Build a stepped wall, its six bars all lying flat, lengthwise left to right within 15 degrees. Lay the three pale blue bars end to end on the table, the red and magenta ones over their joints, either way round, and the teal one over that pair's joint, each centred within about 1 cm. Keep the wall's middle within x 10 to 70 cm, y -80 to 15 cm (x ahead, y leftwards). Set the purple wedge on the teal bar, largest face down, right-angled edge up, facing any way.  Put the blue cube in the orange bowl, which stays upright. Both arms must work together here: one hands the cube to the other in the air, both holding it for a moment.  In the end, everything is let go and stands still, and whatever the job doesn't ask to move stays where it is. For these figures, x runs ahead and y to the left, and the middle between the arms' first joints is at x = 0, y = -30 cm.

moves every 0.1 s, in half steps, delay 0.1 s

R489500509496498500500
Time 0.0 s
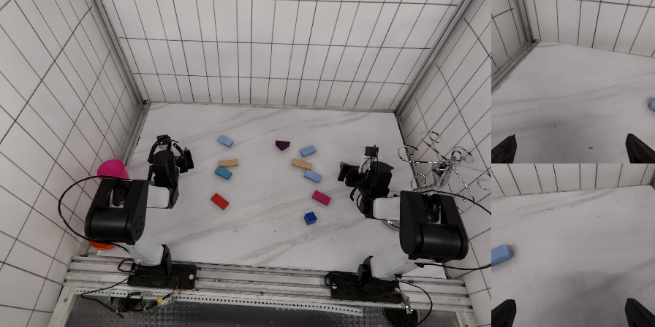C555 R595707391506545589599505490093 L432701403485536592598496517093

R479500517494496498500
R448508536478484496500
R423516551462476495500
R402524557443462492500
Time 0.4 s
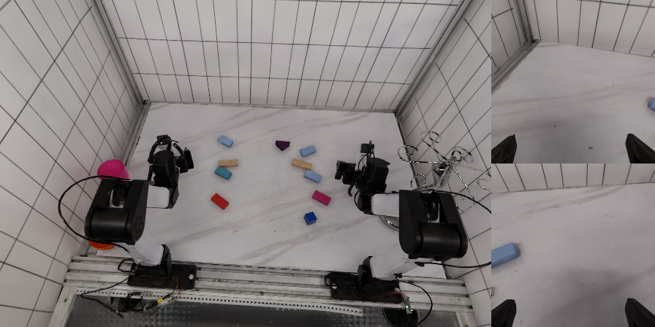C555 R590707395502549587600505495093 L432701403485536592598496517093

R391538548427452489500
R392548540421448483495
R392554530417444482495
R401562519423448481500
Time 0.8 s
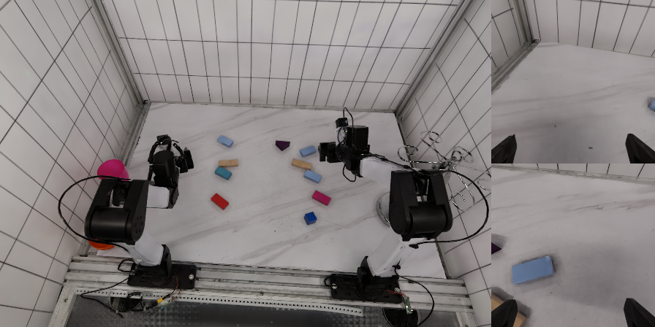C555 R574705411488569572599500516090 L432701403485536592598496517093

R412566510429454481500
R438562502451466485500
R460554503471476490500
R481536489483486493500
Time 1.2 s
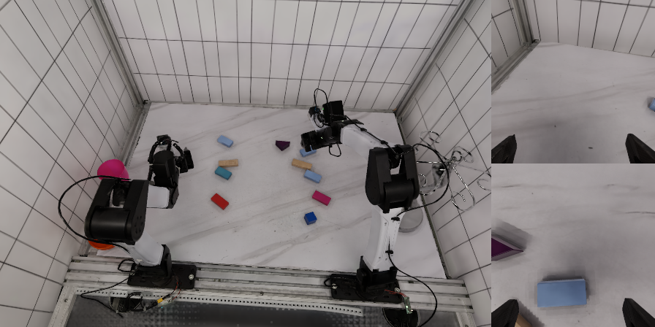C555 R561711420483586549594499535088 L432701403485536592598496517093

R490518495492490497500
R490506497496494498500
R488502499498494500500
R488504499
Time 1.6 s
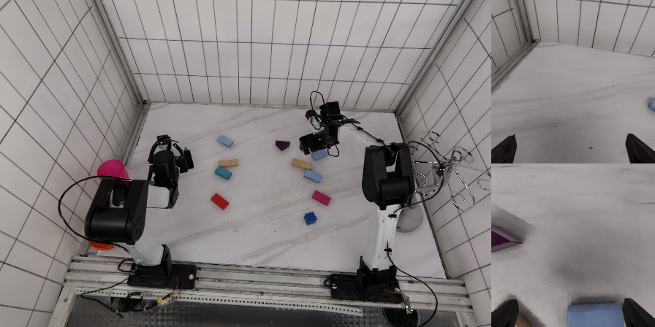C555 R561714419483588544592499538088 L432701403485536592598496517093

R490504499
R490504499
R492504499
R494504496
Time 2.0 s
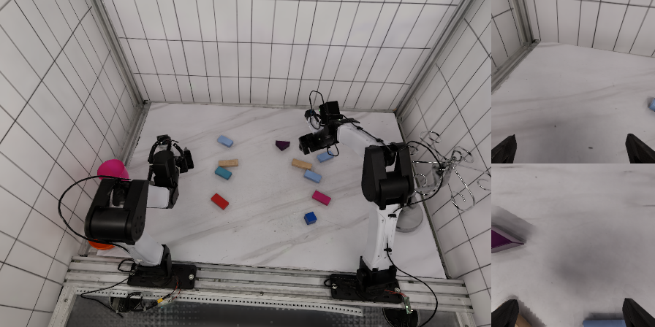C555 R560714420482588544592499539088 L432701403485536592598496517093

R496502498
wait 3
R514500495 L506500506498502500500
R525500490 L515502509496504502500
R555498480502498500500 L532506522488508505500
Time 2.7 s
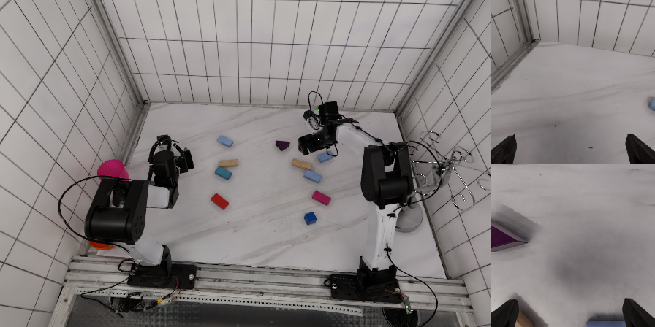C555 R559715419481588543591499541088 L432702403485537592598496517093

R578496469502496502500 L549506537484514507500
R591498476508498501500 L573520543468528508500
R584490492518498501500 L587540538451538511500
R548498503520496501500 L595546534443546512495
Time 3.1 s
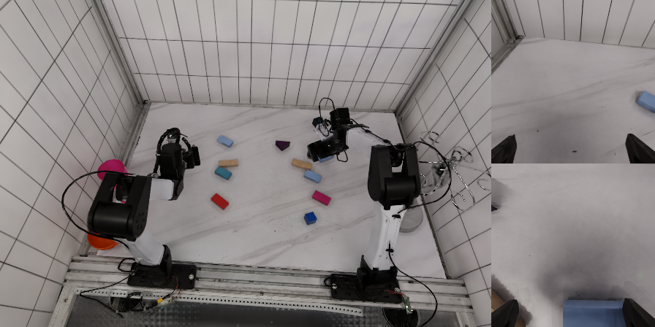C555 R570720414481590539591501541088 L440702408492544589600500509093

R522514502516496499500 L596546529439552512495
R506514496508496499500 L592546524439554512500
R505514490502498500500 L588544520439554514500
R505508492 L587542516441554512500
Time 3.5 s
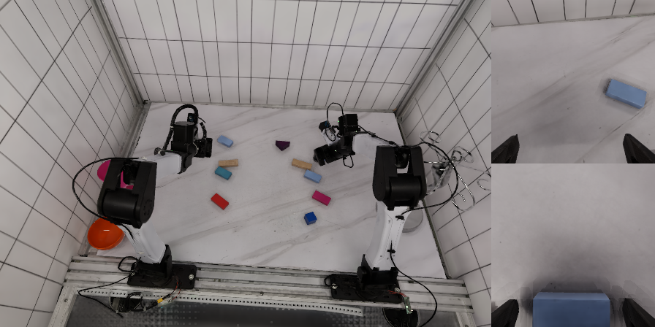C555 R575724413481589542591499542088 L454704418508564576599505485089

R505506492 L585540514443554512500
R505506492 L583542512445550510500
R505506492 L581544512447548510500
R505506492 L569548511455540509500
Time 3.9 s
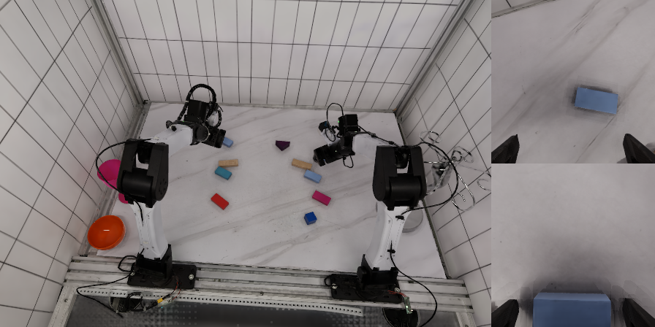C555 R575724413481589542590499543088 L467707427520580556592504461089

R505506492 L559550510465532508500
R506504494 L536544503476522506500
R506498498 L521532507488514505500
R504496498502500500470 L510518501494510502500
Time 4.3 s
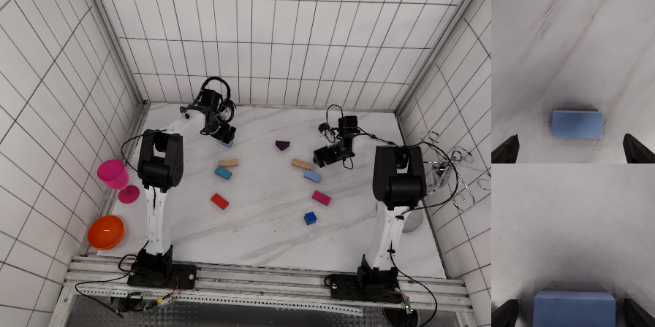C555 R574725412480589542590500543088 L476713432524588542585502448089

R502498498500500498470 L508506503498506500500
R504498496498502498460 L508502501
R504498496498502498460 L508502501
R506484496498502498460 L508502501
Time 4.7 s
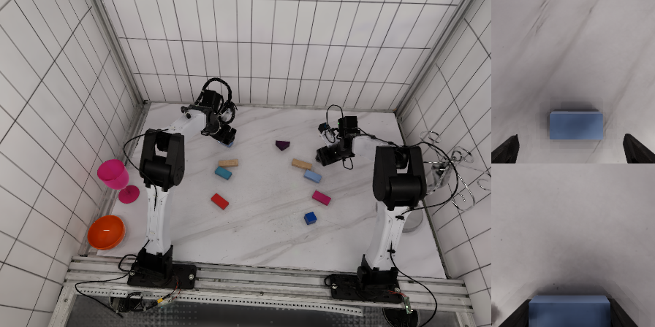C555 R574725413480588543590500543060 L476714432524588540584502446089

R504468496498502498460 L508502501
R499442482494504496460 L506502502
R492414476492506497490 L506504500
R467406458491512493490 L504504498
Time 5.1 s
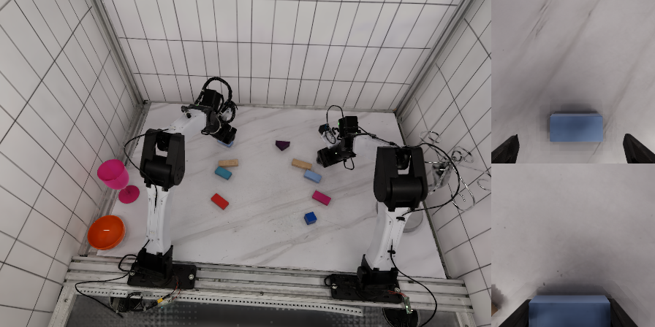C555 R575723409481590538590501543060 L476714433524588540584502445089

R438412438491518491490 L502502498
R402442411487524491490
R388474393483528491490
R392494389483536489490
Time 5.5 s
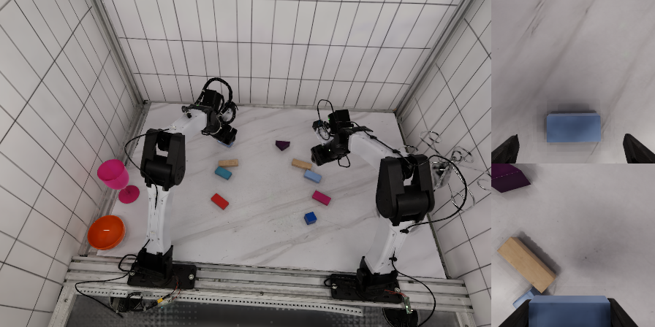C555 R563711399486592536592498539060 L477715432525589539583501445089

R398498395487544489490
R401490401495548488490
R399484405503548490490
R399482409511548491490
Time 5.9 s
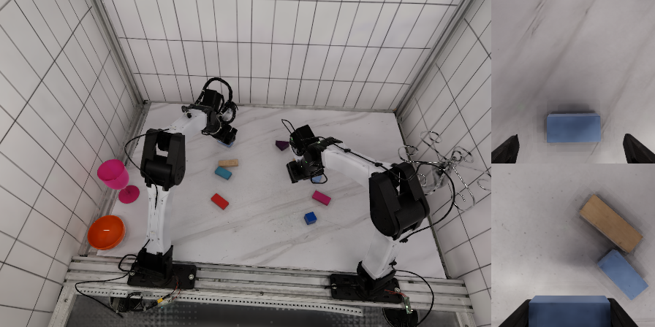C555 R542711381495596529596496529060 L477715432525589539583501445089

R399484409518550493490
R398484411524548496490
R394482413528546498490
R382488420531544508490
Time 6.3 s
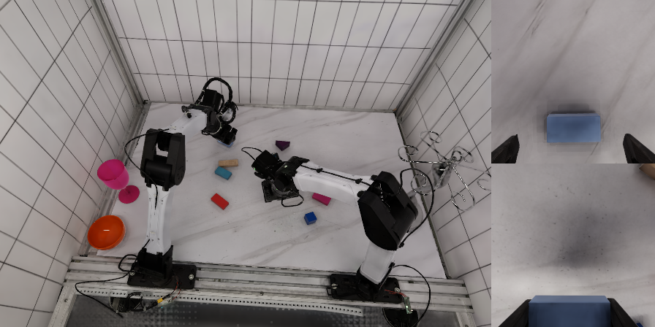C555 R522710362503594534598491516060 L477715432525589539583501445089

R369496427531540514490
R382520440525536520490
R395538453522532523490
R446548476513526513490
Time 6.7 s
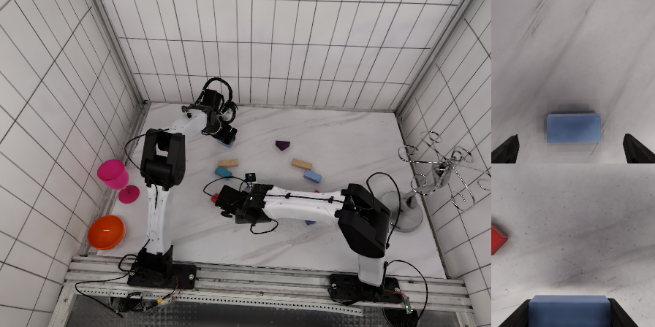C555 R501712347502590543600496505060 L477715432525589539583501445089

R479548493508520505490
R494526506506514504490
R499516508508510501490
R499510508508508499490
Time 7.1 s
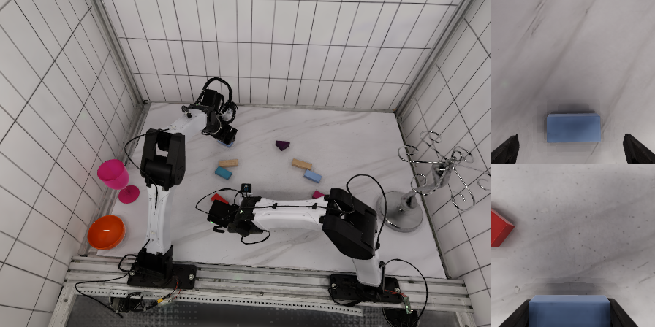C555 R497718343501590544600500497060 L477715432525589539583501445089

R501510508506506498490
R501510508506504496490
R501510508506504496490
R501508508506504496490
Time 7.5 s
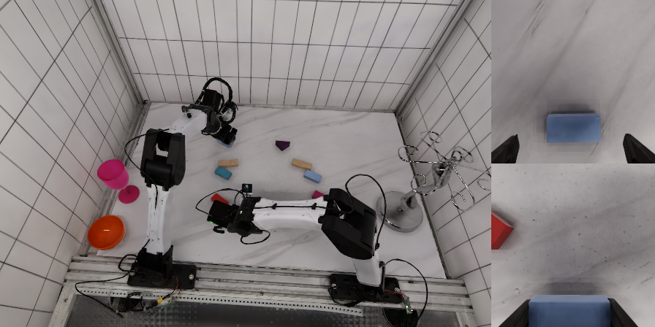C555 R497718344502590544600500496060 L477715432525589539583501445089

R498500506
R494494504
R494492502
R494494500
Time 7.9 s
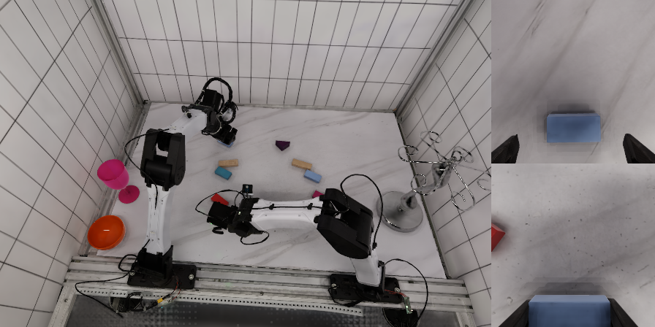C555 R497720345504589546600499494060 L477715432525589539583501445089

R496498498
hold
hold
hold
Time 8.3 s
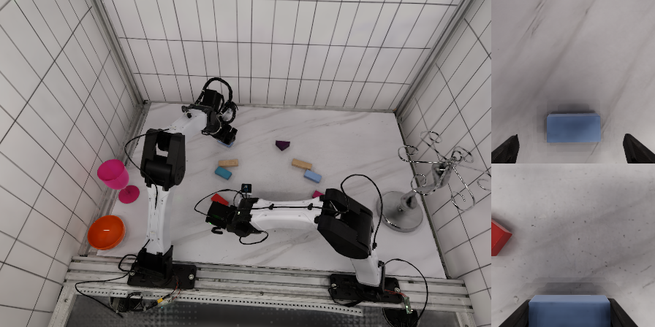C555 R497719345503588547600500494060 L477715432525589539583501445089

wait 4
R500508504 L502514500
R501516510 L502530498
R501526512 L502550498
R503532516 L502570494
R505530512 L499570490
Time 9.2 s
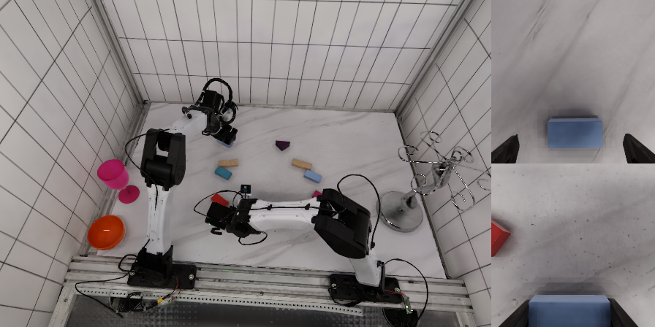C555 R496721345503588547600500494060 L477716433525588541583502445089

R507526508 L499558490
R513520507 L499534492
R512516505 L502518496
R514514505498498498527 L500514494
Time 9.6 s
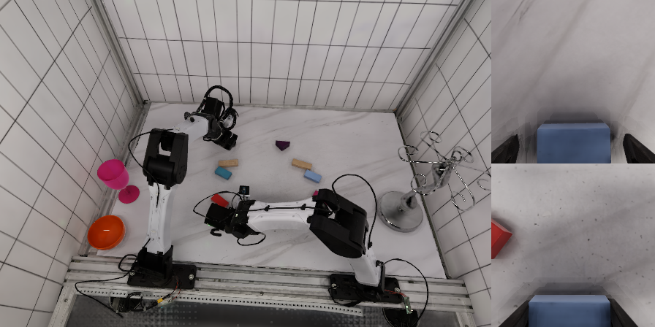C555 R495723346502588547600501494060 L477723433525588540583501445089

R516512505498498496527 L499516490
R516506503498500496522 L499516488
R514498505 L499518488
R512482503 L499514490
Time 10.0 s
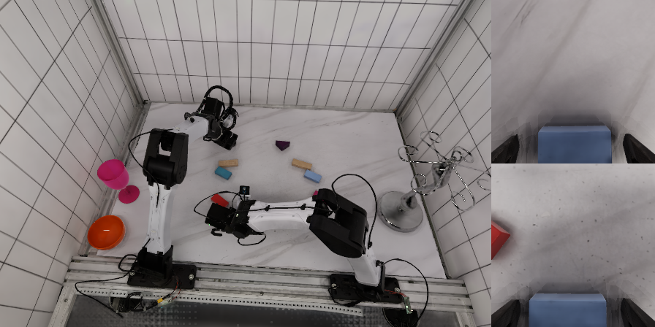C555 R495723346502588547600501495085 L477724433525588540583501445089

R512464501 L500508494
R516444503496498496500 L500504498498500500470
R520428505494496496500 L500504498498500500470
R537424513486488497494 L500502498500500500460
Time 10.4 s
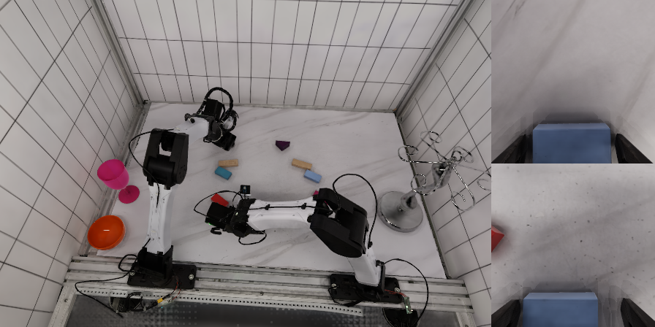C555 R497722346505589546600497495085 L477725432525588539583501445067

R552430520480482495494 L500502498500500500460
R568448533471470492482 L500486498500500500460
R579464539469460490485 L500468498498500500460
R583478540467450490487 L501442480494498502460
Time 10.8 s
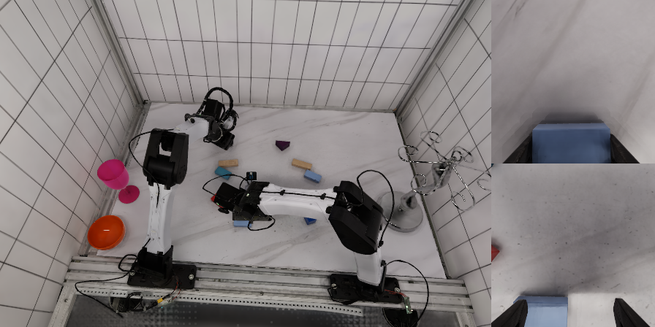C555 R504713352505592539600494501070 L477725432525588540583501445060

R587484538465442490494 L502414464490494505490
R581486537468434496500 L519402429493486509490
R577486537470430500500 L533392399497478510490
R573484535474426506500 L549408368499470510490
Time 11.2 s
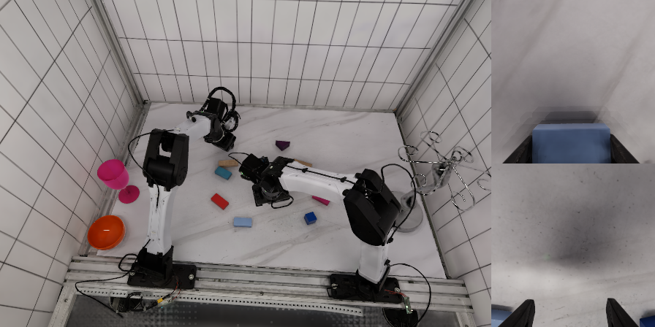C555 R520712362504597525597490523061 L479720425521592534584501446060

R569482537479424511500 L552436352495464508490
R567480539485424517500 L546462348495456510490
R567478541491424521500 L540474351497450510490
R565478546498424522500 L540472355505448510490
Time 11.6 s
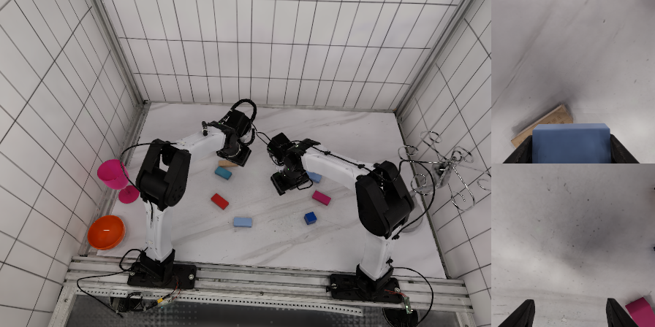C555 R534712372497599515587495550061 L492714399513594531589503454060

R566476550504424524500 L542466359513446507490
R564478558512428523500 L543462363520448503490
R565480568518432523500 L541462365526448498490
R553494565519442519500 L547468368529450490490
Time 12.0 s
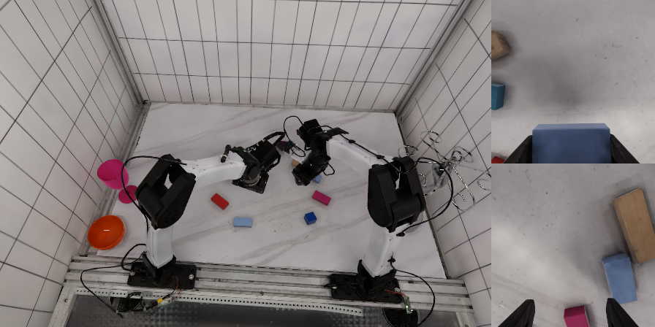C555 R550712381487598512569501572061 L504713372503594534594509468060

R542510557517452515500 L557470372531452484490
R522520529509462509500 L557494392527458478490
R507520510505472508500 L552514412520462475490
R492506503505480508500 L515538453511468485490
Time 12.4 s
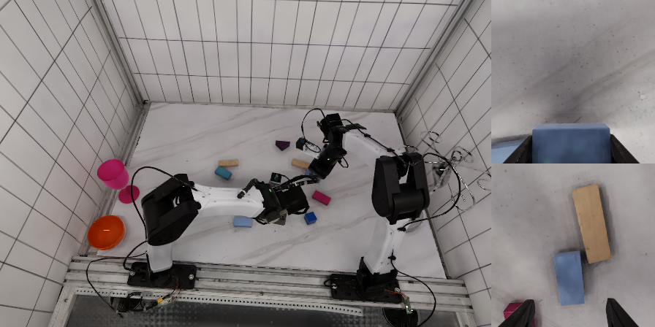C555 R561714389483598514556498583061 L518712347505590544598504480060

R490500501503488510500 L485550485504472498490
R488500497501492510500 L474532506504480502490
R488502495499494510500 L483508511506486500490
R485502493499494510500 L491492515508490499490
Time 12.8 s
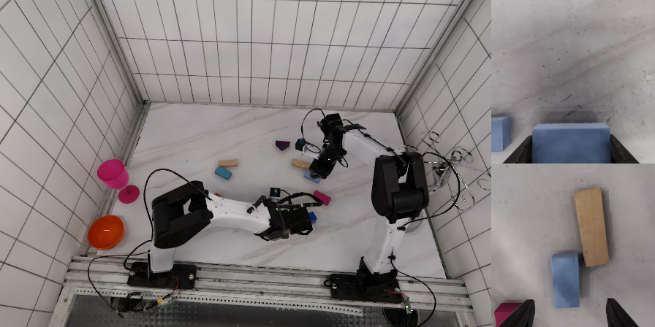C555 R561715389483597515551496586061 L518720341503590544599502489060

R487502493499496510500 L491488515508492499490
R489502493499496508500 L489488513506494502490
R494500494498498506500 L489488513506494502490
R496498498 L489490511506496502490
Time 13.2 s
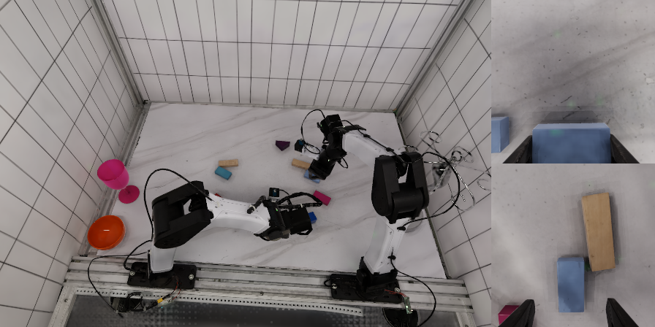C555 R559715389479597514549498587061 L518720341504589545600500491060

L491490509504496502490
L492492507
L494494504
L496494504
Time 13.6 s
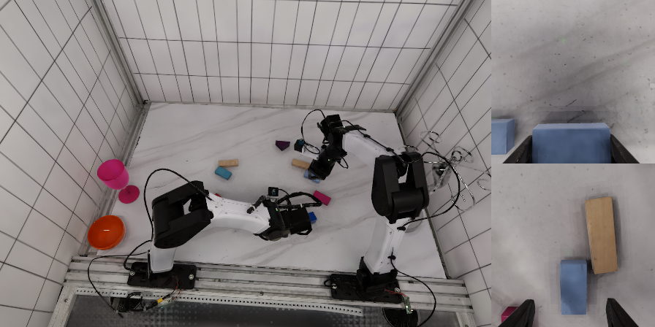C555 R559715389478597513549499587061 L517720342502588547600502492060

L500494502
L502494500
L502494500
L502496500
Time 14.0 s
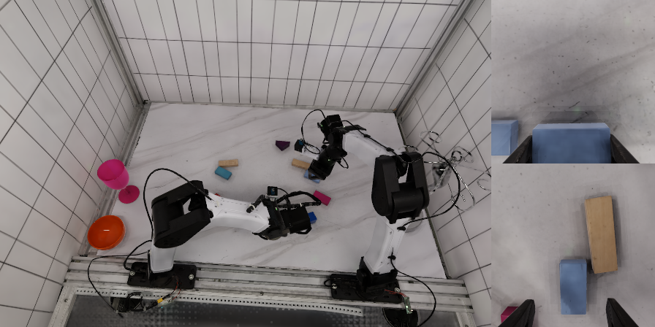C555 R559715389478597513549499587061 L517720343501588547600502493060

L502498500
hold
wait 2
R504514500 L496506500
R506530502 L490514501
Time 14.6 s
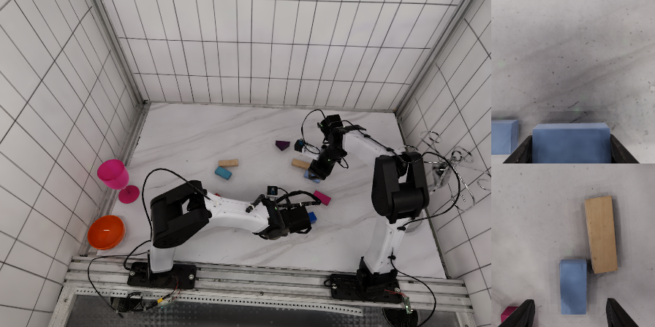C555 R559715388478597513549499587061 L517719343502588547600501493060

R506550504 L486522503
R505560512 L488528503
R503558510 L498522502
R500548506 L506518502
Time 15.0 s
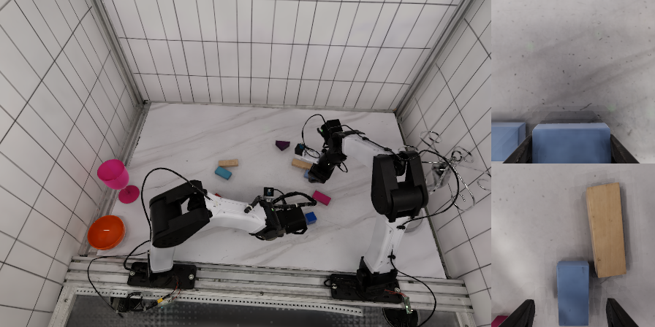C555 R560721388478597513550500587061 L514722343500588547600503494060

R500528506 L508512501
R499514508 L506512500
R500512506 L502512500
R500512504 L500510498
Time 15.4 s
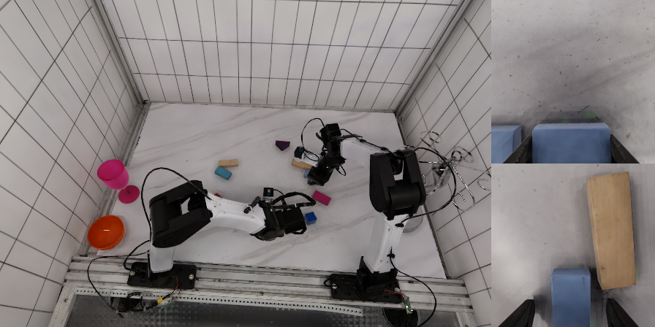C555 R560725388478596514550499587061 L514723344502588548600501494060

R500512500498498500470 L500510498
R500512500496498500470 L500512498
R500512500496498500460 L500510498498502502514
R500508500498498500469 L500508498498502502514
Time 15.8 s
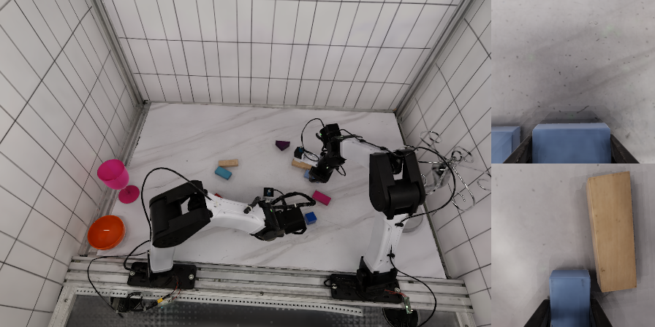C555 R560725389477596514549499587030 L515723344503588548600500493060

R502494502498500498473 L498498498498502502512
R502480500498500498473 L498486498
R499448488496498498473 L490464499496502504500
R498414476494498498490 L484440499494502506500
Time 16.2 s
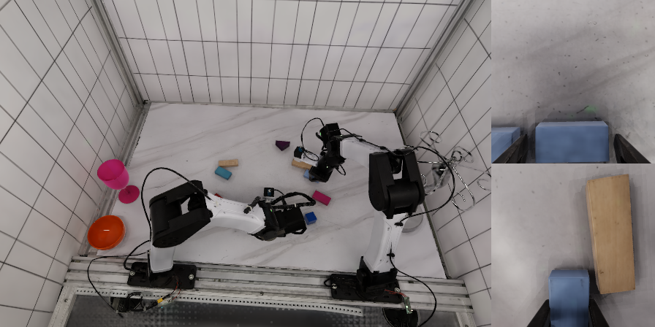C555 R560725389477597513549500587028 L514723344502588547600502493072

R477400452498490498490 L452432501479512515505
R457390427504482500490 L424434503464522525505
R433408398508472501490 L393452515448540532513
R415440376508464501490 L381468520438554534510
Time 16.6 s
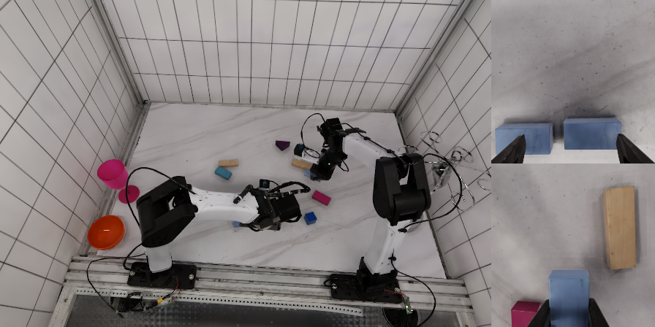C555 R557714383477597511545501589028 L506716347497592539599509488079

R414468364506460502490 L390476528435568521507
R416480365506460502490 L406476531436578504500
R413484378510462503490 L421480544451578487500
R408488388515466507490 L432486555464578476500
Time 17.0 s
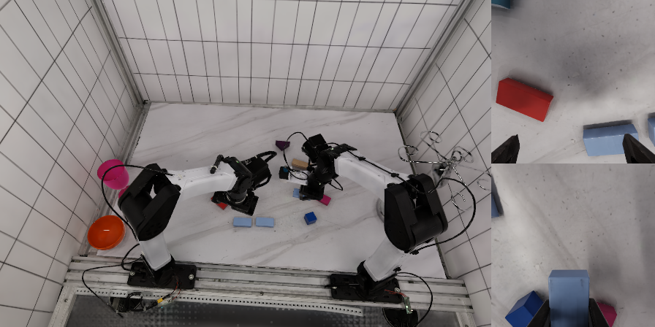C555 R543711360476597505523501597028 L485714356490599512592513464088

R424510413515474509490 L451498542479564481500
R441530436513484509490 L468508524489550489500
R475536464504496504490 L492508505494536494500
R496534478500502500490 L508506493494524494500
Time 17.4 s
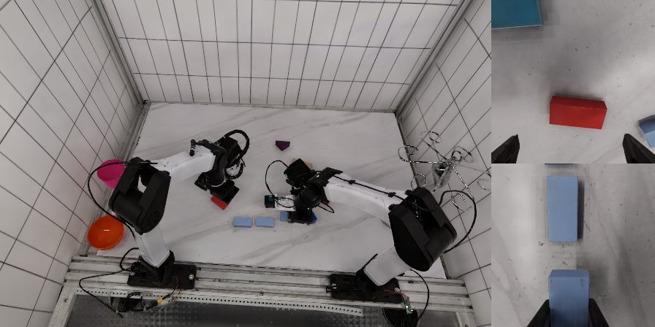C555 R533716343474597501505500600028 L473715364496600502581504442088

R497514492 L509504491496514494500
R498506494 L509504491496506494500
R496496498 L510504493496502496500
R496494498 L510502493496502494500
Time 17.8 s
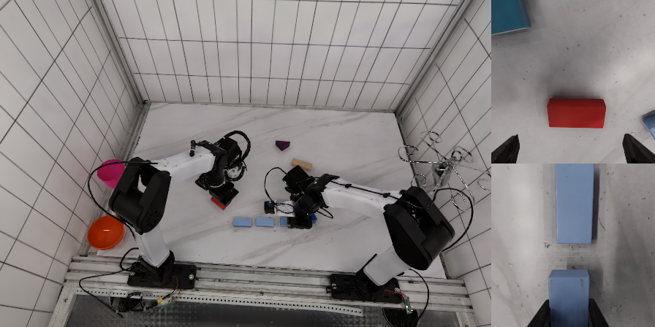C555 R533720341475597501505501600028 L474715364497600502576504436088

R496494498 L510500495
R498494496 L508500495
R498494496 L504500498
R498494498
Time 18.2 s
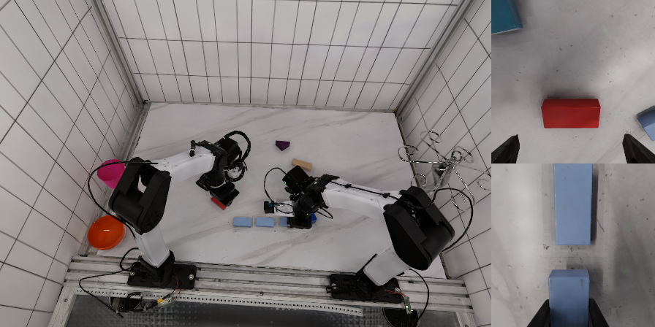C555 R533720341475597501506501600028 L474715363499600500576501435088

R498492500
R496492502
R498494502
hold
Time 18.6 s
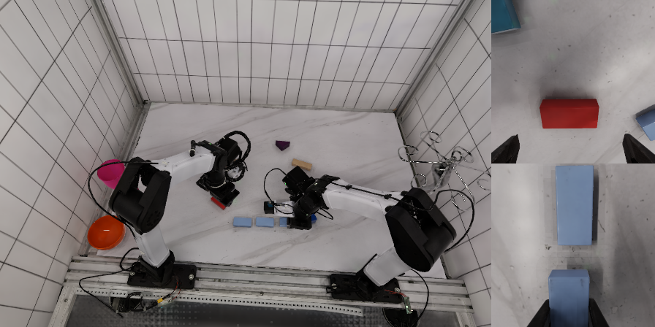C555 R533720341474597502506500600028 L475715363499600500576500435088

hold
hold
R494510502 L498514500
R488520505 L498528500
R488530503 L496546500
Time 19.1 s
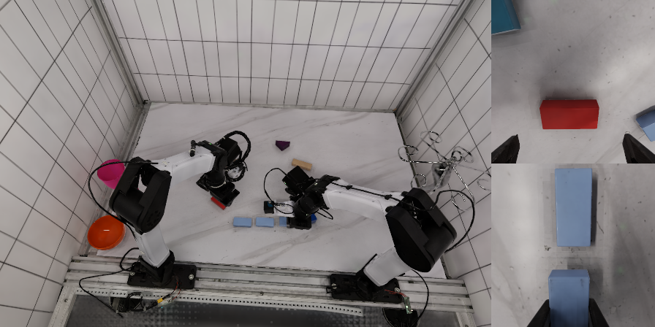C555 R532719341474596503506499600028 L475716363499600500576501435088

R490538501 L496558502
R494532500 L498548504
R494522500 L498534506502498500500
R480514503 L501514508
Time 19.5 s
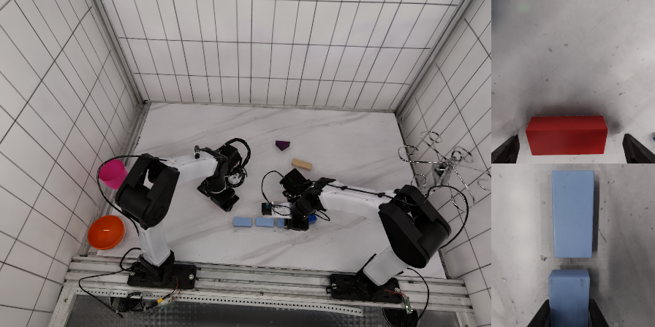C555 R531723341473596503506499600028 L474724362498600498576500435088

R468514502 L499506508
R460514503 L496504504
R457508509 L496504502
R469502514 L496502500
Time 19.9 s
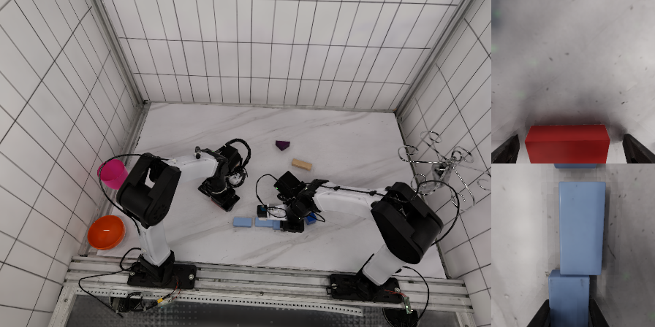C555 R527725340474597501505500600028 L475725363499600499576500435088

R483502513 L494502500
R491504511 L494502498
R493504509 L496502498
R493504509 L498502498500500502470
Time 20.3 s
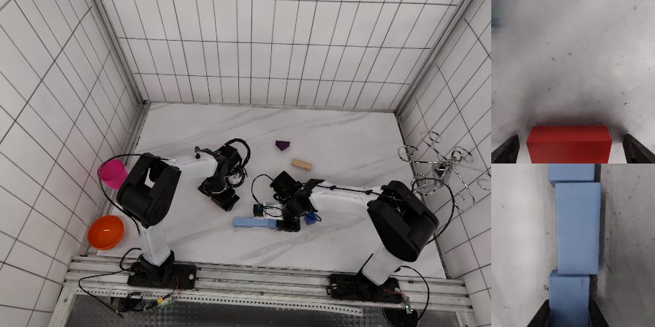C555 R525724341474597502506499600028 L474725363499600499576500435088

R494504506 L498502500500500500470
R496502504500500500527 L498502500500500500460
R498500502500500500527 L500502498500500500460
R498488502500498500522 L498490498500500500460
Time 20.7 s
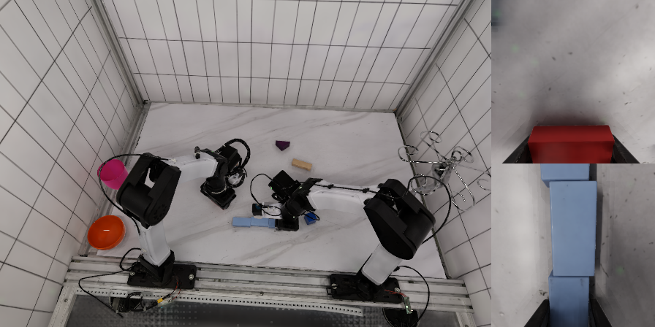C555 R524725342474597502506500600042 L474725363499600499576500435060

R500480500 L498480498500500500460
R508458497498500498500 L501454492498498502490
R518442493496500494500 L505430490498496502490
R558438504495508486500 L530414470498480502490
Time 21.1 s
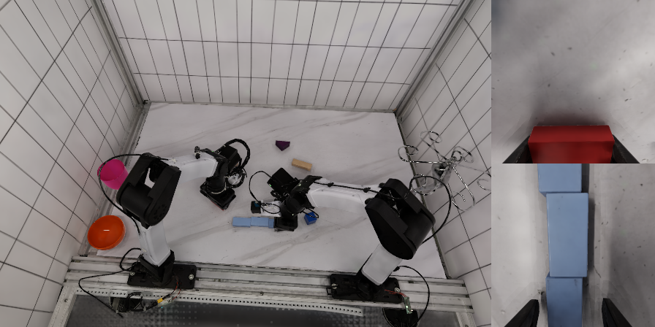C555 R523722343474597502506500600053 L474724362498600497576500436060

R597440513494518478500 L553410456500464502490
R638458531492532468506 L578428440502446502490
R659470543489542461506 L588446436504432500490
R658478553487546463500 L596462441506422496490
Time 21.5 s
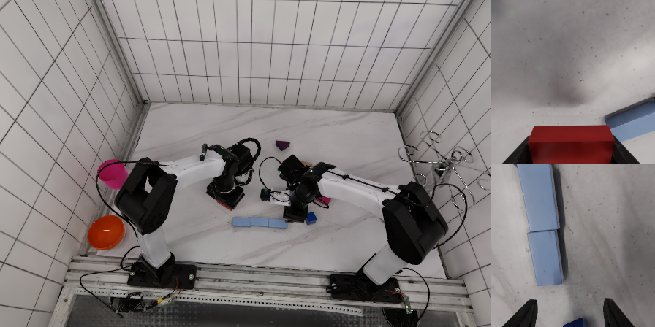C555 R535714349482598504519500598057 L483715356497600497585501447060

R650482560488548467500 L605470449507418491490
R633500563490542475500 L598486461507426489490
R619514562491536481500 L588506468505436490490
R579526535491522489500 L550520476502452496490
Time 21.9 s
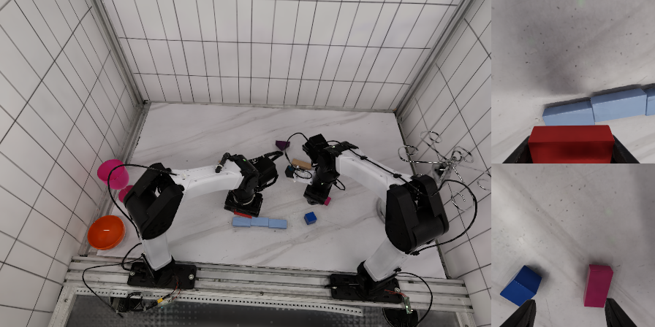C555 R556711363496600505546497589059 L497713346499600500597501475060

R547530515490512495500 L523520486500468500490
R522522496492502497500 L510508495500480500490
R510512493 L504504496500488500490
R507504491 L502500496500494500490
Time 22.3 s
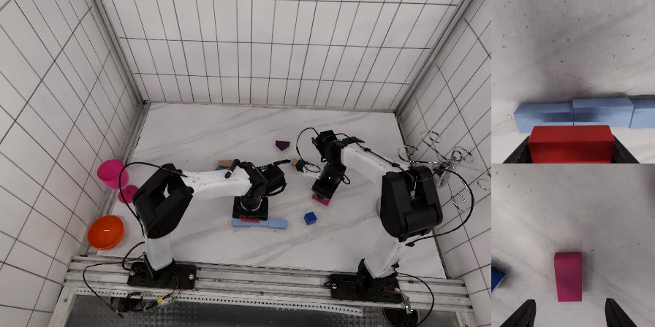C555 R564715367500600502554499584059 L501716344499600500600501490060

R507502491 L502500496
R507504491 L504498496
R507504491 L504498496
R505504492
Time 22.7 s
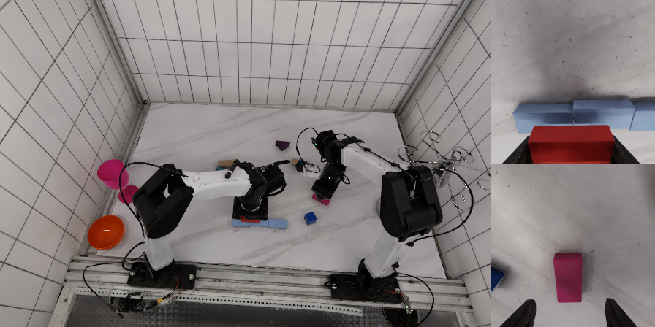C555 R564715367500600502553499585059 L501716344499600500600501492060

R503502492
R503504492
R503502492
R503502492
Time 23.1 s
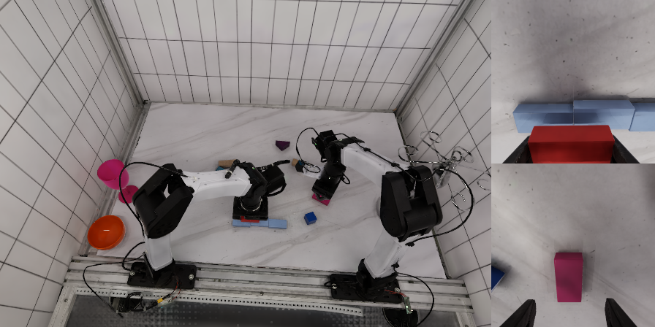C555 R564715367500600501552499585059 L501716344499600500600501493060

R504502494
R504502496
R502502496
hold
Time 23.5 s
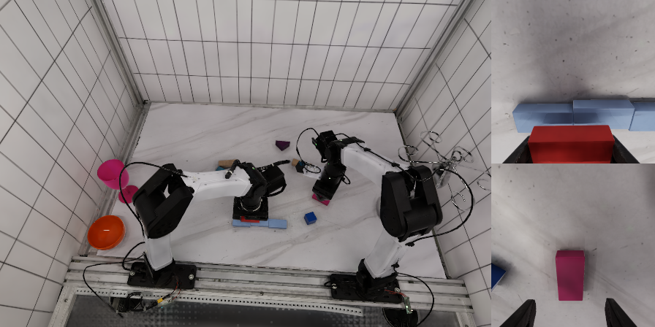C555 R564715366500600500552499585059 L501716344499600500600501493060

hold
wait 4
L502506500
L500514498
R500516500 L500524498
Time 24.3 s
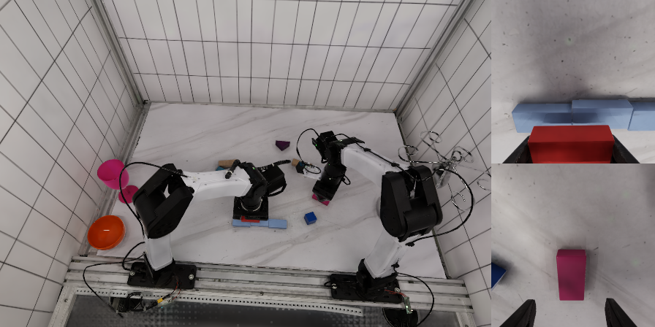C555 R564715366501600500552500585059 L502716344499600500600501493060

R502532500 L496532496
R500550504 L492532495
R499560512504502502500 L489528493
R497550514 L492518495
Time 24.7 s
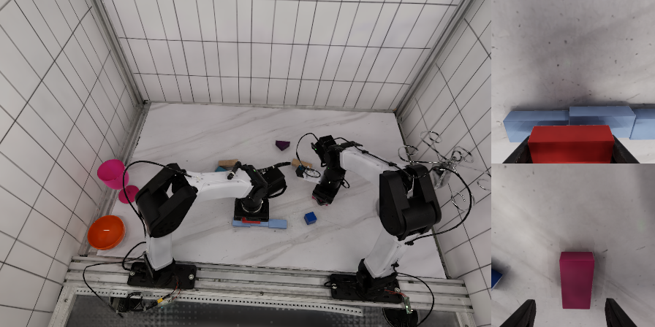C555 R565720364501600498552501585059 L502719344500600500600500493060

R499536514506502502500 L492514495
R497516518506502504500 L492512495
R497508518506502502500 L489512493
R499506512 L487512493
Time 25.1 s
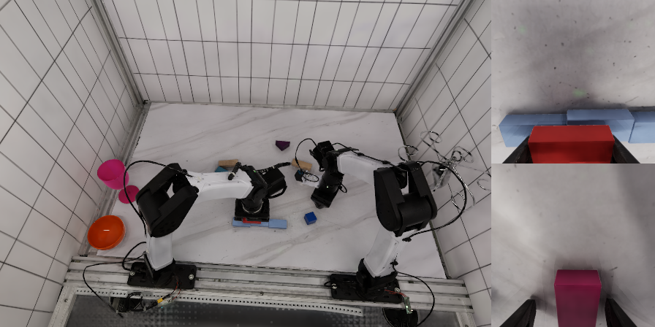C555 R565725364501600499552501585059 L503720345501600501600500493060

R499504510 L487510493
R499504508502500502471 L489508493498500504527
R498504506500500502471 L494504496498500502527
R500504504500500502460 L496492498500500502523
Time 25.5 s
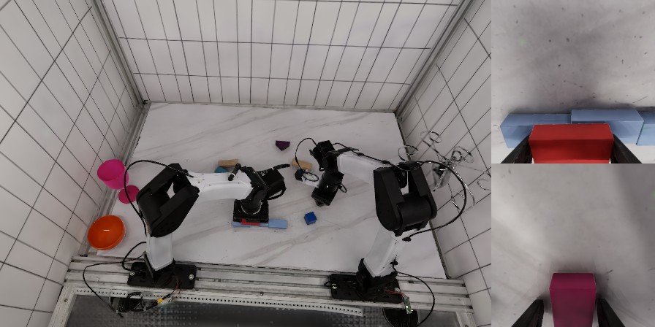C555 R565726365501600500552500585038 L502721344499600500600501493074

R500504504500500500469 L498482498
R500488502500500500473 L496456500
R500470504500500500473 L494428500498500502500
R495436488496498498473 L497414536505504490500
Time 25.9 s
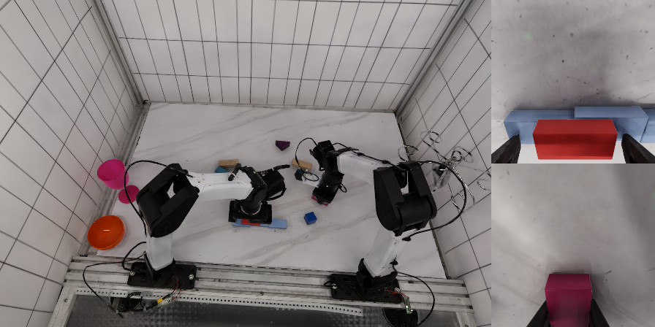C555 R565726365500600500553500585028 L501720343497600499600503492086

R490402477492494499490 L495410571512510477500
R449394459496484498490 L476426612524520468500
R412400446500472500490 L462440643532530464500
R369432429502458502490 L453456656544542467500
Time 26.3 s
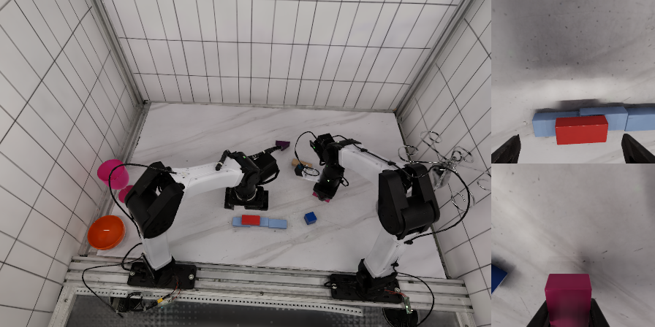C555 R562716363501600498549501587028 L498710354506600504599495491086

R355458428504454504490 L447468654554552472500
R349474430506456506490 L446474652561556482500
R343478437509458507490 L449470660569556489500
R352494448509466509490 L457480655568550495500
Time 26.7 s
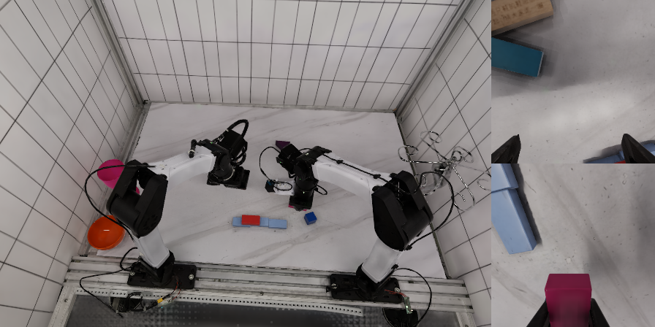C555 R538711351501600499522500598028 L485710376517596521596489473086

R367514457507472508490 L462492645564544500500
R420526469502486504490 L476514590542534503500
R462528479498494500490 L487534541523526506500
R485512493 L499522516512520505500
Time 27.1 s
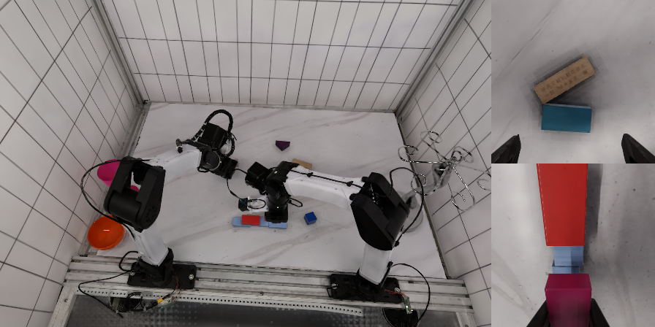C555 R520715343501600500505500600028 L476713391520590538590498457086

R492502495 L505502518512512501500
R496500496 L508486524512508497500
R498498496 L508484522512506495500
R498498496 L507486520510504495500
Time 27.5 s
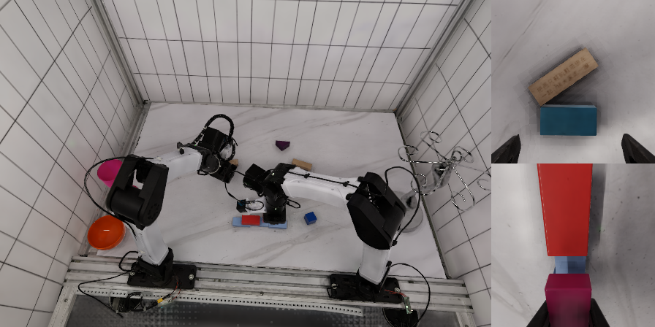C555 R519716343501600500505500600028 L476716391520591537588500452086

R498498496 L507486520510504495500
R498498496 L505488516508502495500
R498498496 L503490512506502498500
R498498496 L501492508
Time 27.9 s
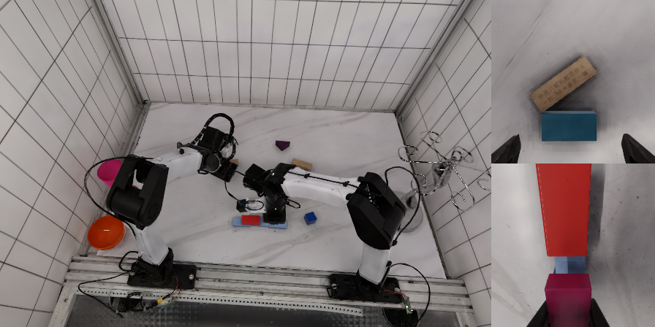C555 R519716343501600500506500600028 L477716393521589540587501450086

R498498496 L500494504
L500496502
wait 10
R502512500
R502524500
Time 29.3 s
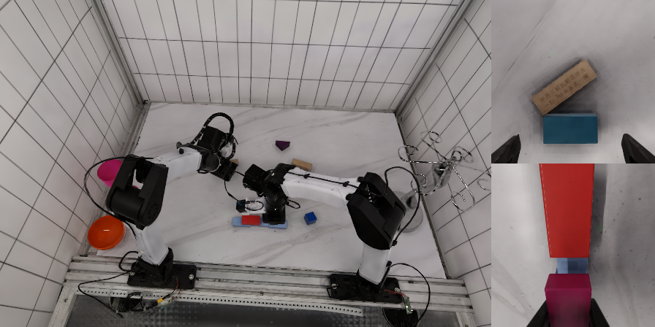C555 R519716342500600500506500600028 L477715393522589540587501450086

R502530500
R496530504
R492522507 L500512500
R490516507 L498526500
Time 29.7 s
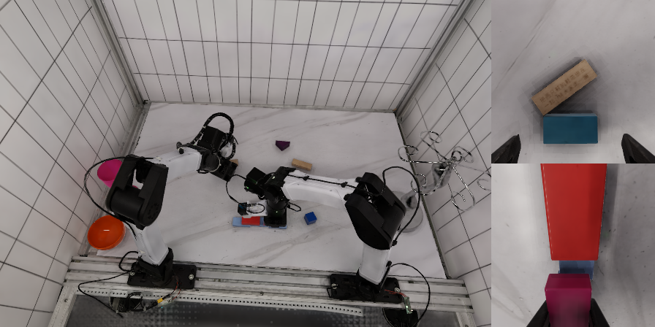C555 R520719342501600499506501600028 L477715393522589540587501450086

R488516507 L498544502
R486516505 L496562500
R486516505 L496564496
R484512505 L496558494
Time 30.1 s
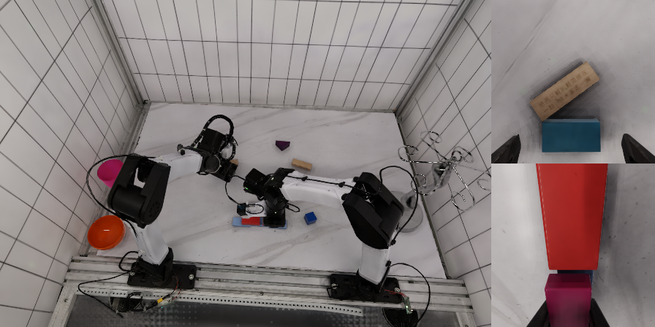C555 R519721342501600500505500600028 L477719394523588542587501450086

R486508507 L498538496
R487504509 L498526498
R487504511 L498524496
R489504511 L495526492
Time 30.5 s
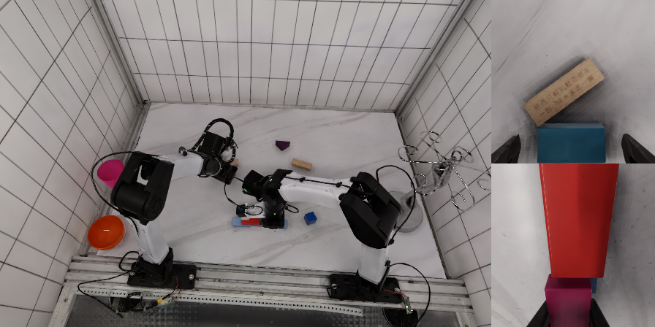C555 R519721341501600499505501600028 L477721394523588543587501450086

R489504511 L495528490494500502500
R489502511 L495528490494500502500
R489500509502500502526 L495524490494500502500
R492500507502500502526 L496514494
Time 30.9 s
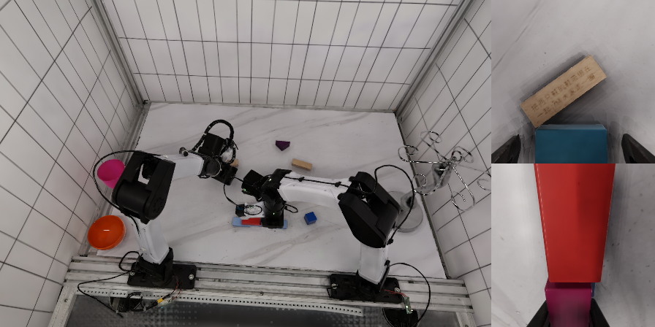C555 R518722342501600499505500600030 L477724394522588542587501450086

R496490504502500500522 L498504498498500500472
R500480502 L500500500500502500472
R508456499500502498500 L502500500500502500460
R518436495 L502500500500502500460
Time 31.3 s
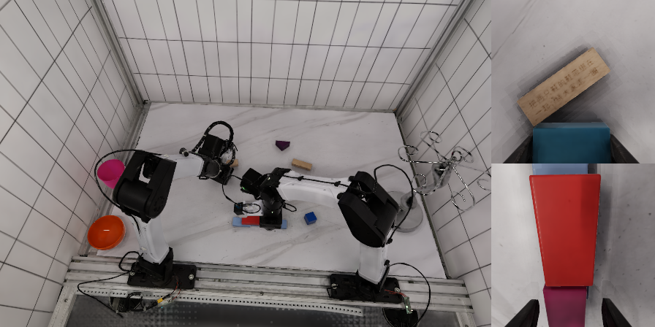C555 R516720343499600500506500600053 L476725393522589541587501450059

R544434495498522496500 L502484500500500500460
R568432497498542498500 L502466500500500500460
R586444500500566498500 L506448474494494504460
R600462503500584498500 L513430449491490509490
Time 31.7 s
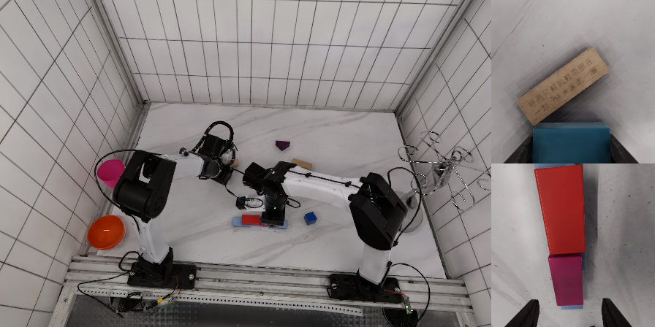C555 R520712343499600500516500599053 L476725393522589540587501450059

R602480499498592496500 L530420412489474515490
R596486499498598496500 L546424381487462521490
R590488504500600500500 L557436364491448521490
R589490506502602502500 L555446362497438520490
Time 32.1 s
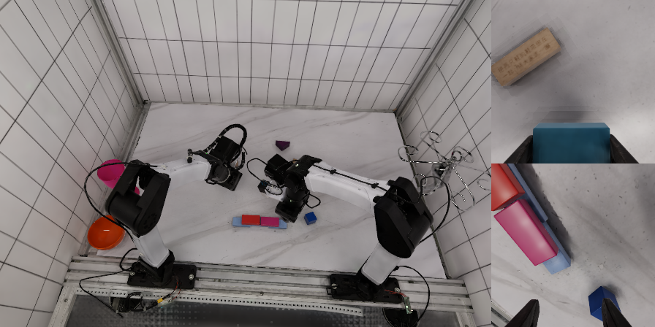C555 R534709345500600500558500582053 L485716379515592535589503454059

R587498510504596502500 L557448370511434513490
R581506512504588504500 L562442381526432504490
R564518504502566500500 L569454397529438490490
R550522493500548498500 L576470413529446480490
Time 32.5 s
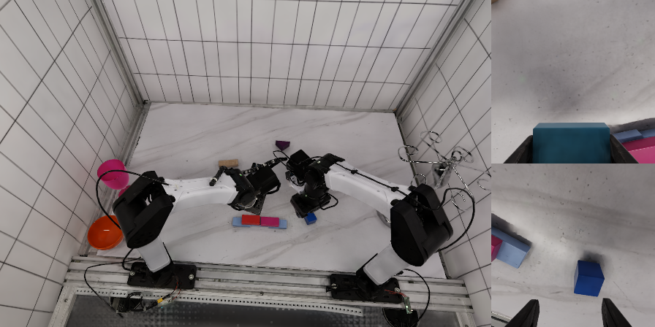C555 R547710347499600500589501546053 L501710354504592538596508471059

R528514492500528498500 L546502447519456485490
R516504495502514500500 L516522473509466491490
R510496499504508502500 L496512498508474495490
R510496497504504500500 L492500507508484497490
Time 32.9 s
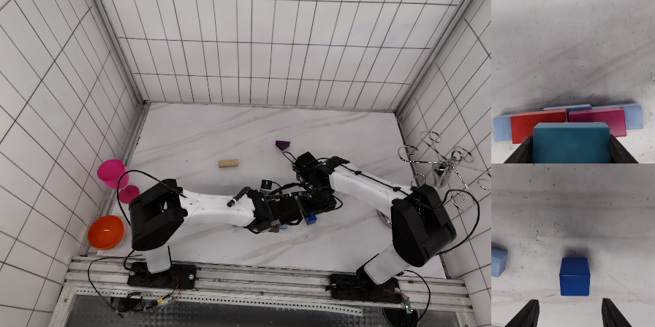C555 R550713346500600498594500533053 L511712343504590543599502487059

R512496495 L488494507508490501490
R512496495 L486494507508492503490
R510496497 L486494505508494505490
R506498500 L486494505508496505490
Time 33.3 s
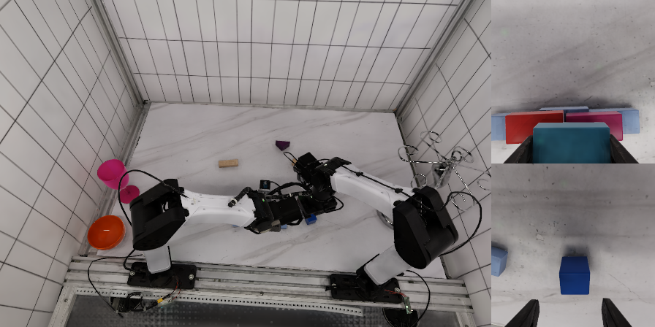C555 R551712346500600499595501532053 L511712343505590543600499491059

R504500500 L486496505506496506490
L486498503504498506490
L490498501
L494500498
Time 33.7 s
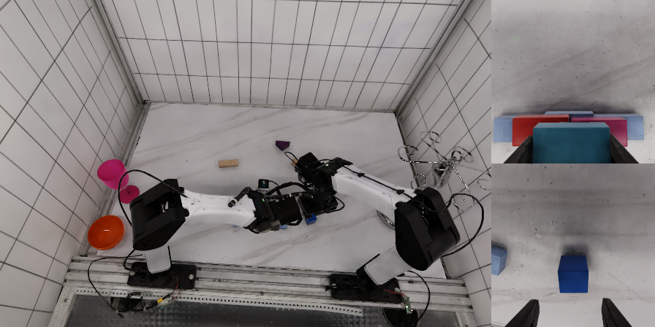C555 R551712345499600499595501532053 L510712344502589546600501493059

hold
hold
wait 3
R502514500 L502506498
R502528500 L504514496
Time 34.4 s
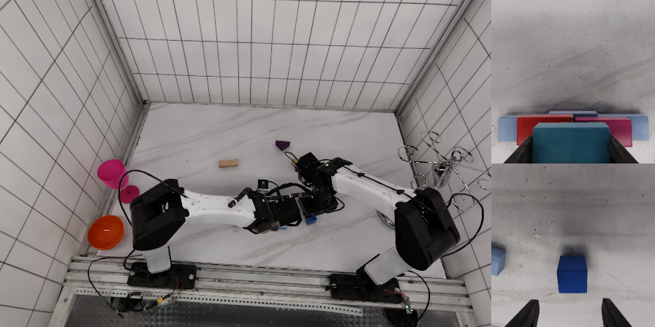C555 R551712346500600499595500532053 L509712344501589547600502493059

R500546502 L506522494
R497554508 L508528495
R495550510 L508526497
R495540510 L508520501
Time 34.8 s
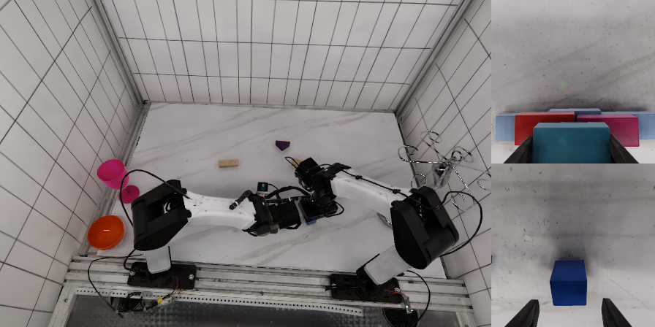C555 R552718344500600499595500531053 L508715343500589546600504493059

R495524508 L510510501
R495514508 L512506503
R496512506 L510506501
R496512504 L508506501
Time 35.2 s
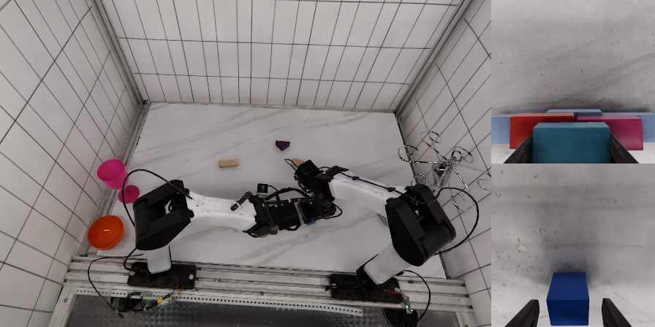C555 R552721345499600500595500531053 L509716343501589546600503493059

R498512502 L506504502
R498512500 L506504502
R500508500 L504504502500500498527
L504502502500500498527
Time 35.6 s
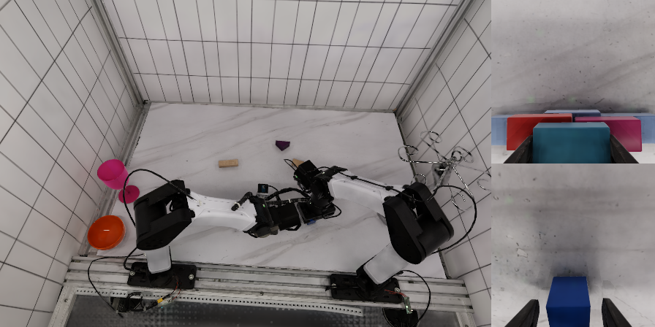C555 R552722346500600500595500531053 L509716343501589546600502493060

R498502500500498500469 L502490500500500498524
R498502500500498500469 L500478500
R500502500500498500461 L498452500496502500500
R500500498500498500470 L498428502492506499500
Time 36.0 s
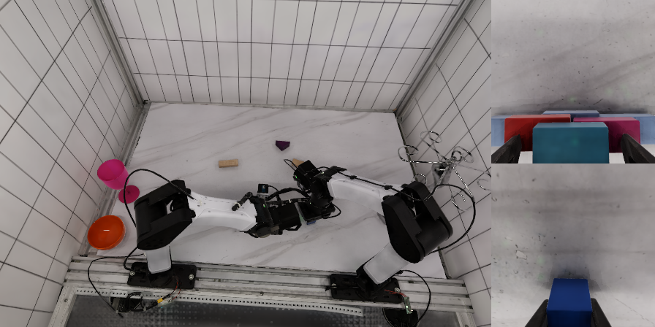C555 R552722346500600500595500531030 L509716343501589546600503493085

R500482498500498500471 L513408513485524479500
R500466498500500500471 L523404520475542464500
R476434502491502517490 L518408533479562455490
R449404510486504535490 L520420531489578451490
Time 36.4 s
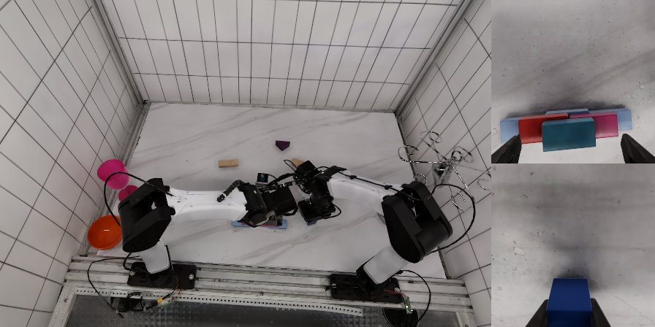C555 R552721345501600498595500531030 L510705347513591541599492485083

R407388541489504567490 L516434523505592452486
R382388556488502591490 L517434521520600448492
R374400559489496605490 L520426525542602447489
R374408559490492611490 L522416529560602444492
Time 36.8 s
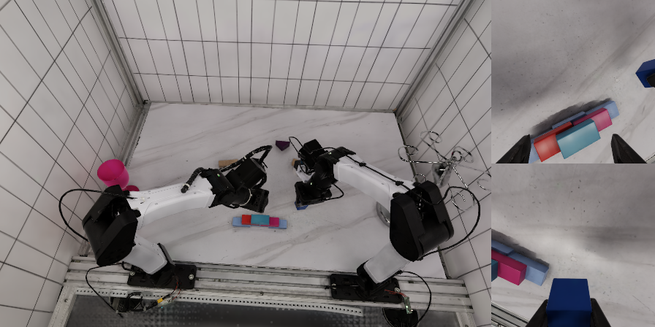C555 R541707354472596496592528527030 L506699353542586530585474455066

R373410555492484613490 L524408530580602444494
R374400559496482615490 L522400535596600445500
R374392559499478608490 L518396535609592450500
R379386554501478602490 L516390535615584454500
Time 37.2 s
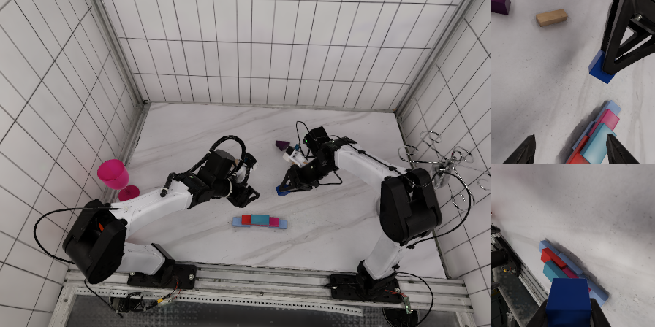C555 R525699363431571488567569525030 L502694359568567529555478419059

R409412540499484572490 L508412532596562469500
R440438526495492544490 L500434530573542483500
R463454513496494524490 L503448516549528491500
R474462504497496516490 L506460506534520492500
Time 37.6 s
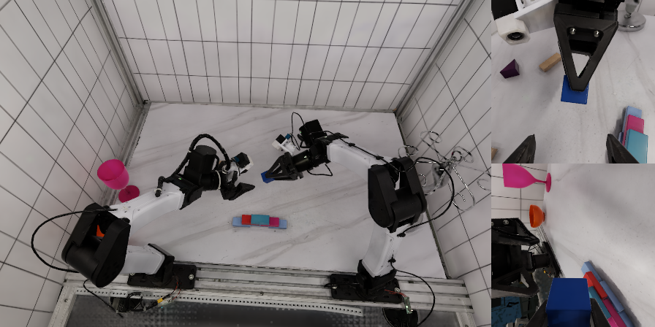C555 R515692370414548484544586526030 L501689366581549532534507406059

R478468500499496514490 L510468497521516490500
R482472497499496512490 L510468497515514489500
R482472497499494512490 L510472495513512489500
R484474497499494512490 L508472495511512491500
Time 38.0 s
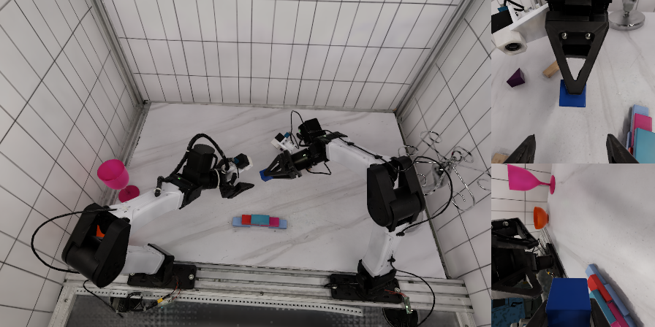C555 R514691370413547484542587525030 L501687366582546533530513405059

R486476497501496510490 L508476495509508491500
R492486497500498506490 L504482498506506494500
R496492498 L502486498504504496500
R500496500 L500490500
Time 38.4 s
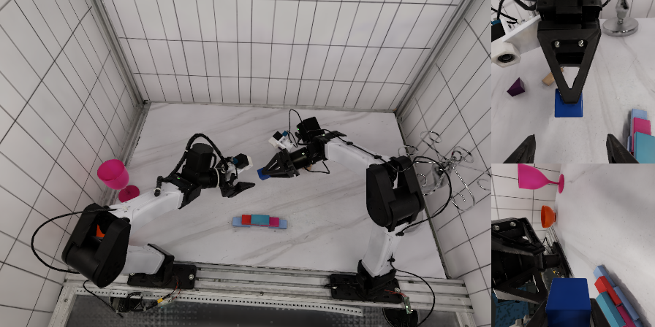C555 R512688370411543482538589525030 L502685366585542531526516405059

L500494500
L500496500
L500496500
hold
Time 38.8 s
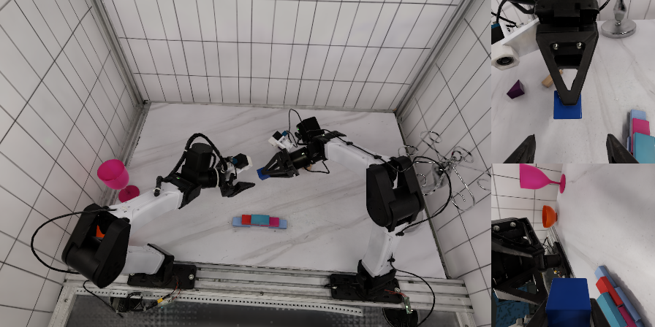C555 R512688370411542482537589526030 L502685366586542530526516405059

hold
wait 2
L509506507
L519510511
L537518519
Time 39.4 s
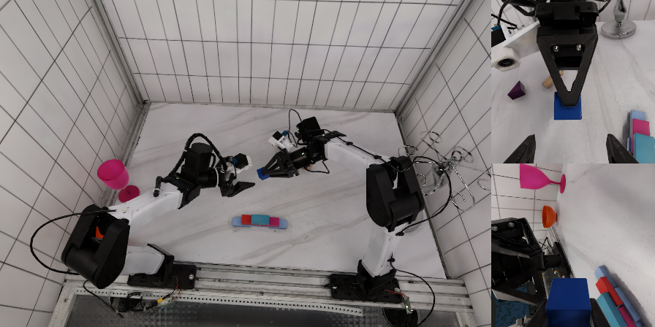C555 R512688370411542482537589526030 L502684366586541530526516405059

L554524530
L558518532
L552512532504496496500
L536500530504494494500
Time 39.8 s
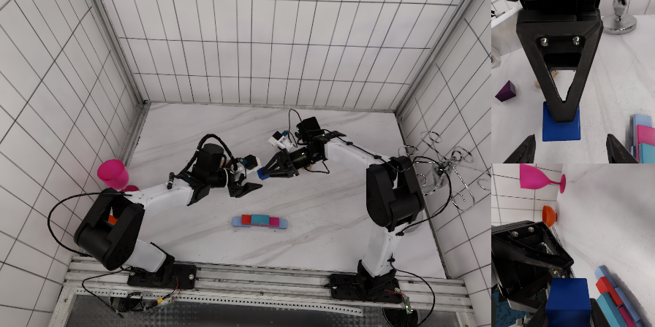C555 R512688370411542482537589526030 L509690368585544528524515404059

L528496526504494496500
L519492519504494496500
L515492515504496498500
L509496511
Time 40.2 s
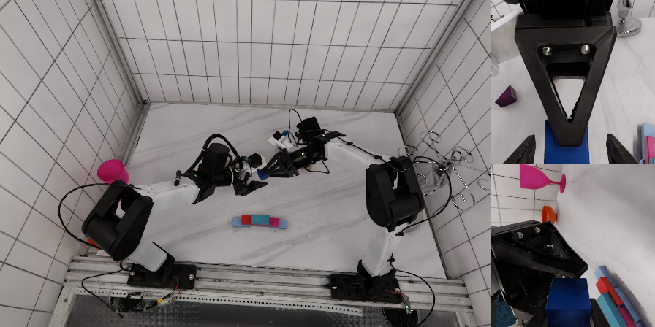C555 R512688370411542482537589526030 L512690370586542529525515404059

L509498511
L509498509500498498471
L507496510500498498471
L507496508500498498460
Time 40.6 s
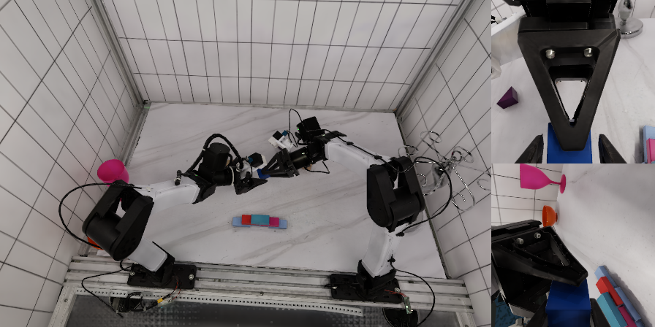C555 R512688370411542482537589526030 L512690370586542530525516405038

L504498504500498500469
L504498504500498500472
L504498504500498500472
L504498504500498500472
L502498504
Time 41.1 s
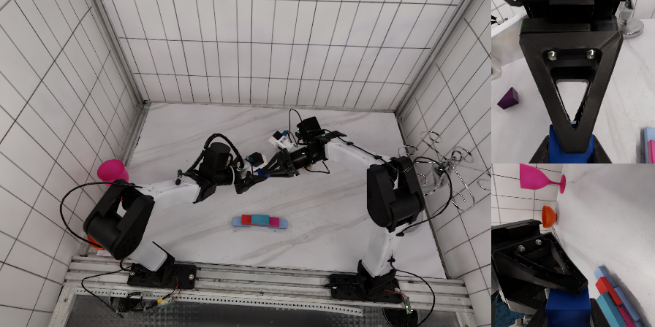C555 R512688370411542482537589526030 L513690371586542530526516405029

L502498504
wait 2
L502500502
R498500498498500500540
R498500498498500500540
R506496500498498500534
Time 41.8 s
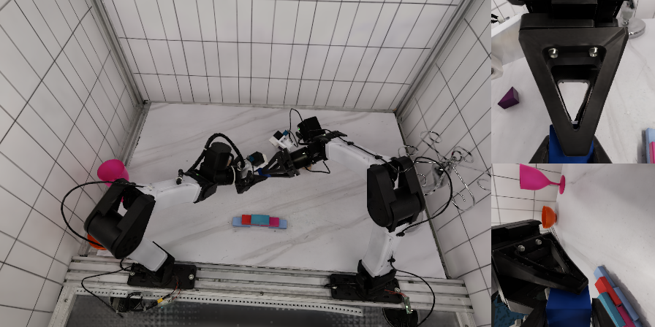C555 R512688370411542483537589526051 L513690371585542531527515405029

R516492503 L498502498
R539482509 L481512493
R555472518498500500500 L467518490
R555484548509504491500 L420544475499494510490
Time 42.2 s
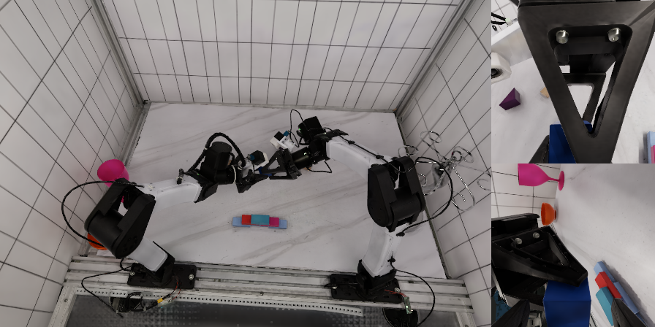C555 R514687370412543481538589526069 L513689372585542531527515405029

R543504569517508481500 L373566463495486520490
R516530591530516464506 L338556449500472536490
R499548606539524451506 L324544442503464548490
R490550609544536445508 L321536434502460560490
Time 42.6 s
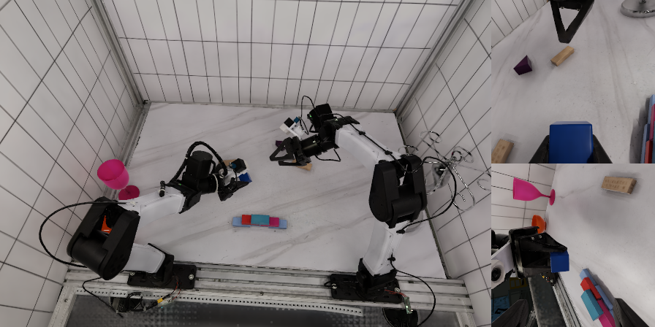C555 R521684380416553493548581534073 L494695368577548542538519409029

R484546613548542443505 L317548429495456571490
R492540611548550445507 L316564421479454580490
R504532612551556448505 L312578413468454586490
R518526611553562452500 L311572409456456587490
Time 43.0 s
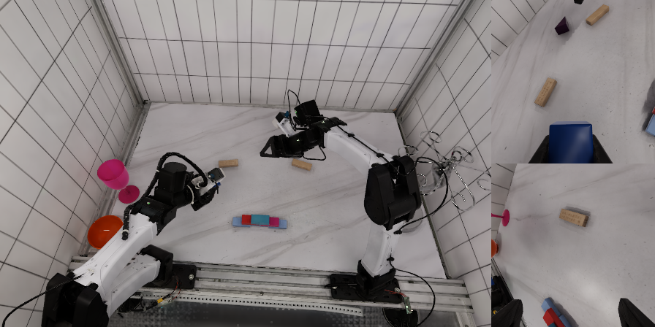C555 R517690392434573519573555541082 L470692361550561562551537423029

R527524604553564456500 L315552409454460585490
R539520600553568458500 L327540406443468576490
R545512599558568462500 L337540399434474567490
R555510596558570466500 L343536403430480555490
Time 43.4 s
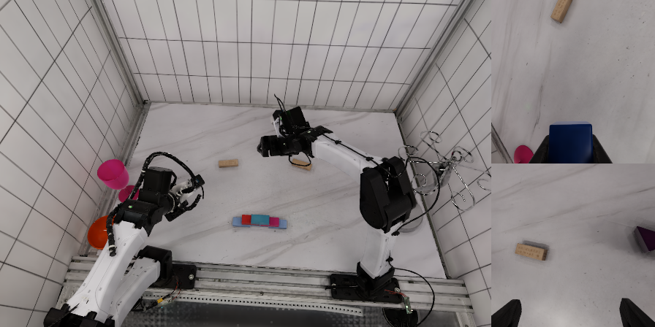C555 R518695402460577550591528530084 L444695353509582557555544429029

R563514594558572468500 L353532404427488545490
R568522591556572472500 L354526414428494535490
R572530589554572474500 L354520424432500527490
R564540582541554483500 L357522432437506516490
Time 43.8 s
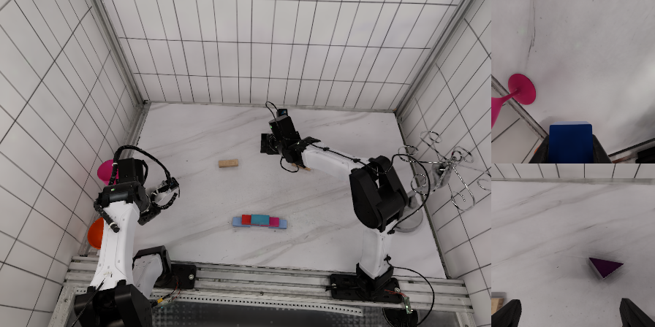C555 R525698413491565575600507506084 L418698344482594527560533427029

R551546575532540492500 L359522436442512508490
R540548561518522497500 L386522442452516499490
R534552550508512499500 L406516450464518497490
R535546538502510498500 L447512462473520492490
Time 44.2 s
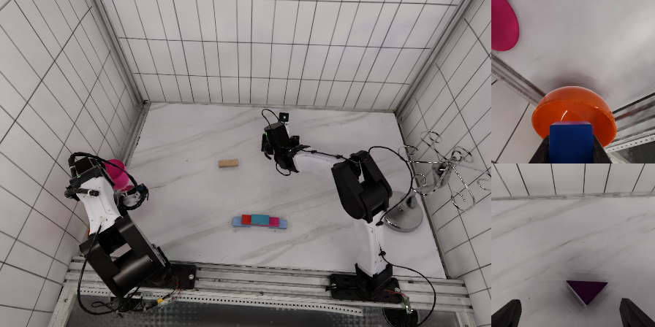C555 R530705421506557582600501492084 L394702337477597499564514424029

R528540528500508496500 L474512466479518487490
R515528521502506498500 L498508472485514487490
R509520519 L510506475487510489490
R507514520 L516504477489508491490
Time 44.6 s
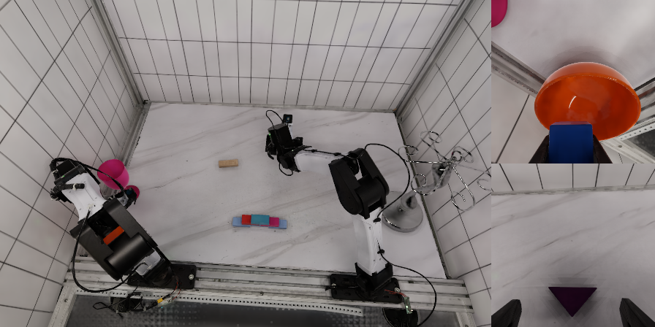C555 R534710423509558581599500489084 L386703335478597494560509421029

R507514518 L518504477491506491490
R507514516 L519504479491504491490
R507516516 L521504479491504491490
R505512514 L519504479491502491490
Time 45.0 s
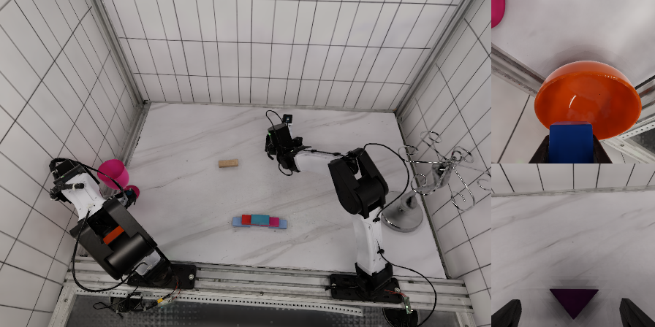C555 R533711423509557582599500489084 L386703335478597493559508419029

R505502512 L515504481493502492490
R505490510 L511502487496500494490
R505488508 L508502493
R504492504 L506502498
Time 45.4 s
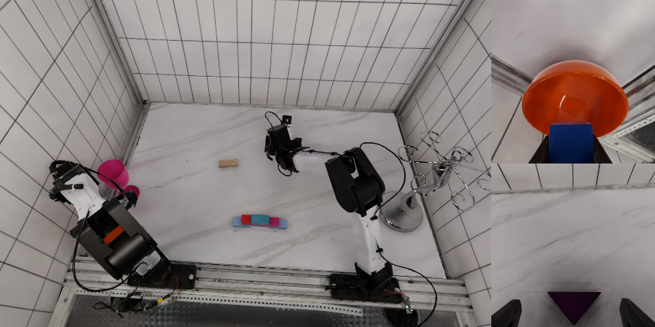C555 R534712425510557582599500488084 L387704333481598490558503419029

hold
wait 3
R500486502 L498512500
R500472504 L496524498
R503456508 L492548495
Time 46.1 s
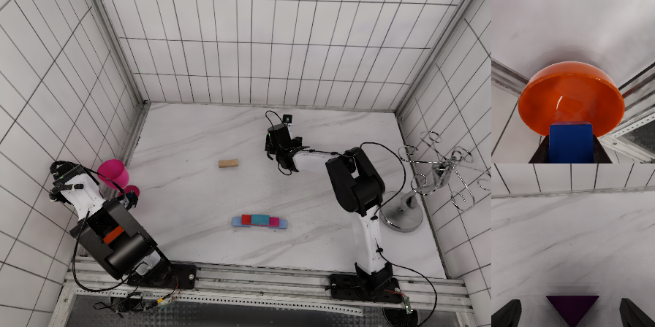C555 R534711425510556582599500488084 L388704332482598490558502419029

R505444508 L486566495
R507470510 L482566499
R507498510 L478560506
R505538508 L479542511506502504490
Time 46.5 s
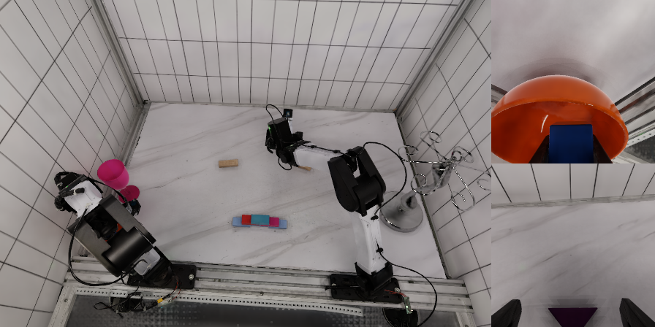C555 R535707428511556582599499487084 L388713329484598488559500419029

R501570508 L483530511506502504490
R494586506 L487518511
R494592502498496500500 L493512509
R496570496 L494510504
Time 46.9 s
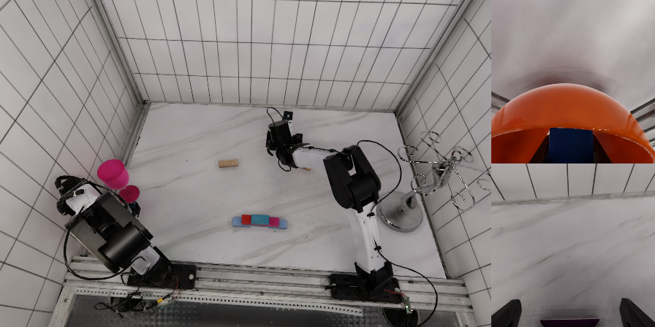C555 R535714430512555583599499486084 L386717330482598490558503419029

R498550496498496500500 L498510502
R498530496 L500510502500500498515
R498522494 L500508502500500498515
R497522492 L504492502500500498513
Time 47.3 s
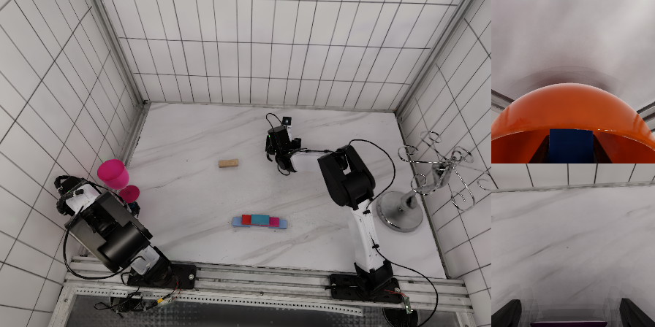C555 R535719431512554583599499486084 L385717330481598491558503419036

R497522492 L506474504
R497524490494496500500 L520438499496500496500
R499524490494496500500 L532402496494500494500
R499524490494496500500 L552380466494500494512
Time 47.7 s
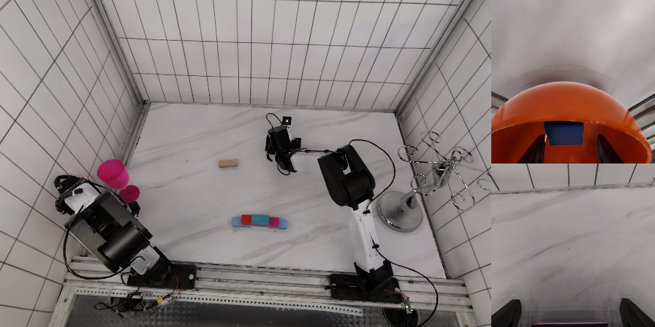C555 R535719431512554583599499487084 L387714330483598489558501419043

R499522492 L575382431491498491512
R500514496498498500470 L595400397489498489518
R500506498500500500470 L598412387489498487512
R500498500500500500460 L564434413496500494510
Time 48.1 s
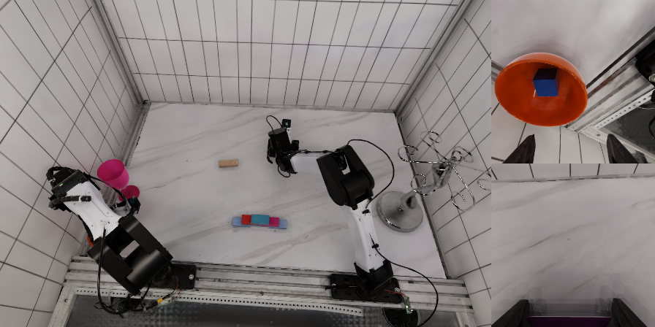C555 R535723430510556582599499488063 L395697323482598490558502419063

R500498500500500500460 L530450448500502502500
R500482500500500500460 L510470477
R500468500500500500460 L504482494
R497440490492498505460 L502486498
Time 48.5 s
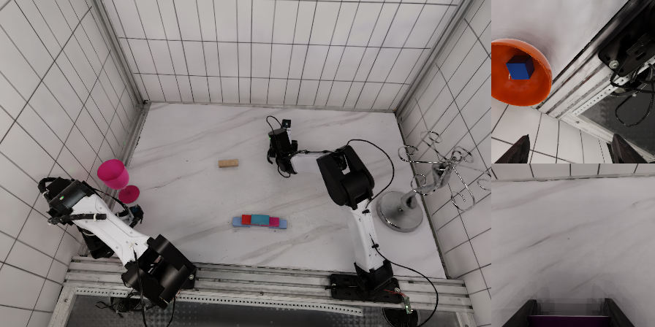C555 R535723430510556582599499488056 L400690314481598490559503419070

R493412480486494507490 L500488500
R478396441476492524490 L500488500
R462382412471492542490 L500488500
R454398381464498557490 L500490500
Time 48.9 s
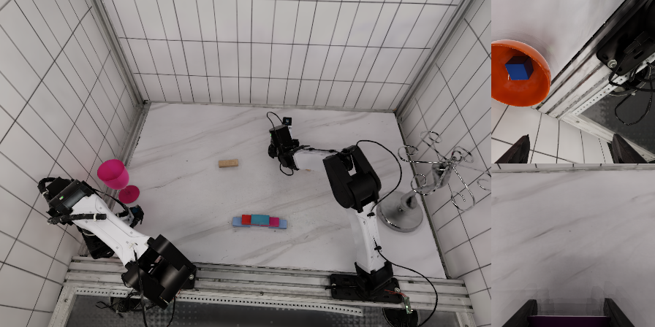C555 R534717425506564577600502491056 L400689314481598490558503419070

R454436357454504563490 L500494500
R451478343442510564490
R449498339434514563490
R451496343430520561490
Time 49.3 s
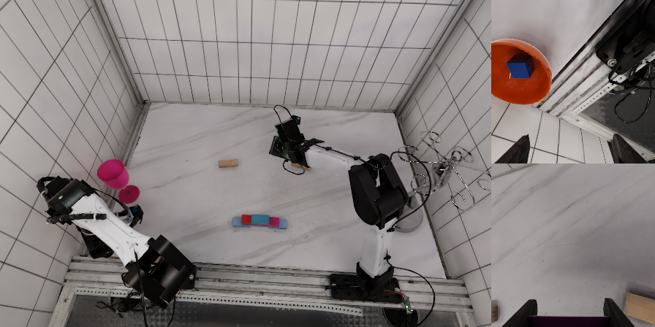C555 R529706407486576563595528486056 L400688314481598490558503419070

R453484347428524559490
R456476351424530555490
R457474349419532552490
R459476346415536546490
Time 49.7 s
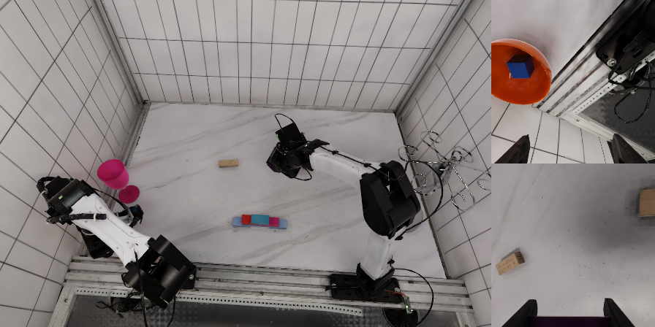C555 R523706388469587538581545463056 L400688314481598490558503419070

R459472344413538540490
R457468345410540534490
R455466347410540530490
R448468351416540526490
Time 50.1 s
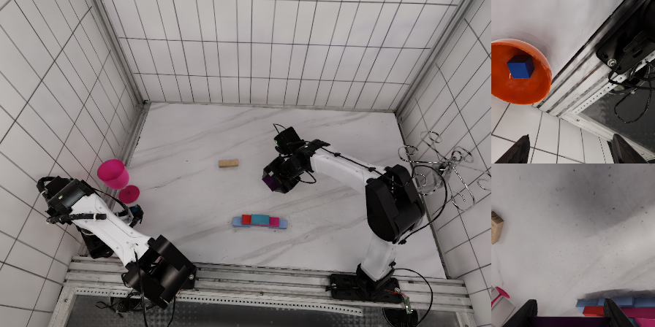C555 R517705369456589509564538433056 L400688314481598490558503419070

R444470358419538524490
R449488373431534517490
R458504393443532510490
R483520425460526501490
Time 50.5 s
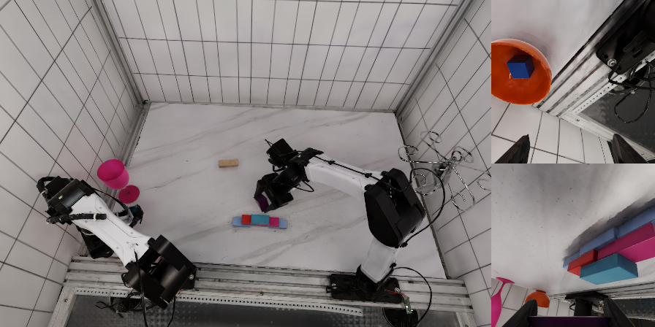C555 R509706351447584486548516414056 L400688314481598490558503419070

R503526452472520494490
R506508476484514495490
R503496486490508497490
R501492488492504499490
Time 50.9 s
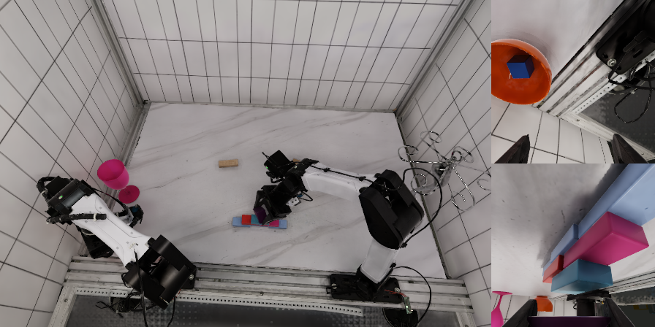C555 R508711344447583480540504408056 L400688314481598490558503419070

R501492486494502498490
R503492486494502498490
R503492486494502498490
R503492484494500498490
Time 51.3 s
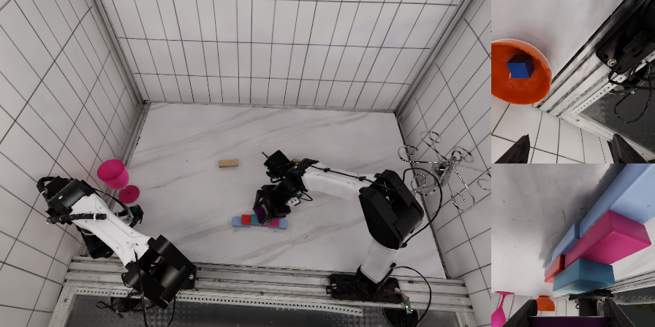C555 R508711345447582481539503408056 L400688314481598490558503419070

R503492486
R501492488
R499492492
R498492496
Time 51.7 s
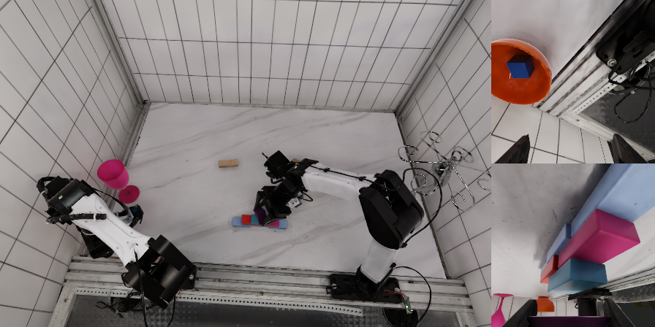C555 R508711343447582479538500408056 L400688314481598490558503419070

R498492500
R500496502
hold
hold
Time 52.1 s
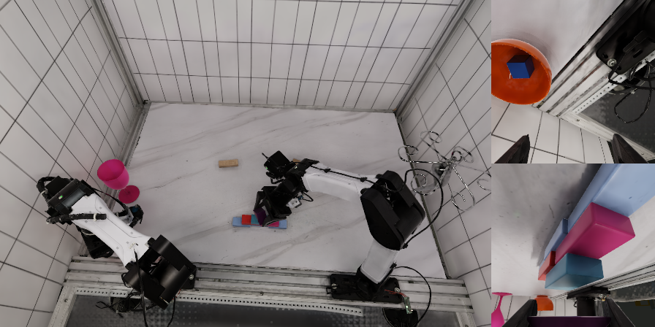C555 R508710343447582478539500408056 L400688314481598490558503419070

hold
R498508502
R498516502
R498528500
R500538500
R498538500
R498534502
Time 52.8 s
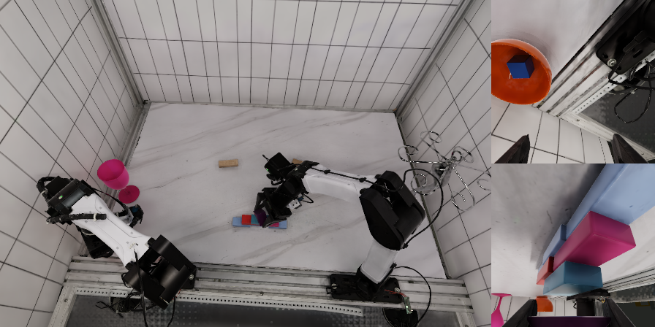C555 R508712342447582479539501408056 L400688314481598490558503419070

R498530502
R498528500
R500526500
R500526498
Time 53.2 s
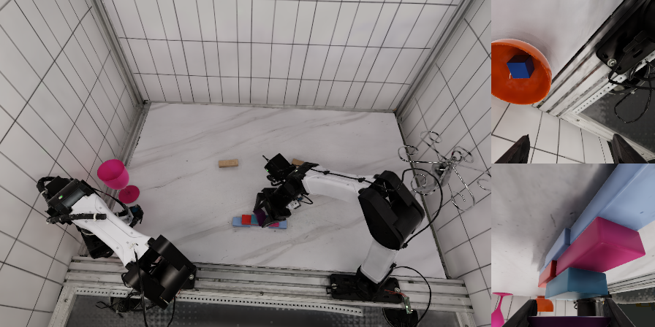C555 R508713343446582480539503408056 L400688314481598490558503419070

R502526498496500496490
R502524498496500494490
R502520496496500496527
R502510498498500498527
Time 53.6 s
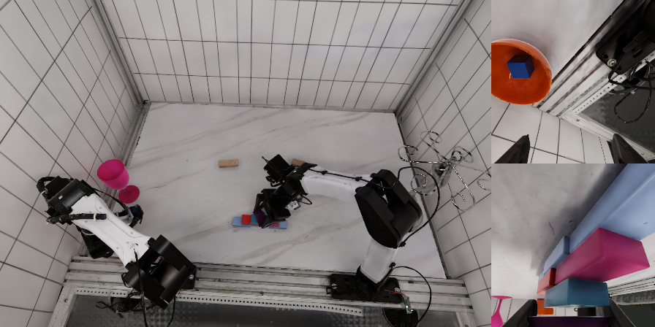C555 R508715343447582479539501408058 L400688314481598490558503419070

R500494500500500500523
R500480500
R504450496498500496500
R506418494496500496500
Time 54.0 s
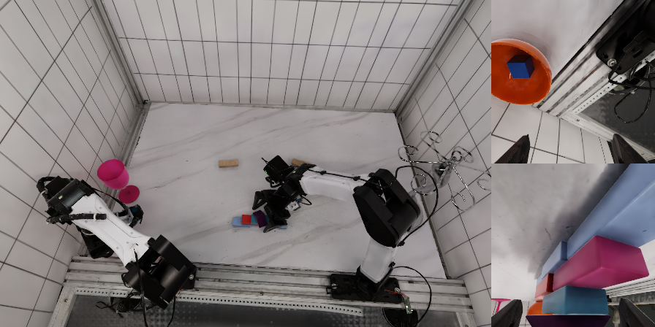C555 R508716342448582478539500408082 L400688314481598490558503419070

R519382481496500494496
R534360464493500492500
R554380440496500496490
R567412423500500500492
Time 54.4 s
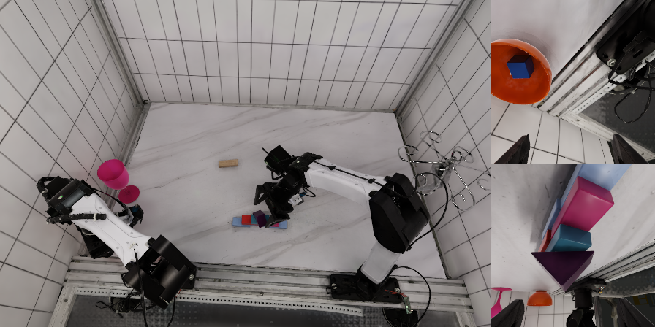C555 R510701341448583477539499408077 L400688314481598490558503419070

R584462408502502500495
R589494402502502502500
R569508423500502500500
R549508449
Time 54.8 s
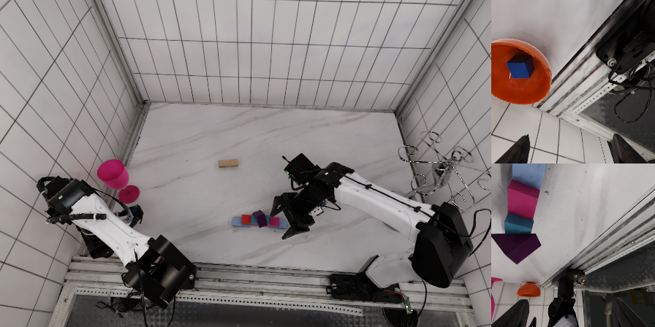C555 R522695326448582478539500408071 L400688314481598490558503419070

R521502479
R509500491
R502492500
R502490502
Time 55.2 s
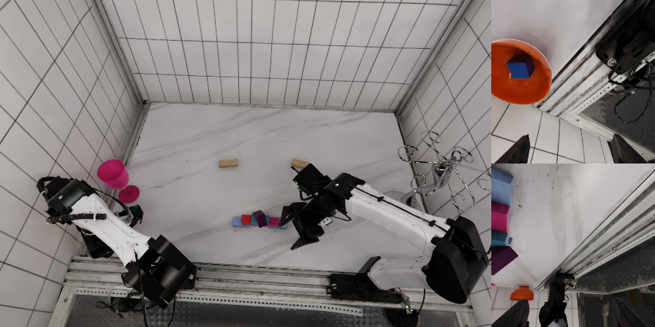C555 R526697321448583477539499408071 L400688314481598490558503419070

R502490500
R502490500
R502492500
R502494500
hold
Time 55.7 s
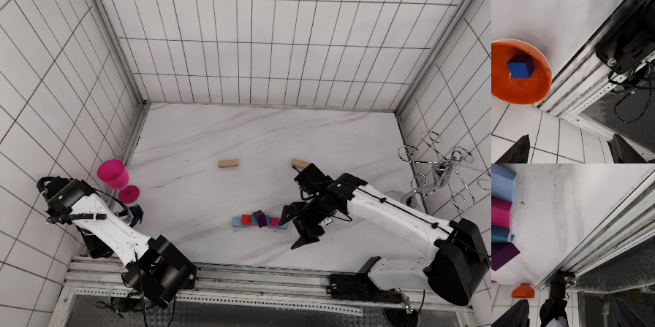C555 R526696322447582478538500408071 L400688314481598490558503419070

hold
hold
hold
hold
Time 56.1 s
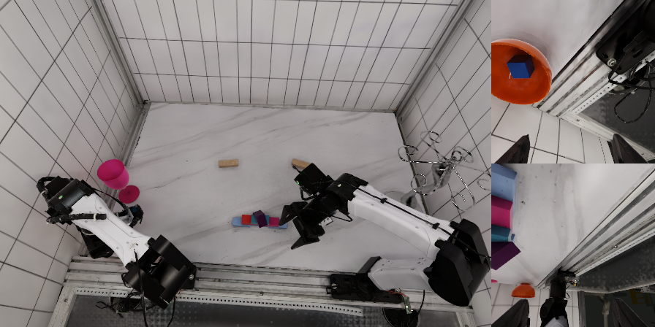C555 R526695322447582478538500408071 L400688314481598490558503419070

hold
hold
hold
hold
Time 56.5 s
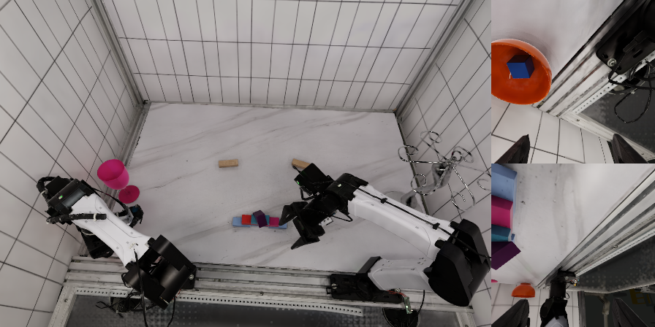C555 R526695322447582478538500408071 L400688314481598490558503419070

hold
hold
hold
hold
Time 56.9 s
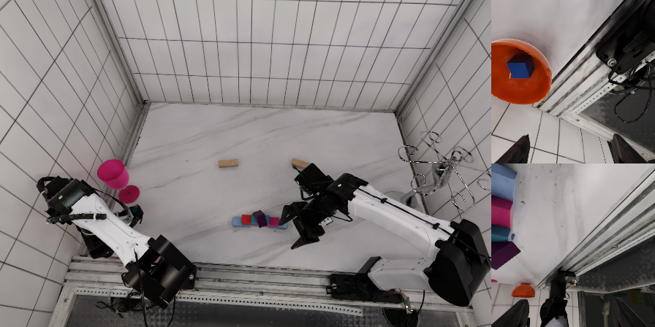C555 R526695322447582478538500408071 L400688314481598490558503419070

done
